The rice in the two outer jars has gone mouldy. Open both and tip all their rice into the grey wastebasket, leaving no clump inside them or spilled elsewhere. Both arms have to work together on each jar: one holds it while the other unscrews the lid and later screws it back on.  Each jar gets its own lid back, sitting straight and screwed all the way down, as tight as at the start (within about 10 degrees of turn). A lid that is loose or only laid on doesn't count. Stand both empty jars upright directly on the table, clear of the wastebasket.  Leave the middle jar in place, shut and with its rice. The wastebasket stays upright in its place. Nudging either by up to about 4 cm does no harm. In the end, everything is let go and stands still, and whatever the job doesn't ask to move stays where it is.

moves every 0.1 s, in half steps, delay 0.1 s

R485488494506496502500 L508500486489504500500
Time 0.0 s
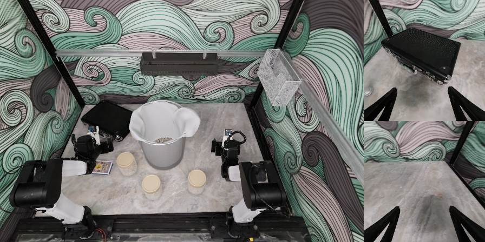C549 R556702392508538592600495493094 L396704393494548588600496509094

R473476487511490505500 L514500471479508498500
R452456474519484508500 L521476459475514498500
R435432465528478511500 L527448455474518500500
R409406452539468516500 L552432431471526501500
R395392440544460518500 L575434401464532505500
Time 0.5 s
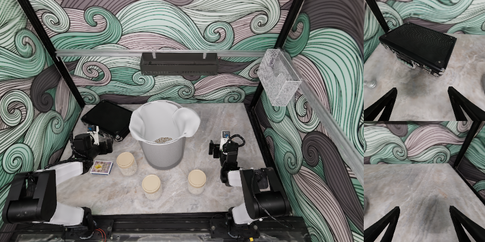C549 R549698387500533594600498501094 L398699387498556583600496505094

R386390430546454519500 L597456373458538507500
R384390424547452522500 L604474363458542509500
R386396419546452521500 L602502362459542511500
R386402414542450519500 L597520364461540512500
R386406410540450519500 L579528392469534511500
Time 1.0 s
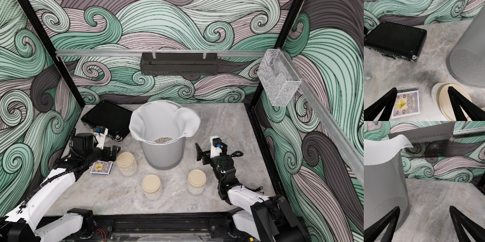C549 R526679373468505595595503532094 L418687368517568571598498479094

R385410406538450518500 L558526422478526511500
R383432405530450517500 L533520451486514507500
R385446406526452515500 L523518466489508506500
R389466396520452510500 L508510480494502504500
R391478386516450509500 L499506487
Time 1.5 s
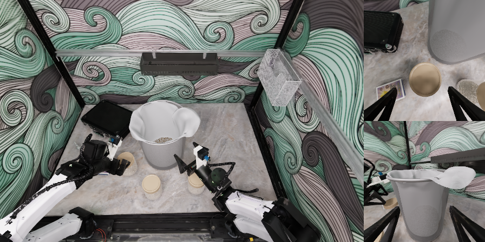C549 R500667354435485574575503566094 L430691355525576559592499461094

R403476383513450510500 L495504491
R413474385511450509500 L497504492
R431472400511456509500 L497504492
R441468411511460511500 L497502492
R457468437509470510500 L496504494
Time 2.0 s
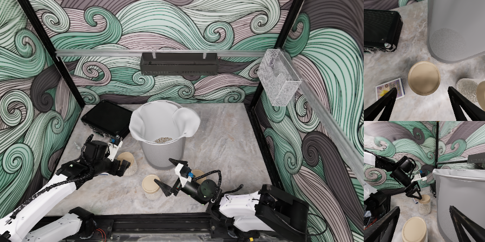C549 R480668331413482546547501588094 L430691355525577559592500462094

R469472455507478509500 L498504495
R484472476507488509500 L499504497
R491476485505494509500
R495476491505496509500
R496476494503498508500
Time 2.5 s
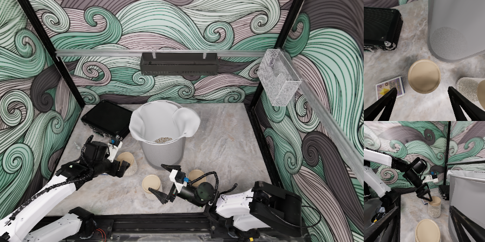C549 R475667325409481536537500593094 L430692354524577559593500462094

R496478494504498506500
R495480496504498506500
R497482497504498506500
R499488497
R501494498
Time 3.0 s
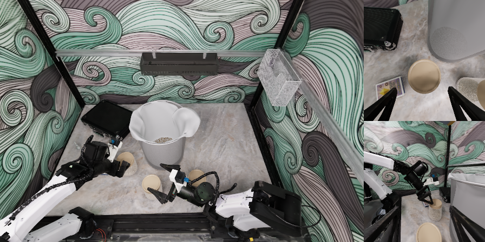C549 R475664324409478535536499593094 L430692354524577559593500462094

hold
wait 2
L508510512500502500500
L517522522
L517522522
L513512516
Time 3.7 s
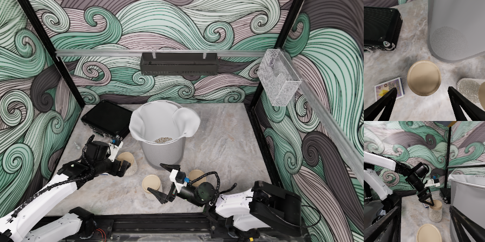C549 R475664324409477534536499593094 L431694355524578558592500462094

L506498511
L504492510506502496500
L503494508
L504496506
L503496503
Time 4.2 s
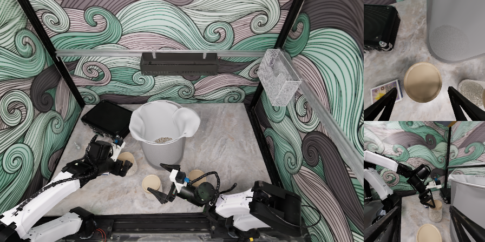C549 R475664324409477534536499593094 L432695356524578558592500461094

L501498503
hold
hold
hold
hold
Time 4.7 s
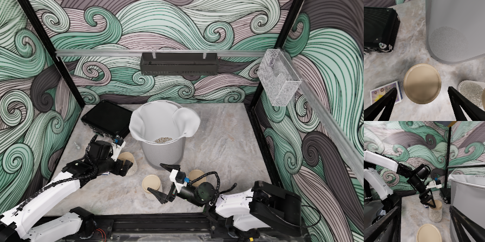C549 R475664324409477534536499593094 L432695357525577558592500461094

hold
hold
hold
L508514518503498499500
L515528537505498498500
L514536534502498501500
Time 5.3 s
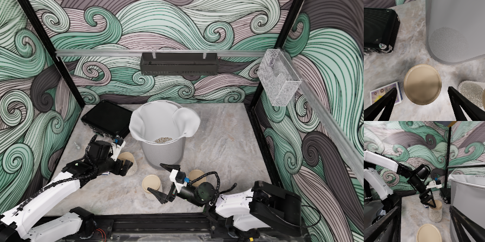C549 R475664324409477534536499593094 L432696357526577559592500460094

L510532523499498502500
L505510513
L504500510
L502502505
L501504503
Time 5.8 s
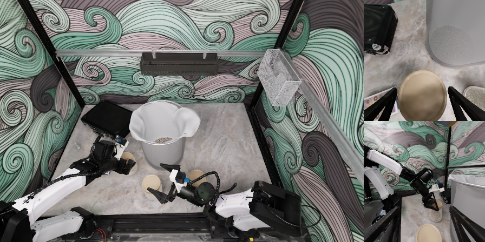C549 R475664324409477534536499593094 L434700361526577559592500460094

L501504503
L502506501
L499504502
hold
hold
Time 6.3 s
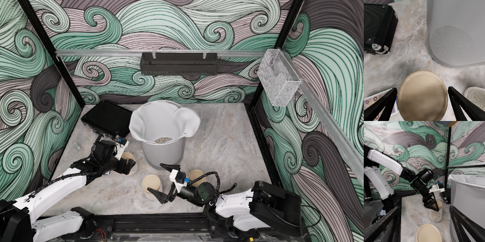C549 R475664324409477534536499593094 L434700361525577558592500461094

hold
hold
hold
L502498501500502500472
L502498501500502500472
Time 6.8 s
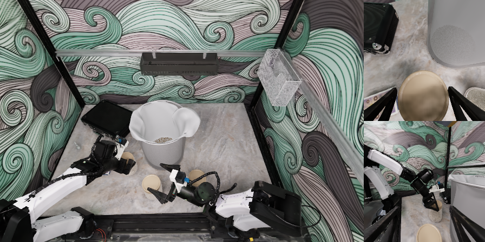C549 R475664324409477534536499593094 L433701361524577558592500461090

L502498501500502500480
L502498501500502500480
L502498501500502500480
L503488493496504500490
L502478486493506501490
L501454470494516498490
L504432458499528493490
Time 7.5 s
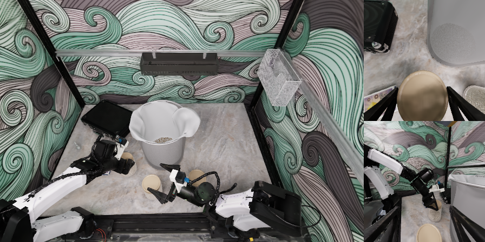C549 R475664324409477534536499593094 L433700360524579556592500461086

L517402449506542485490
L529378451513552479490
L548362451514564476490
L559360444514572476490
L567362437514580476490
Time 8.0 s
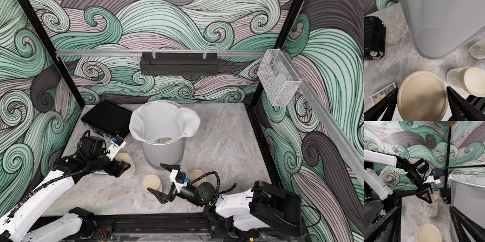C549 R475664324409477534536499593094 L436685351542577548579495439086

L572366430514584476490
L577376428511586474490
L580388427508586475490
L582396421505586472490
L585398414504588469490
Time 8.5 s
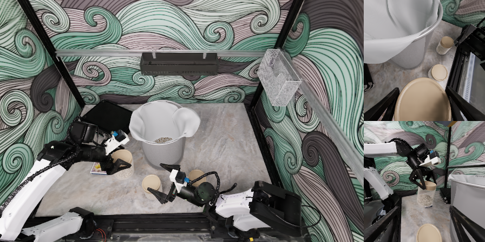C549 R475664324409477534536499593094 L447663343566570526544492410085

L576408414504580469490
L566416419503570471490
L546432435502552475490
L536442450500538478490
L521456463499524482490
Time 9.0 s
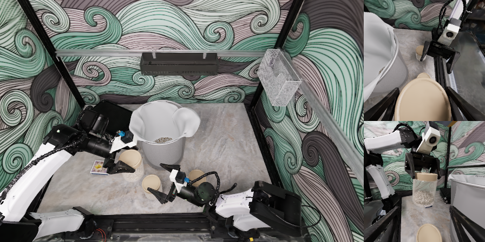C549 R475664324409477534536499593094 L460651334577564498504492400085

L514464471498516484490
L511468474498512484490
L509468478498510484490
L511468479498510484490
L510468480498510484490
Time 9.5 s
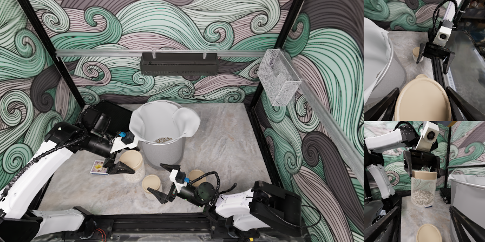C549 R475664324409477534536499593094 L461650332578563494499492400085

L509470482498508484490
L508478486498506488490
L505486489499504493490
L502492494
L502494496
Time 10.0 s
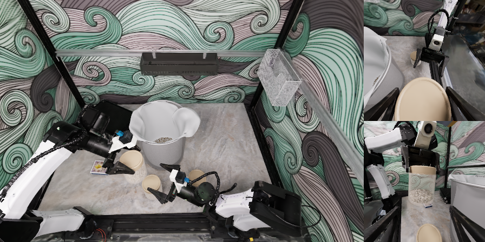C549 R475664324409477534536499593094 L462647330581558491495491401085

hold
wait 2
R484498502
R467494506499498502500
R451494508
R444488510498496504500
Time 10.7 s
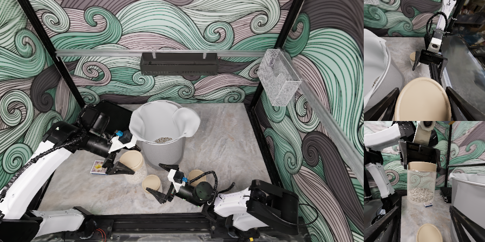C549 R472665325409479534535499594094 L462646330581558490494492401085

R462482504500496504500
R482480501500498506500
R493484497500498506500
R495488496
R495488496
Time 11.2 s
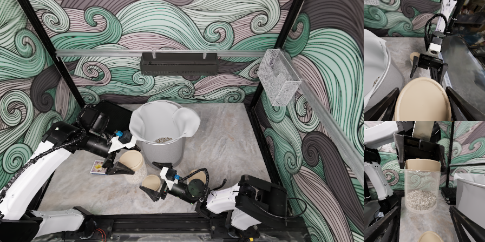C549 R467665326408479534534499594094 L462646329581557490494492401085

R495488496
R496488498
R496490498
R498496499
hold
hold
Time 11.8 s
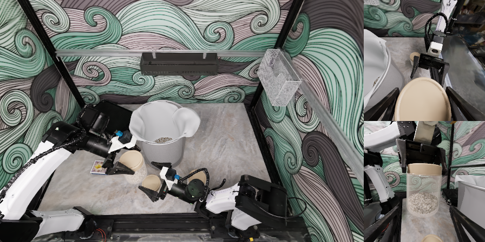C549 R467663325408477533533500594094 L462646329581557490494492401085

hold
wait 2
R486498507
R473496513
R456490519
R448490522
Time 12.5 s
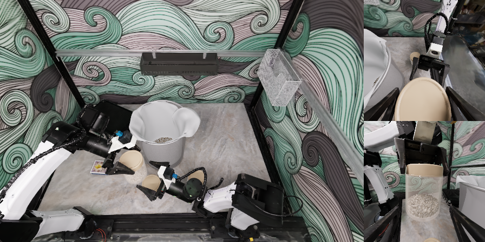C549 R464663326408476532533500594094 L462646330581558491494492400085

R458492518
R469498513
R486508507
R491512505499502493500
R496516505499502493500
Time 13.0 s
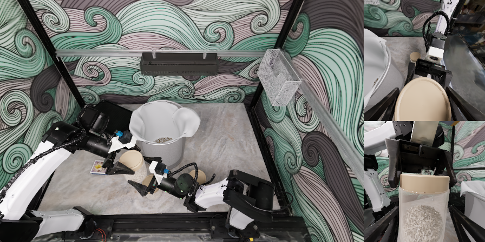C549 R457659329409474532533500594094 L462646330581558491494492400085

R497514503499502493500
R497512503
R497512503
R497508503
R497504501
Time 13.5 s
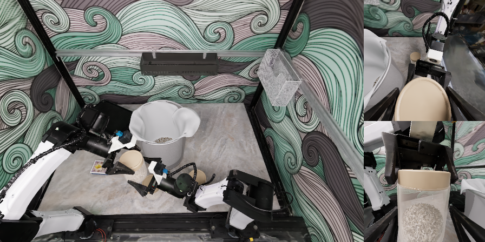C549 R457661329408477533534500594094 L462646330581558491494492400085

hold
hold
hold
hold
hold
R502498501501500503471
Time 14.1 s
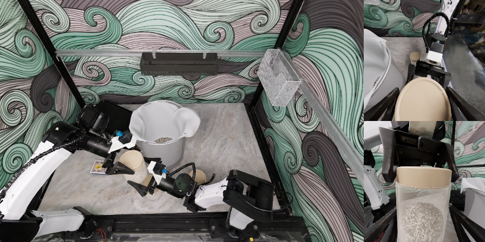C549 R457661329408478533534500594094 L462646330581558491494492400085

R502498501501500503471
R503498503501500503481
R503498503501500503481
R502498501501500503481
L498502510490476503490
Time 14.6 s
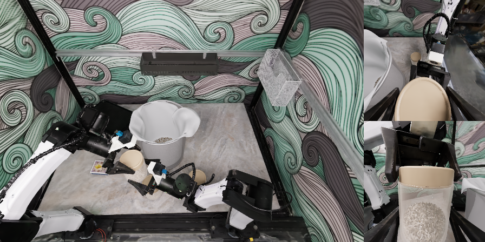C549 R456661329408478533534500594085 L462646330581558491494493400085

L498500521485452505490
L494502526479428504490
L492504529472410504490
R503502503 L488508530465400505490
R505502509501506498490 L483512532462394504490
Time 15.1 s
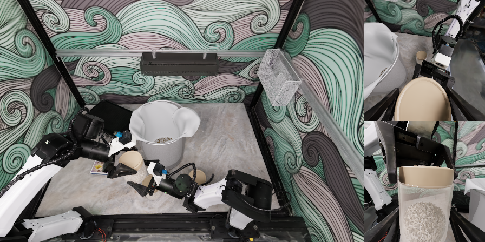C549 R456660327408476530530501595085 L462646330579560510519492402085

R505504513502508496490 L480514533458388502490
R505506515504510495490 L478516532458386498490
R505508515505510493490 L479518526457384495490
R505508515507512494490 L476518521454382492490
R505508515507512492490 L475518514453382489490
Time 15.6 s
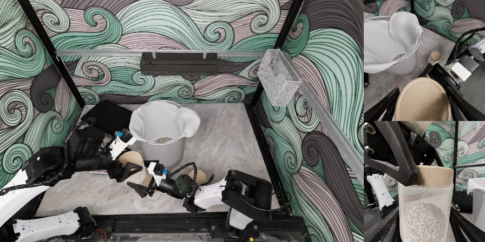C549 R456660326407475528528504596085 L460646331563566542562490422085

R504504517507512494490 L477516508452382485490
R506502518506510496490 L483512504456382482490
R507500516505510498490 L490508498456384480490
R507496516504510500490 L501502492463402479490
R505492513498506504490 L513498488470426479490
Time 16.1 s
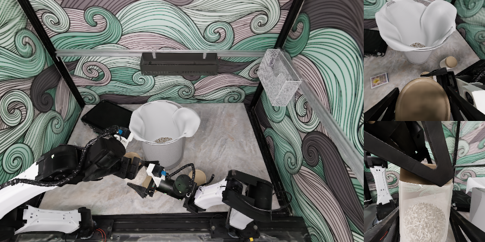C549 R456662327407479531532496595085 L457647333531575558594486467086

R501484503489496511490 L516502481478460485490
R499484497479492513490 L518500483484482491490
R498484495477488514490 L512492486487494495490
R496486494477488514490 L510486487490500498490
R495484491477486514490 L511492489492504499490
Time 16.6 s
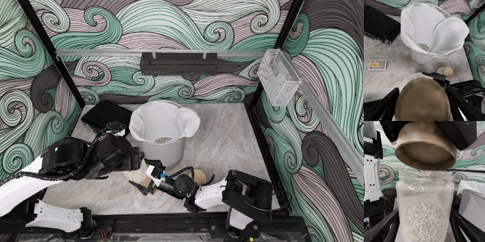C549 R457663329409479535538488592085 L457642333524577560597475494086

R495490491476486512490 L509492493494504500490
R494496493477488510490 L507500494495504502490
R495502496478490506490 L509506495495502502490
R496506498481494503490 L509510495496502505490
R497508501487496501490 L508512497497502503490
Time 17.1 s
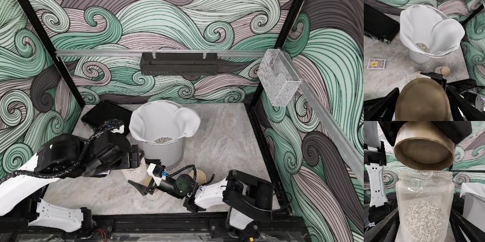C549 R457660328408476532534494594084 L457639332525577559596473494086

R499508502489498500490 L510512497
R496500490 L513510501
R494480472506490507490 L501510509502498505490
R494472472511488511490 L495510511503496508490
R497472475511490509490 L494508510503496508490
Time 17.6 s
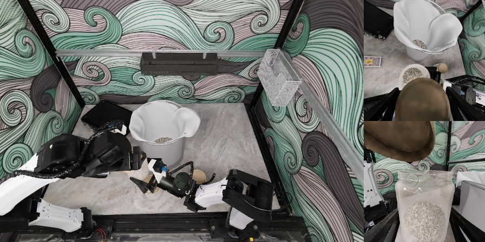C549 R457665332409483538538503592084 L460639330529579555595471492086

R498472478511492509490 L492508510503496508490
R501476483510494508490 L490504509504496506490
R502480490508496507490 L491502507504496506490
R503484497506500507490 L492500503
R504486500504502506490 L496502500
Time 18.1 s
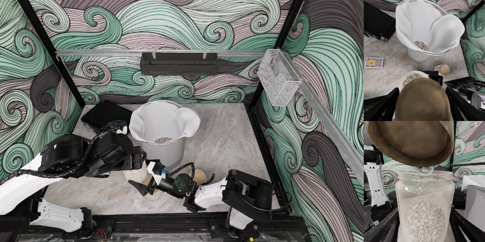C549 R456663329408480533533500594084 L459640331526578557596473493086

R504490502 L497504497
R504492502 L500504496
R503494503 L500504494
R503494503 L502504494
R503492503 L502504494
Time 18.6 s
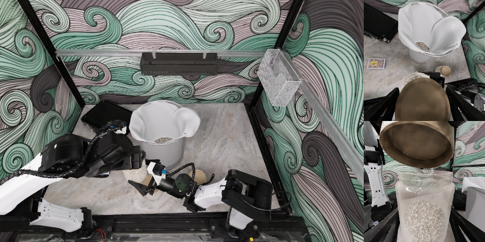C549 R456662329408479532533499594084 L458640332524578558597475493086

R503492503 L502502494
R504492502 L502502494
R504492502 L502500496
R502492501
R503492499
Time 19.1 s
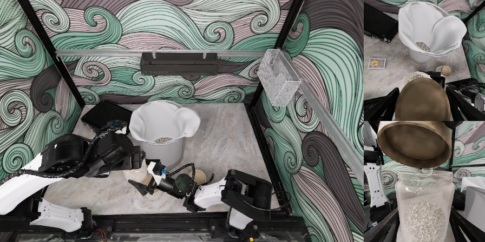C549 R456662329408478533534500594084 L458640332524578558597475493086

R503494499 L503502497
R501496498 L503504497
R501494498 L503504499
R500494500
R502494501
R502494501
R502494501
R502494501
R502494501
R500494500 L484496498499504497490
R501494498 L466488499501508498490
R505512487494486489490 L449484498502508496490
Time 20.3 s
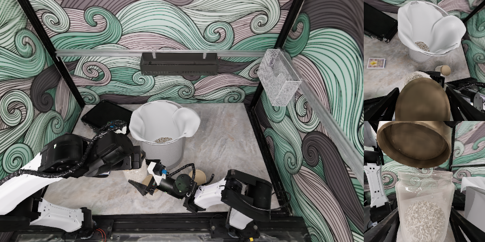C549 R457662329408478534534500594084 L458640332525578557596474493086

R509532478490474477490 L440478499503508497490
R523556464479460461490 L435476499508506497490
R536592461471452445490 L435478501510504497490
R553610459456440432490 L450486501509502504490
R563612452444428425490 L465488505511500505490
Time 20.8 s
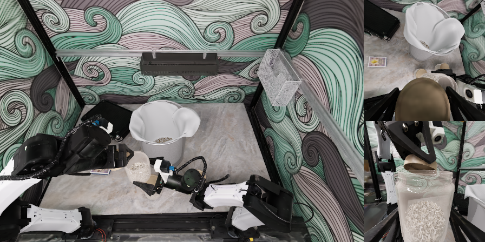C549 R463655325404479518519499598084 L449638330532578554594468491086

R571592464429430426490 L483486510513500505490
R572564471414436430490 L486484514514498503490
R564512496407462442490 L485482515514498503490
R559474513405484452490 L485482515514496502490
R532456539408506456490 L485482515514496502490
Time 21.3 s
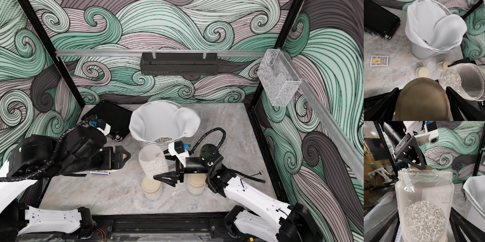C549 R478646327400499496496518598084 L447638330532579552595469489086

R509456562410522457490 L486482514513494501490
R486486592408530451490 L489486511511496500490
R478522623406536444490 L494488508507496499490
R480562643401538440490 L500492504
R490584645399536439490 L503494503
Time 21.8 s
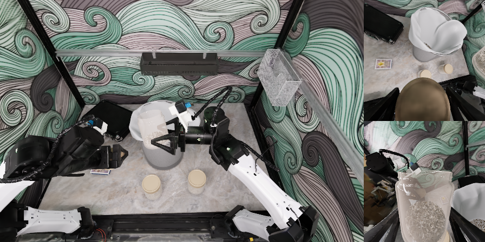C549 R478618343401507508510543590084 L445637331529577557595472489086

R501588626397532451490 L504496502
R506580606397528462490 L504496500
R510582554379528479490
R510582513363530492490
R509584484343536503490
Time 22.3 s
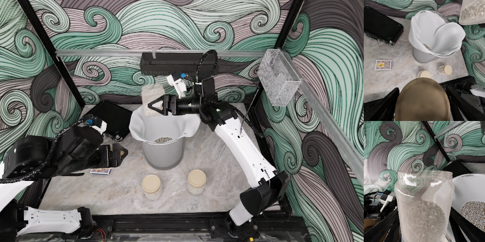C549 R476618369406526523534573559084 L445636332530576558595471490086

R506576479332540509490
R505570483329542512490
R505566483329544512490
R505564483335542512490
R504562484342540511490
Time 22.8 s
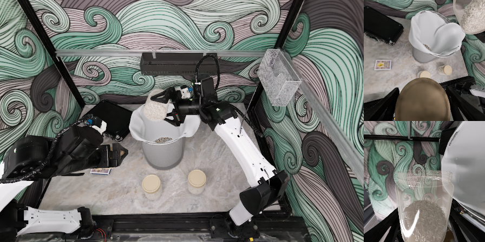C549 R477620369407529522525595481084 L445636332530576558595471490086

R504562484368530506490
R504562484393522502490
R503560486422512494490
R503560486441504491490
R503560486455500488490
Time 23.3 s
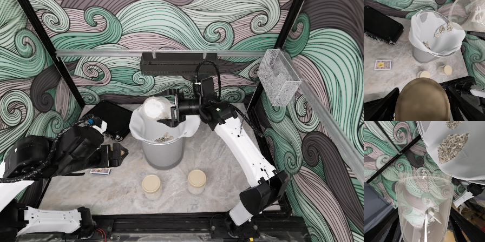C549 R477620369407529522508575434084 L445636332530576558595471490086

R503564486460498486490
R503566486463496485490
R503566486465496486490
R503564486467496486490
R503560486469496485490
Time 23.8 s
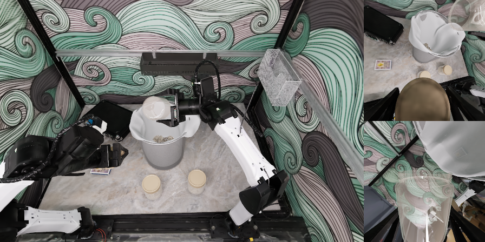C549 R477621369407530521507571430084 L445636332530576558595471490086

R506550485473498487490
R506540485479498489490
R508526486486500492490
R507514488491500496490
R506510492494500498490
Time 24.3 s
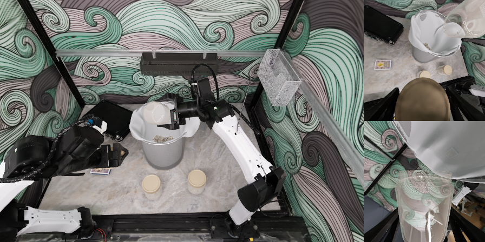C549 R477627368408537517511562423084 L445636332530576558595470490086

R503506493
R502502494
R502502494
R502500496
R502498496
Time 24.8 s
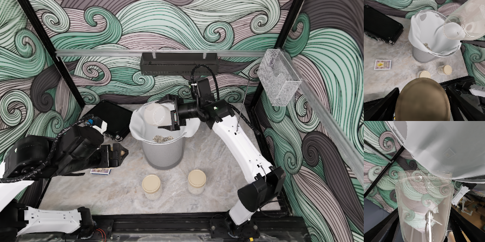C549 R477628368409538516512560421084 L445636332530576558595470490086

R502492496
R502492496
R501494498
hold
hold
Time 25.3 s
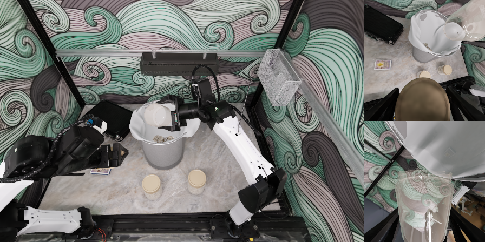C549 R477627367409538516511561421084 L445636332530576558595470490086

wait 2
R498494499513500501490
R499486493527498502490
R500474478546496504490
R501460470562496506490
R500454446582492510490
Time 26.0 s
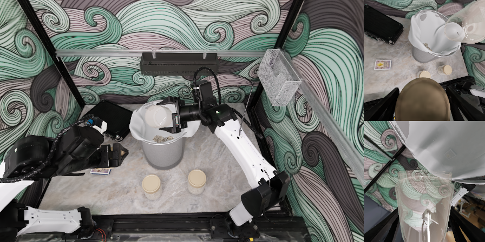C549 R478628365408536518512567427084 L445636332530576558595470490086

R498454432596486513490
R501468423603482516490
R501476423608480516490
R499496424608474516490
R493510422608470516490
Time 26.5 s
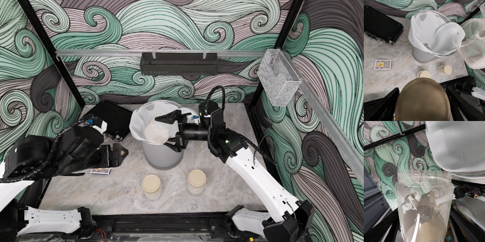C549 R480627347404519519513594469084 L445636332530576558595470490086

R484536424600462509490
R475554425592458501490
R465582432582458490490
R461608437573460480490
R444614441571466475490
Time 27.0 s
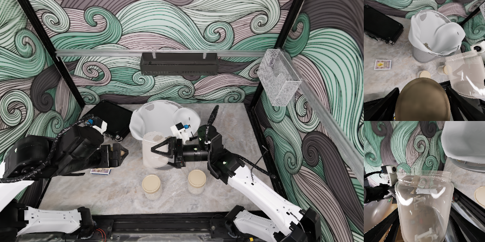C549 R477641331401515500515597520084 L445636331530576558595471490086

R428612443570470472490
R424604464567488478490
R428596486563506483490
R442574509565522499490
R445546523568530513490
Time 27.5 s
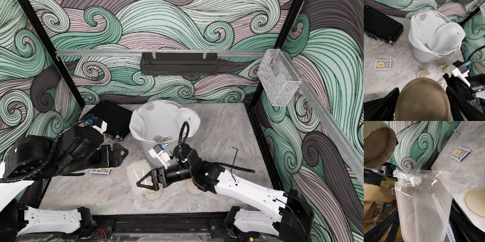C549 R465662316406532488521581555084 L445636331530576558595471490086

R459516533573532528490
R463494537575534539490
R476474544579532545490
R484460545580532548490
R495448550582532547490
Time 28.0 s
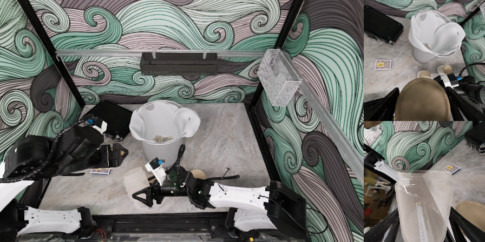C549 R460674316403524509521557579084 L445636331530576558595471490086

R501440550585532546490
R507440551585532541490
R514444551583534536490
R515450547574532530490 L521514511508502507490
R517454544563530526490 L543526522515502515490
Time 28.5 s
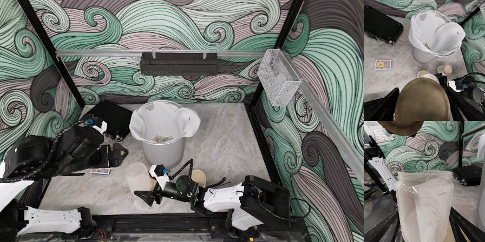C549 R460674323403501525525521595084 L445636331530576558595471490086

R513462536546524519490 L563544526521504524490
R512474533531520513490 L573552528522504526490
R511480526520516510490 L567552525520502525490
R507486520512514507490 L556544521520502521490
R506492518507512505490 L535526514518500514490
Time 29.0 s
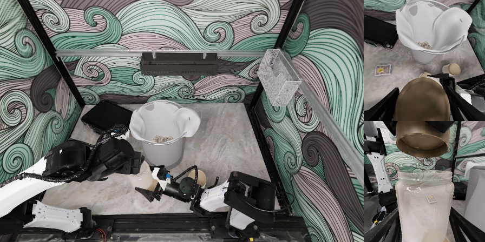C549 R461672326405488530530501595084 L457647333521577561598488482086

R506494518505510504490 L524520510515500511490
R504496517503510503490 L513512510510498506490
R504498517503510503490 L505508509507498503490
R504500512501508503490 L501502509506498502490
R503498510501506503490 L500502506506498502490
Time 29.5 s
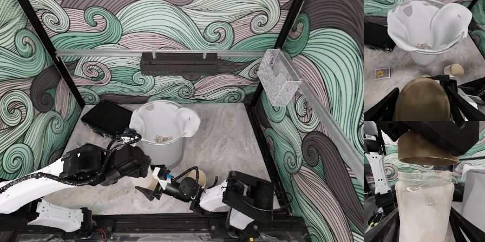C549 R461671327406486532533499595084 L462650334518575564598493480086

R502496505 L498502506506498502490
L498502506506498502490
L498502506
hold
R498504499
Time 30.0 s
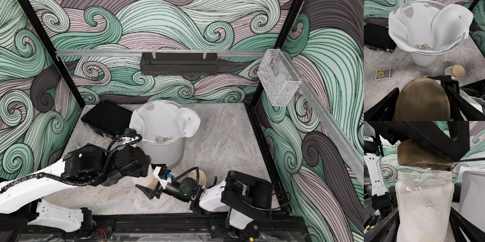C549 R462670328407484534535499594084 L461650335517574565598495481086

hold
hold
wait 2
R497496503
R495492507500502500490
R493488506
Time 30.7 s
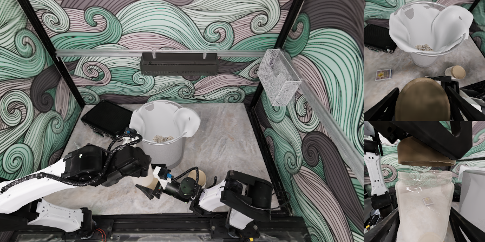C549 R462671328407485535535499594084 L461650335517573566598495481086

R490486504501500503490
R490484503
R492482503
R492486503
R492486503
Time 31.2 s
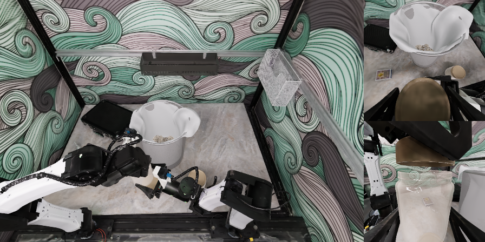C549 R462671329407485535535499594084 L461650335517573566598495481086

R492486503
R493486501
R495490502
R497498501
hold
hold
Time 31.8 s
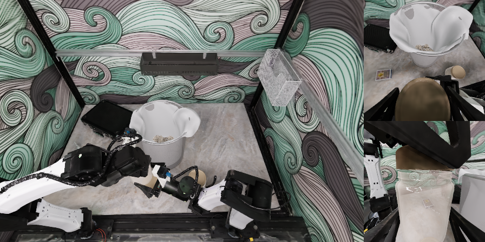C549 R461669329408483535535499594084 L461650335517573566598495481086

hold
R497500503
R494496504
R494494504
R495494502
R497494501499500502490 L501502498501500503490
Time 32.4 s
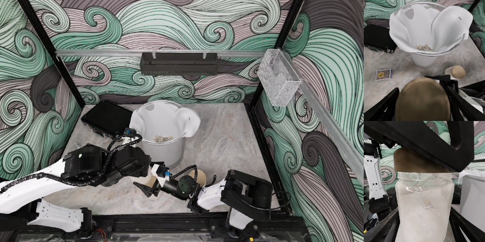C549 R460668330408483535536499593084 L461650335517573566598495481086

R498492499 L501502498502500505490
R498488499500500504490 L501506498502500505490
R500486500 L503512499501500507490
R500488500 L503516499503506510490
R500490500 L504518500503512510490
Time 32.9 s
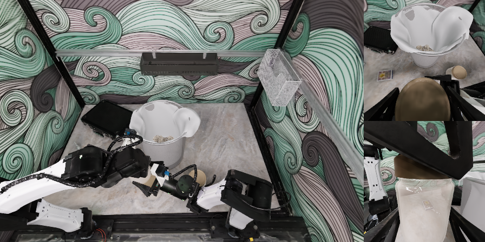C549 R459667330408482534535499594084 L461650335516572567598497480086

R502492501 L507512499503518508490
R502492501 L509502499502524501490
R502492501 L509496499501520498490
R502492501 L509496499499514497490
R504492502 L510500497496508498490
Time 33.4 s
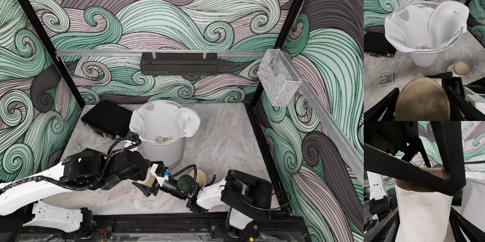C549 R459667329408482534535498594084 L461652334519571568596501471086

R504492502 L509504499496506500490
R504492502 L507504499496504498490
R504492502 L509504499494504498490
R501494503 L507504499
L505504498
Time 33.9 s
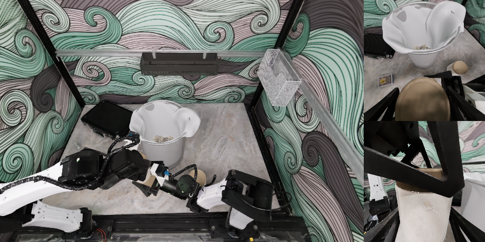C549 R459666330408481534535499594084 L462652334521572567595501469086

L503502497
L503502497
hold
L516500493499524502490
L527500487498550504490
L532500481497574501490
L533500472496590498490
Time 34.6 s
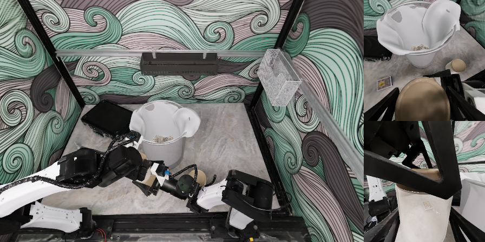C549 R459666330408481535536499593084 L462652335527572564591502459086

L531500467496598498490
L529502462496602500490
L526502459497602501490
L522502457496602498490
L516502455496602498490
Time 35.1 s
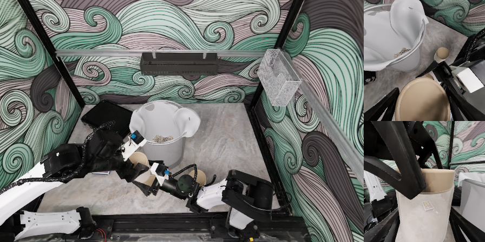C549 R459666330408481535536500593084 L464651334555573541561499420086

L513502451494602498490
L508502454494598498490
R502502496 L504500452494596498490
R500502494 L501502455494588500490
R500504494 L498502458493578501490
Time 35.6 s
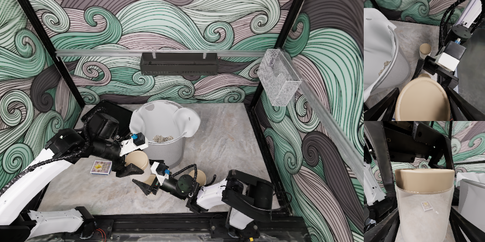C549 R460665331409481537538501593084 L465651332568573507514497401086

R499504493 L495504465493562501490
R497504490503494499490 L493504469493548501490
R498504488503494499490 L494504474493534501490
R496506488503494499490 L496504479493524501490
R495504485501492498514 L492504473492520503490
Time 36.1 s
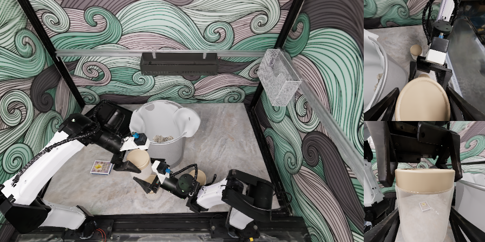C549 R460665333411480540541500591084 L467651333568572489488497401086

R495504481503490499510 L491502470494518504490
R495504481503490499508 L491502470495514502490
R499518502496502494500 L499492482496508498490
R500526511493506491500 L503488488500506496490
R501528513493508491500 L504488491500504496490
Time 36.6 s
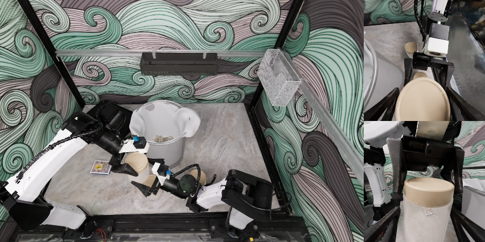C549 R460662329409475532533498594092 L465653330565574483481494402086

R513528510493508491500 L506488492498504495490
R526528506495508491500 L505488493
R549530496496506494500 L505490493
R565520490497506497500 L503494497
R578528484495506496500 L496502509500490500490
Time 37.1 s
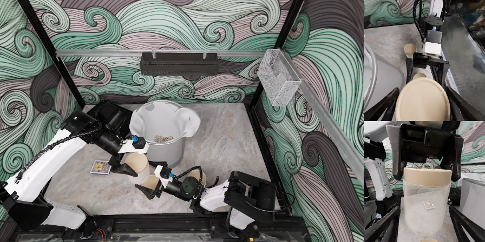C549 R464667327407481532533499594092 L465652329566573482479494402086

R580532483496506494500 L489508521502478501490
R551562502488510476500 L475516535504462500490
R521586522481512458500 L461524542506450500490
R496604537471512438500 L441536560510430502490
R488620545464514425500 L432542576512418503490
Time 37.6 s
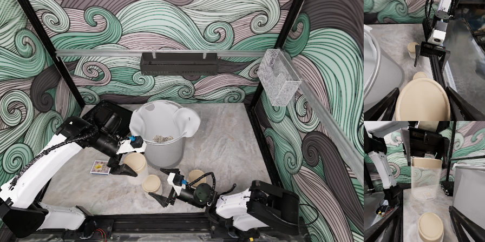C549 R475674323406491534534499594092 L462654331569572490493493401086

R487610536459512416500 L426554586512410503490
R495608524452508411500 L424556596513406501490
R522592515450510410500 L425560603515406500490
R548578509448512410500 L424560607518404499490
R591564509451516409500 L425558610519404497490
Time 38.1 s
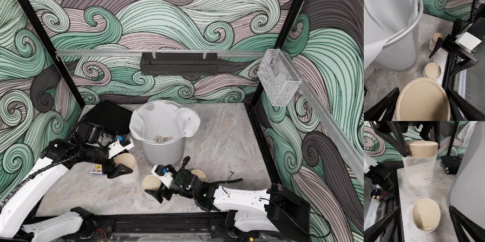C549 R470684329414537534538502593092 L449666340564573523541493409086

R623550511455518408500 L423556613521404496490
R660542509459524410500 L426554617521408496490
R682538499461526411500 L428554618524412495490
R692528490461532417500 L435552612524418495490
R694514484460536423500 L439550607525424497490
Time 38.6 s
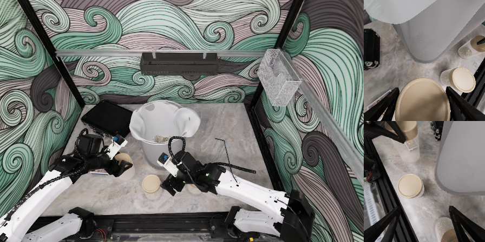C549 R489686334444577530552503586092 L438684352547574549578493437086

R672514491460540434500 L449550594522436498490
R650518497459542442500 L458548582522448500490
R610530500462534454500 L466538562522462500490
R579536502466526462500 L470528548521472502490
R552528500475518472500 L473514539521478502490
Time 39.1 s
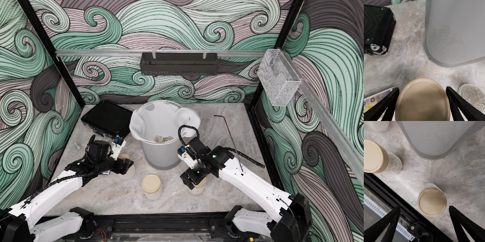C549 R513688336478596520571502570092 L433699360532575558591493459086

R536516502484514481500 L476506533518480503490
R526504500492510488500 L475506524513482505490
R524498499495508491500 L473506519510482506490
R522496500497506492500 L472506516508482506490
R520496499497506492500 L472506516508484506490
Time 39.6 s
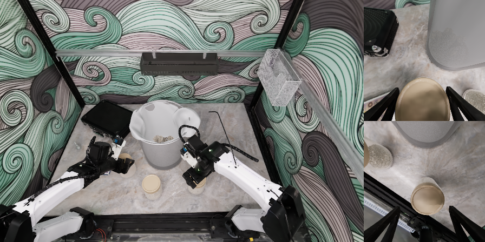C549 R516692336486598513574502567092 L433700362532572562592493460086

R518496499497506492500 L473506517508484506490
R518496499497506492500 L474506515508484506490
R515496500497504492500 L478506512506486507490
R512500498498504495500 L479506509504488506490
R507500499 L483506504500492504490
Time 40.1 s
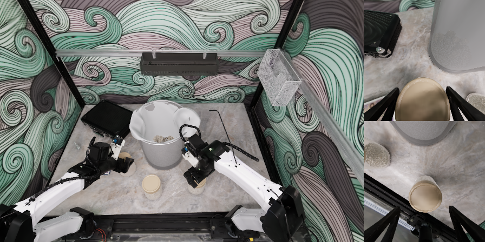C549 R518691336488599512575501566092 L432700364530570565593495463086

R504502500 L488506502498496504490
L492506499
L496506498
L497506497
L500504496
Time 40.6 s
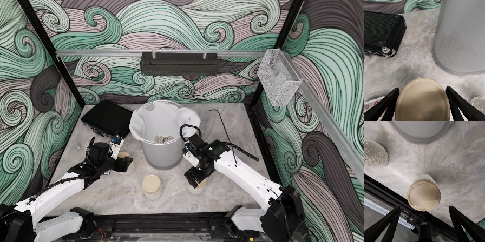C549 R519691336489599512576500565092 L430700364527569567594496466086

L500506496
L500506496
L500504496
L500504496
L500504496
L500504496
L500504496
R496512500 L500504496497500501514
R494526500500498500500 L500504496497500501509
R494526500 L499498491495498502507
R496520498 L500482496498500499500
R496508500 L505450509506500496500
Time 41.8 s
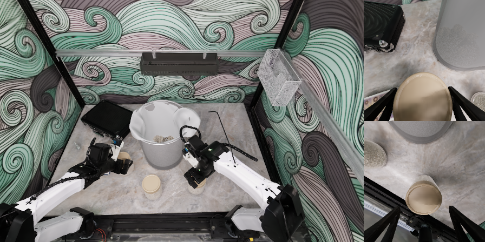C549 R518694337489599512576501565092 L429703362525574562594496466093

R499506497 L509420521515500495500
R500506496 L533402514529506488500
R500506496 L555402499535514482500
R500504496 L584408474545524475500
R500504496 L605414461550532468500
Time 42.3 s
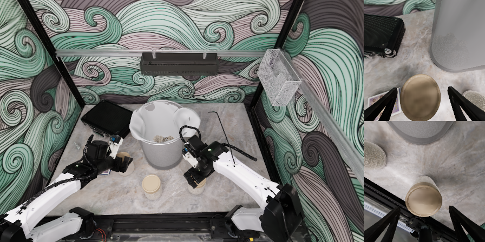C549 R518694337489599512576501565092 L433693361529569567593496463093

R500502496 L619422447555540462500
L624414445561542456500
L627404437565546447500
L628392429567548441500
L624382423567548437500
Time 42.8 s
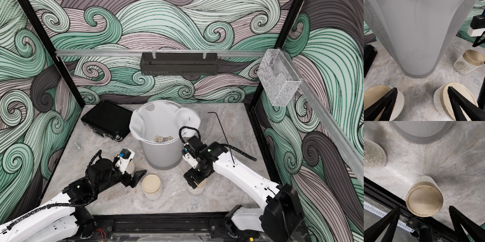C549 R518694337489599512576501565092 L455687346562543566575494434093

L621372416565548431500
L611374409560548432500
L601380405557546435500
L581394412548540442500
L564402418542536446500
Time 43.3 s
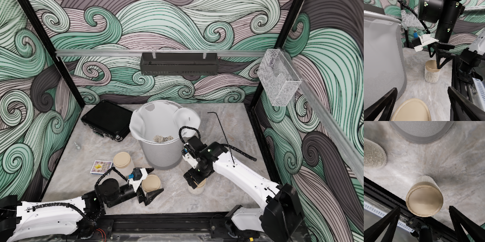C549 R518694337489599512576501565092 L479683328588513545545499411093

L540420439531526456500
L529436451523520464500
L512442466517514470500
L504446476512510475500
L497444481510506476500
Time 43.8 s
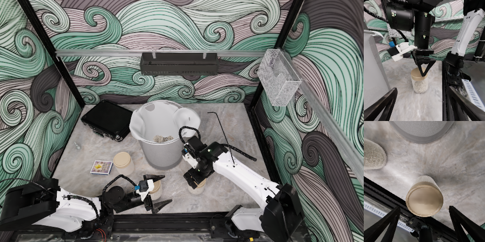C549 R518694336489599512576501565092 L488682320594501534534505406093

L497450481508506480500
L497456481508506481500
L496458483508506481500
L496460488507504483500
L497468492505502487500
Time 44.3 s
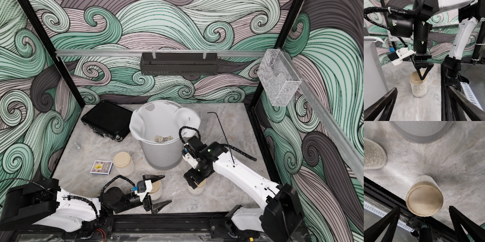C549 R518694336489599512576501565092 L488678318595496532532505405093

L499478493504502491500
L499490497
hold
L502506501
L501508503
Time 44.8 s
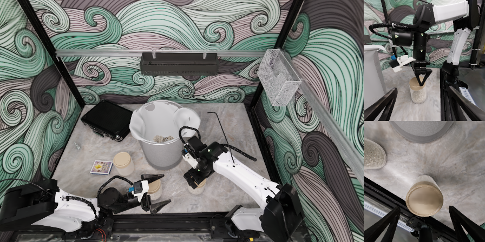C549 R518694336489599512576501565092 L487674317595489531531505405093

L501508503
L501508503
L501508503
L501508503
L502506501
L500504500
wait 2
R493522508501500503500
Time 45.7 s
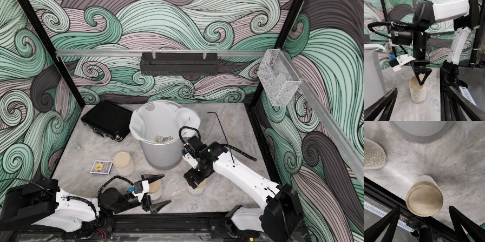C549 R518694336489599512576501565092 L487675317595490531531505405093

R485544515503498503500
R489550511
R497546503498500499500
R497524501
R497512503
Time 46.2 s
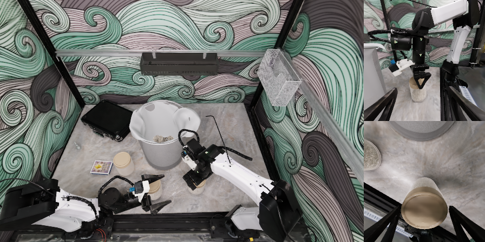C549 R517700337490599511576501565092 L487675317595491531531505405093

R498510499
R501512498
R501512498
R502512496
R502510496
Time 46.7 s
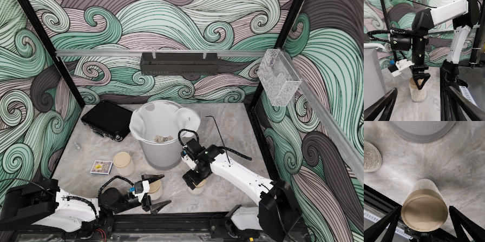C549 R517701338489599512576501565092 L487675317595491531531505405093

R501506498
hold
hold
hold
hold
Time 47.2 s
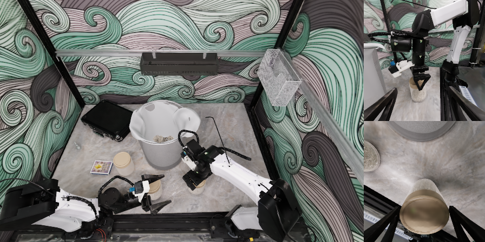C549 R517702338489599512576501565092 L487675317595491531531505405093

R501500498500500500473
R501500498500500500473
R501500498500498500481
R501500498500500500481
R501500498500500500481
R503486493496502498490
R507472488494504498490
R506450474490522504490
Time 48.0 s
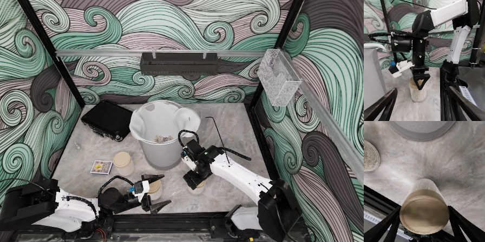C549 R517702337490599511576501565086 L487675317595490531531505405093

R501428466487538512490
R487406462486558523490
R475392462488570530490
R465384458485578531490
R462384456481582531490
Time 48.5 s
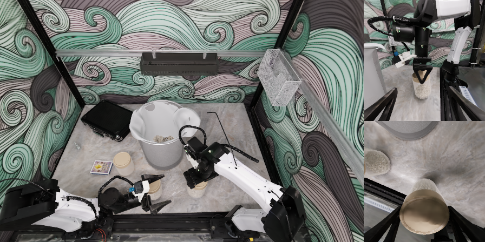C549 R517690331486599507590510543086 L487675317595490531531505405093

R457384457478582532490
R456382458480582533490
R461390464483572532490
R465396470485564531490
R474418479489546526490
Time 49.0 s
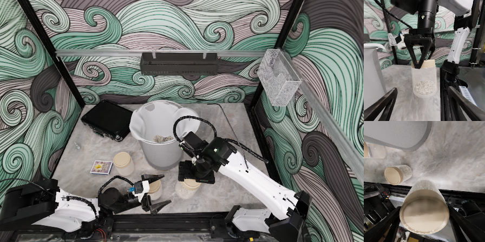C549 R508672324473596507596527499086 L487675317595490531531505405093

R478434485495530522490
R486454492498518516490
R490464498501510513490
R490468503504506512490
R490468503505502513490
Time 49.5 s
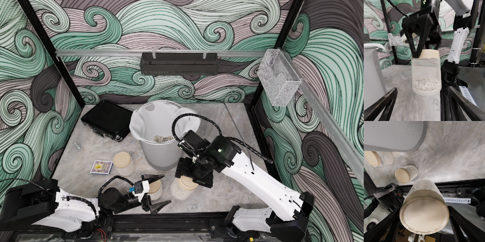C549 R506666322469595506593532482086 L487675317595490531531505405093

R490468504505502513490
R490468504506500511490
R490472504506500511490
R495482502505500509490
R497492501
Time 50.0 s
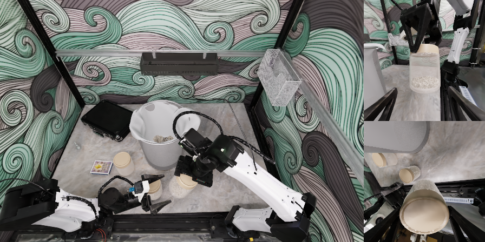C549 R505662322466594508592535481085 L487675317595490531531505405093

R497496503
R494500504
R496500505
R496500505
R497500503
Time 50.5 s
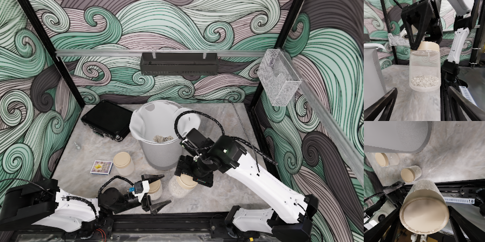C549 R505662322464593509591537482085 L487675317595490531531505405093

hold
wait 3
L512498503
L524496504
L536494506502502501500
L545488507
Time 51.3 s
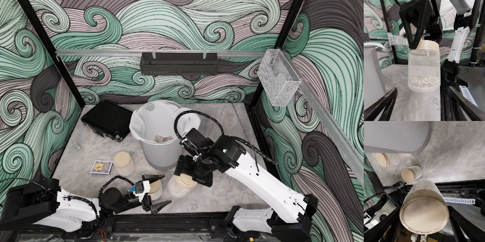C549 R505662322464593509591537482085 L488676318595492531531505405093

L535486504
L521490502
L512494498
L510494497
L510494497
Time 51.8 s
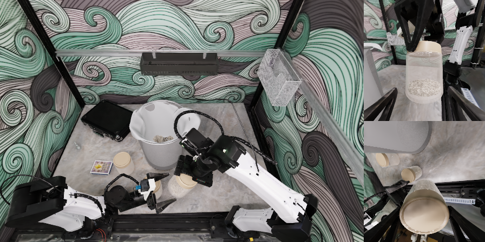C549 R505662322464593509591537482085 L492675319595492531531505405093

L510494497
L509494499
L506494500
L503496499
hold
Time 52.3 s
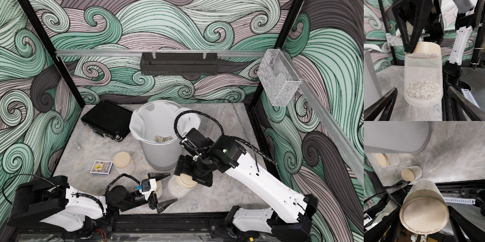C549 R505662322464593509591537482085 L493675319595491530531506405093

hold
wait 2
L516496504
L531494508
L550494514
L555498518
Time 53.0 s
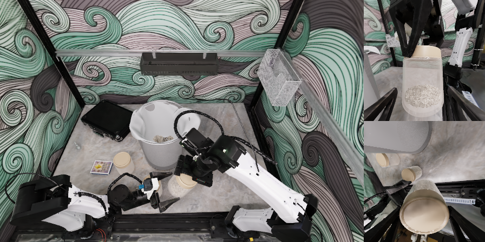C549 R505662322464593509591537482085 L496673319595489530530506405093

L544504514
L530504510
L515510506
L507512503498500506500
L504518502497500507500
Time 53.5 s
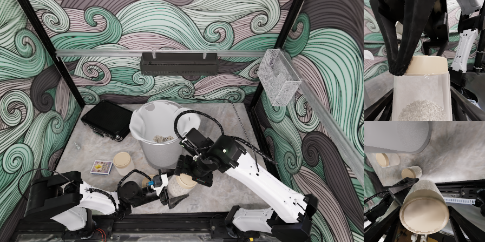C549 R505662322464593509591537482085 L504671322595487529530506405093

L501518503497500507500
L501518503497500507500
L501516503498500506500
L501514503
L501510503
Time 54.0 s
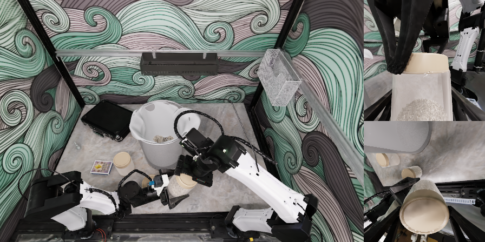C549 R505662322464593509591537482085 L504672322595489530530506405093

L499506502
hold
hold
hold
hold
L501500498500500500473
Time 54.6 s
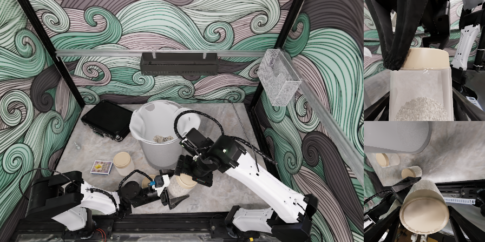C549 R505662322464593509591537482085 L504673322595491529530506405093

L501500498500500500473
L501500498500500500483
L499500502500500500483
L499498502500500500483
R497500501508478501490 L500500500
R496498500518458503490
R494498500528436505490
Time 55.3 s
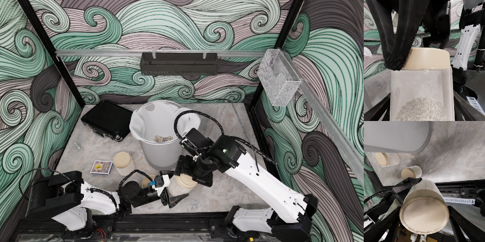C549 R505661322463593509591538484085 L504673322595491530530506405084

R494500500534420505490
R494502498537412509490
R493502495537408509490
R494502493537408509490
R494502493537410509490
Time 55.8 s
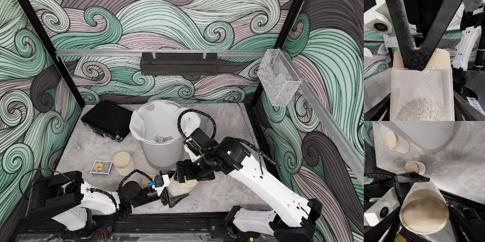C549 R504661322457590508587538531086 L504673322595490530530506405084

R494502493537410511490
R494504493537410511490
R495504491537410511490
R495504491539410511490
R497504492537412511490
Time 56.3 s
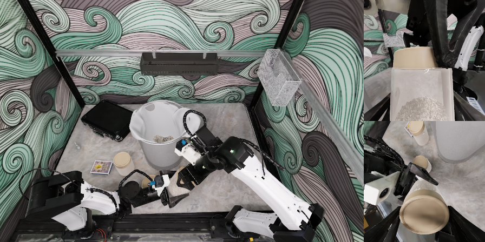C549 R504661322451587503559530575086 L504673322595491530530506405084

R497504492535414510490
R497504492527430509490
R493506491516444509490 L498490499
R496498490506464507490 L498488499
R503490488498478506490 L498488499
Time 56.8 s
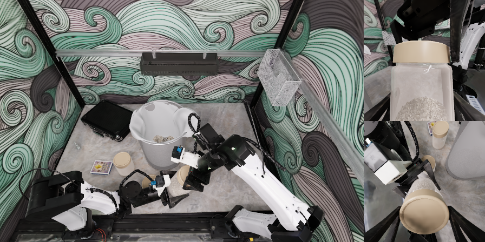C549 R505661322448586499523515596086 L504674322595493530530506405084

R508478490496488505490 L498488499
R510468491494492504490 L498488499
R507474494494494504490 L498488499
R507486494493496501490 L497486501
R509504489488498497490 L497486503502498494490
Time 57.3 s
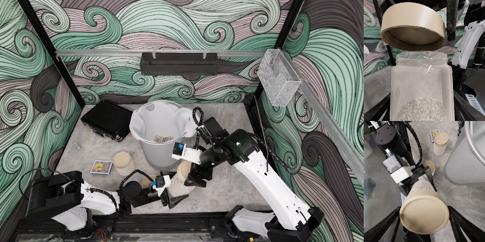C549 R506654323445583500517511598086 L504675322596494529529506405084

R510510487488498497490 L497486501502498494490
R509514484488498497490 L497486501502498494490
R509514484488498497490 L499486502502498494490
R509514484489498495490 L499486502502498494490
R509514484489498495490 L499490502
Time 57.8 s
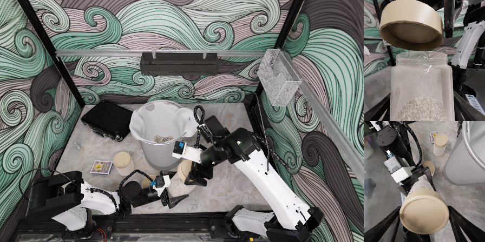C549 R506654323444583500517512598086 L504674321595493529529506405084

R508514486489498495490 L499492502
R506512492491498496490
R504512495493500497490
R501510498
R501506498
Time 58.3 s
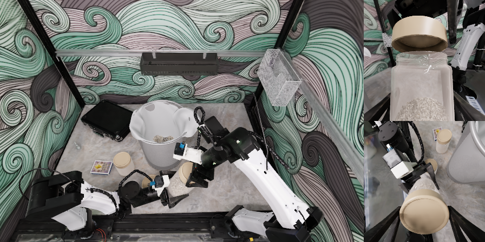C549 R507655322446584496516516597086 L504673321595491529529506405084

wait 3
R510492496506504502490
R521484491509508504490
R529476486514510508490 L484520496492506514490
R537470485518514509490 L468538493485512526490
R537472485516514509490 L433550490473518539490
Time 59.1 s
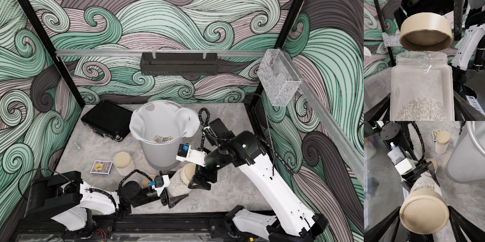C549 R509653320443582500518513598086 L503673321596493529529506405084

R533476488515514506490 L407564490462520549490
R524486495510510502490 L390534489450522549490
R513494501506508500490 L388504484439524549490
R508500506503506499490 L399460483434522544490
R505502509502506496490 L416420483431522543490
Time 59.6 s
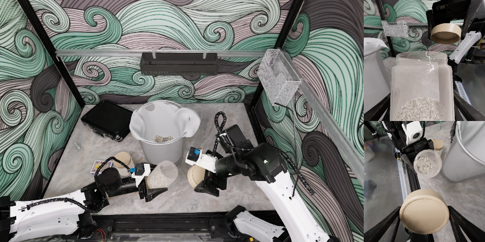C549 R514649317439579509522506597086 L483666325596510525525496403084

R505502509503506497490 L433398494426518539490
R503500508 L443392507423514535490
R503500508 L466420540415510532490
R502500505 L482446570410506530490
R500498504 L498478601401500524490
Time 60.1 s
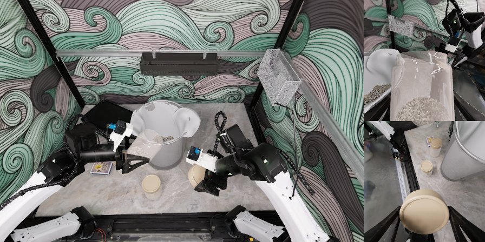C549 R515649317440579510524506597085 L472633336594526520527473408084

L501488613398496517490
L504490612400488502490
L507480609404482491490
L506488554395474487490
L503498508383468485490
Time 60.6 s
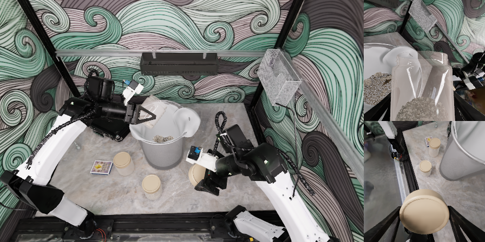C549 R515649318440579512525505597085 L474627369590540517541435435084

L499504470365462481490
L499500465354456477490
L502496468352452476490
L503496471349450477490
L502496473356452478490
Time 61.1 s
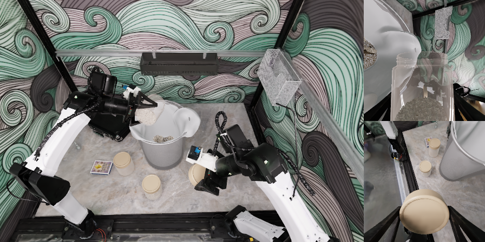C549 R515649318440579512525504597085 L474628371590541514541409506084

L502496473361454480490
L502496475388466482490
L502496475413476486490
L502496475440488488490
L502496475460496492490
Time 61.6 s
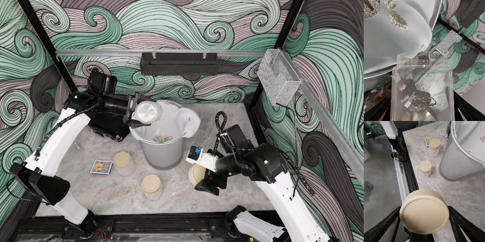C549 R515649318440579512525504597085 L474628370590541514522429567084

L502496475473502493490
L500496474478504495490
L502496475483506495490
L502496475484506496490
L501498477486506497490
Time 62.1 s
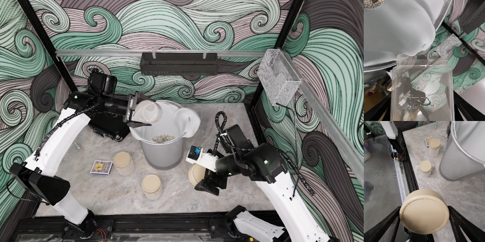C549 R515649318440579512525504597085 L474628370591541513519435574084

L499498482490504498490
L499498487494504498490
L499498493
hold
hold
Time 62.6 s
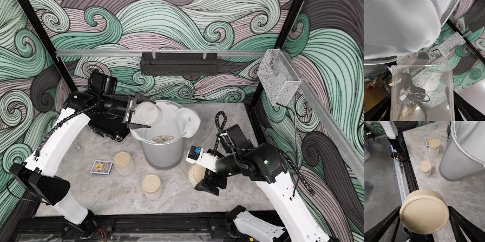C549 R515649318440579512525504597085 L474628367591540508520439577084

hold
hold
L502490496520500499490
L504480491538500498490
L506468474562500495490
L508460464580498494490
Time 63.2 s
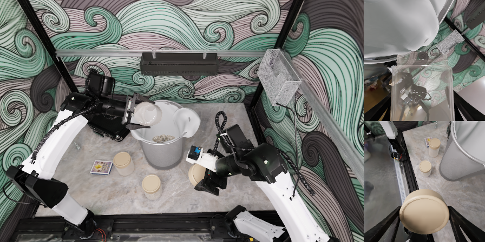C549 R515649318440579512525504597085 L473626365592538510519434572084

L516464444603500492490
L518466434619498488490
L518486430627496485490
L518492434633494481490
L519504443635492477490
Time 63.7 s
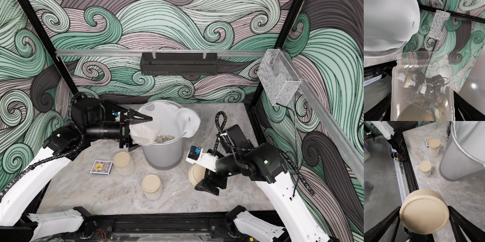C549 R515649318440579512525504597085 L475625344595523521518405524084

L519512449636488474490
L517524457638484474490
L516530461640480475490
L518538477638474479490
L518548488635470482490
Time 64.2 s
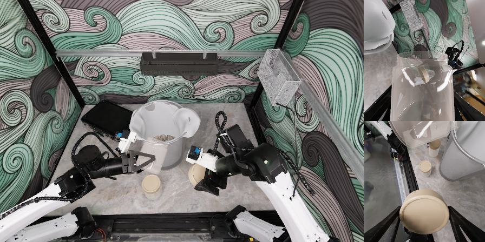C549 R515649318440579512525504597085 L480641327598500521510412454084

L522556498629464490490
L526562504627462496490
L541560506620462504490
L552558506616462506490
L556542506602466505490
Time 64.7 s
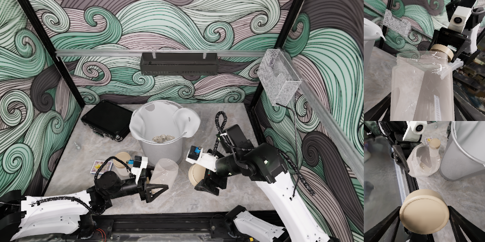C549 R515649318440579512525504597085 L489667322598495522518460410084

L554530505588470501490
R484512507495496502490 L537512509564476496490
R469524513492492503490 L530496510546480493490
R456538517487488501490 L515472515529484486490
R452548522486488498490 L505462515519486484490
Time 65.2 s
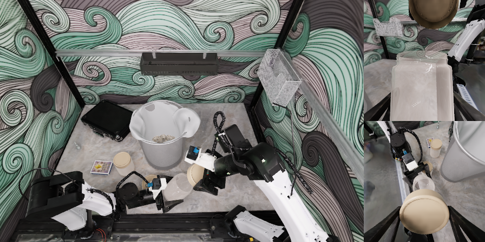C549 R512651318439579507522508597086 L501682319597499524524502403084

R455550520486490498490 L497466514513486484490
R461552516486492497490 L495474513510488487490
R474534511490494498490 L497478514507488488490
R484516507 L497484512506488492490
R494506504 L496488509503490493490
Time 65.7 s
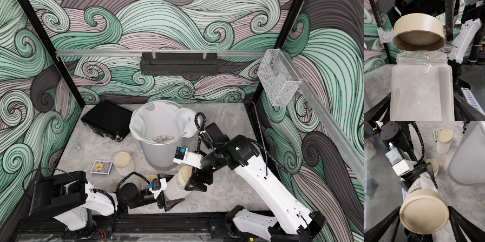C549 R506660321442581496516516597086 L501679320596495526526506404084

R497504501 L497486507503494493490
R500506500 L498490506502496494490
R500506500 L498496504
R500506500
R500504500
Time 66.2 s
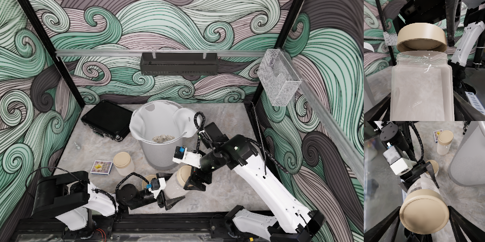C549 R505660321441581496516517597086 L501677321595490530530506405084

L501504498
L501504498
L501504498
L501504498
L501504498
L501504498
L501504498
L502498501
L506494502501500498490
L507486503
L509478504501500492490
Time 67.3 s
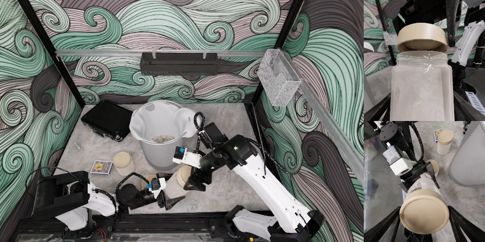C549 R505660321441581496516517597086 L501677321595491530530506405084

L509478504501500492490
L507480503500500494490
L509484504
L513484505
R500506500502502496490 L515486506501500498490
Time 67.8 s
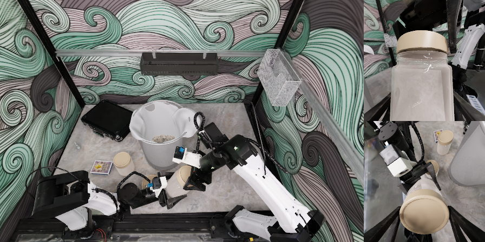C549 R505660321441581496516517597086 L502675322595489530530506405084

R498512499502502490490 L515488506500500500490
R498514499501506487490 L509492504
R494514500498510488490 L506494502
R496508500494518493490 L504492502
R496504500491522496490 L503494503
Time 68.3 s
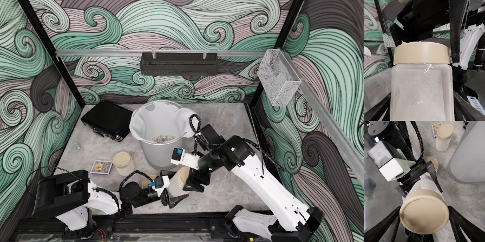C549 R505662321446584497520516597086 L504675322595489529530507405084

R497498503494518500490 L501494503
R497496501496512500490 L501494503
R497496501 L501494503
R496496500 L501494503
R496496500 L499492502
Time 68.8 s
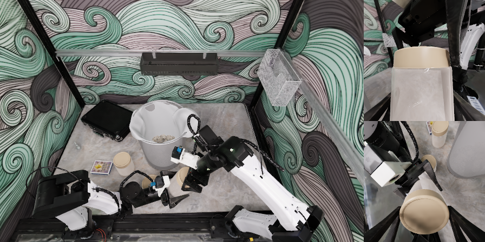C549 R505663321448585498529519594086 L504675322595490529530507405084

R496494500 L499492502
R496494500 L499492502
R496494500 L499492502
R496494500 L499494502
R496494500 L500494500
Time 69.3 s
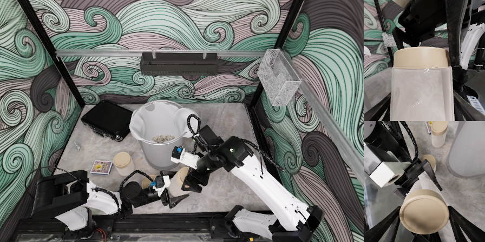C549 R505663321448585499529519594086 L504675322595490529530507405084

R496494500 L500492500
R496494500 L500494500
R496494498 L500494500
R499498502493522497490 L500494500
R502502505483546493490 L500494500
R502502505473568493490 L500494500
R504504506466582493490 L501496498
R504504506464588494490
R506504507464590494490
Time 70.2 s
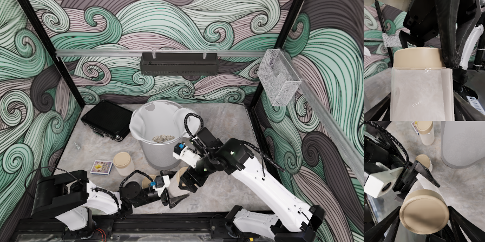C549 R505663321451587504555527579086 L505674322595490529530506405084

R507502505464592494490
R507502505462592493490
R507502505462592493490
R507504503462592493490
R507506503464590494490
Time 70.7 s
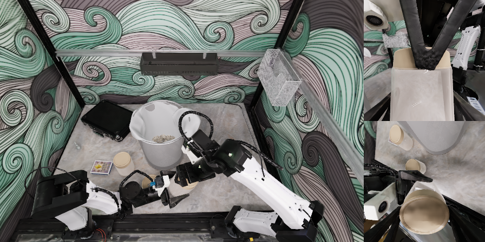C549 R505662322458590510586537535086 L505674322595489529530507405084

R507506503464588494490
R506504502466580493490
R504504502470574494490
R504504502476560495490
R501504503480550496490 L499504502
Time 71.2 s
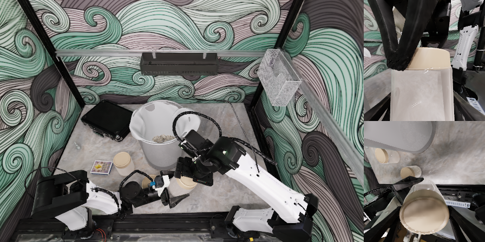C549 R505662322466593511592535485086 L505674321595489528529506405084

R500504504484536496490 L498504504
R500504504488526497490 L498504504
R499506508492524499490 L498506506501496503514
R499506508492522499490 L498506506503496503511
R499506508494520500490 L498506506503496503509
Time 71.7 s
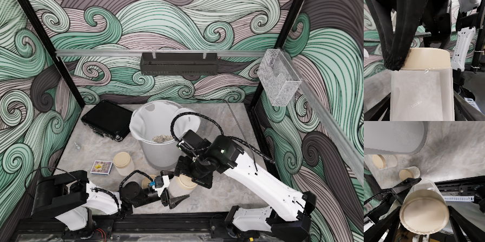C549 R505662321468594509591534475086 L505672321595487528529505405089

R505504509499512497490 L499522497499502508500
R506502507501508498490 L500522496497504507500
R504502506 L500522494495504507500
R504502506 L489522489495504507500
R504502506 L476522484496504505500
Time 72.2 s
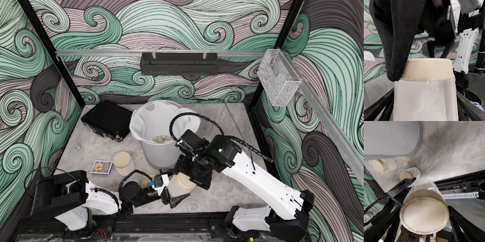C549 R504662321468594509589533467086 L505671322594486530531507405093

R505502504 L451526478496504505500
R503502503 L433524473496504505500
R506508507506484496490 L421522470
R507516509511472494490 L419520467
R513530516515458491490 L447520476
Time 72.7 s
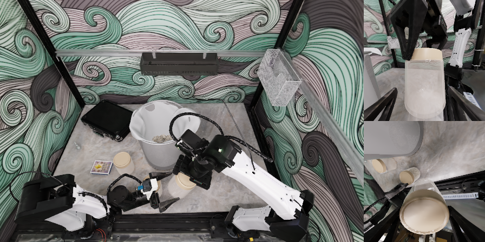C549 R504663322469595509590533470086 L493673319594487530532507405093

R518538520518448488490 L474520485496504505500
R525550530523434486490 L497516492496504505500
R529558534528422484490 L499520493496504505500
R534564538529416482490 L500522494495504507500
R533564540530414480490 L500522494495504507500
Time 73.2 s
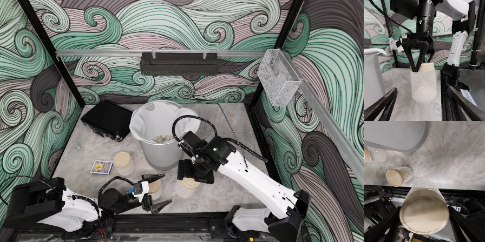C549 R509674326475597507597525502086 L488673317594485530532507405093

R531562545530416480490 L500522494497504507500
R529562546530418480490 L500520496497504507500
R524562547527426481490 L502518496498502506500
R520562545524432479490 L502514496
R510562543518446483490 L501508498
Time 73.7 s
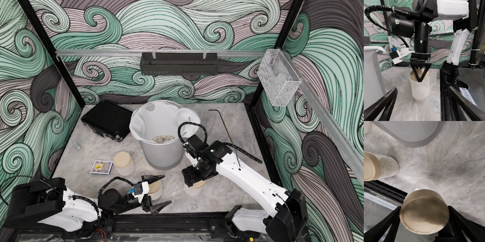C549 R515688332483598510587510547086 L488675317595488530531506405093

R502562542512458486490
R501554530508474490490 L501496498
R503546519507484494490 L501496498
R506530507504492495490 L500496500
R511522500502496494490 L500496500
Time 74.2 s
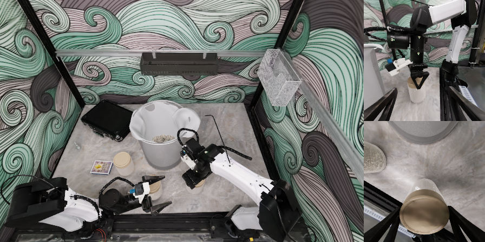C549 R516700337487599511576503564086 L488676317595489530531506405093

R508512501 L500496500
R509508499 L500496500
R509504499 L500496500
R510504497 L500496500
R510504497 L500496500
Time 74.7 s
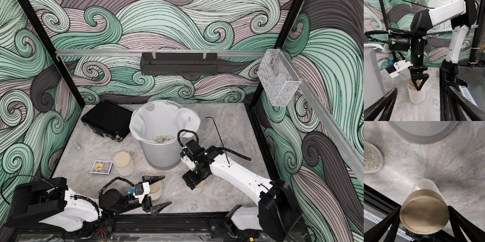C549 R516701337487598512576502565086 L488676317595489530530506405093

R510504497 L499496502
R508504497 L500496500
R508504497 L500496500
R506502496 L500496500
R504502495 L499496502
R504502495
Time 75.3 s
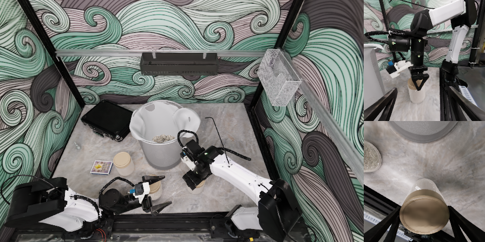C549 R516702338489599512576501566086 L488676317595489530530506405093

R503502497
R503502497
R503502497
hold
R501502498498500499514
R501502498498500499509
R501502498498500499507
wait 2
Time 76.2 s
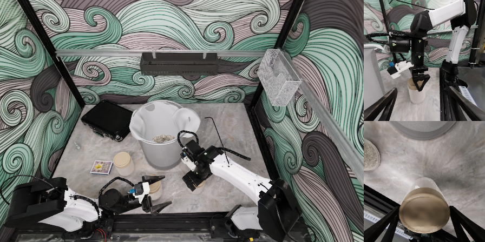C549 R517702337490599511576501566092 L488676317595489530530506405093

hold
R503490497
R505480493498500499500
R508462490496500498500
R507446492496500498500
R506414492
R510396487
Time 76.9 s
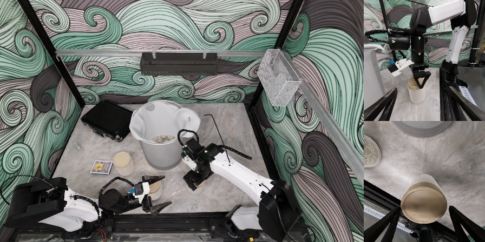C549 R518698336492599509576500566092 L488676317595489530530506405093

R510394487
R511402485501500503500
R510428487
R506446492501500503500
R503468493
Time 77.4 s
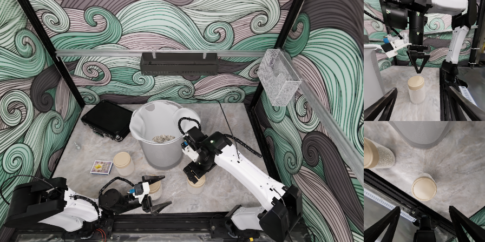C549 R518680336490599511575500566092 L488676317595489530530506405093

R502480494
R500488496
R498488499
R497486501
R496486500
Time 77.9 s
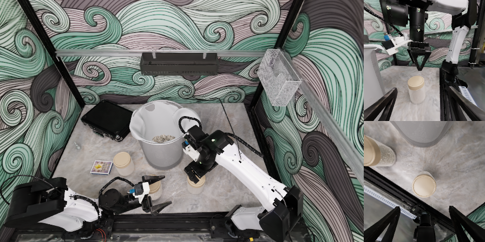C549 R519679335491599510575500566092 L488676317595489530530506405093

R496488500
R497490501
R498494499
hold
hold
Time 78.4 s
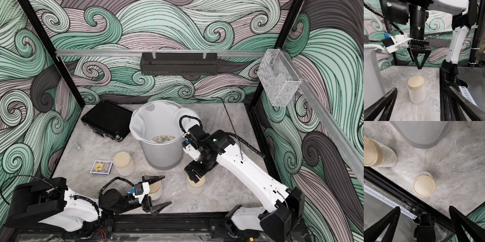C549 R519677335490599511575500566092 L488676317595489530530506405093

hold
hold
hold
hold
hold
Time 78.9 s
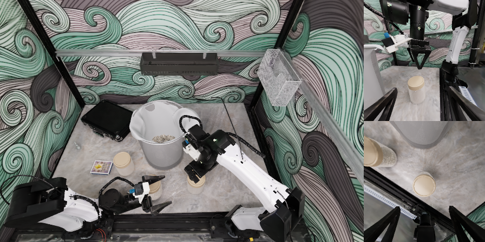C549 R519677335490599512575500566092 L488676317595489530530506405093

hold
hold
hold
hold
hold
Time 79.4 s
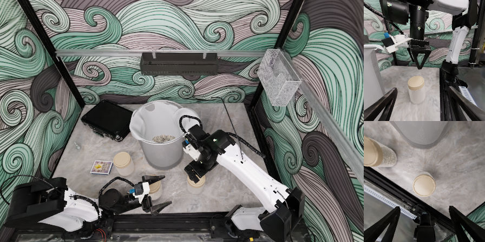C549 R519677335490599512575500566092 L488676317595489530530506405093

hold
hold
hold
hold
hold
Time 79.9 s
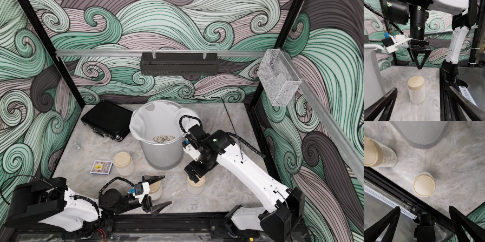C549 R519677335490599512575500566092 L488676317595489530530506405093

done
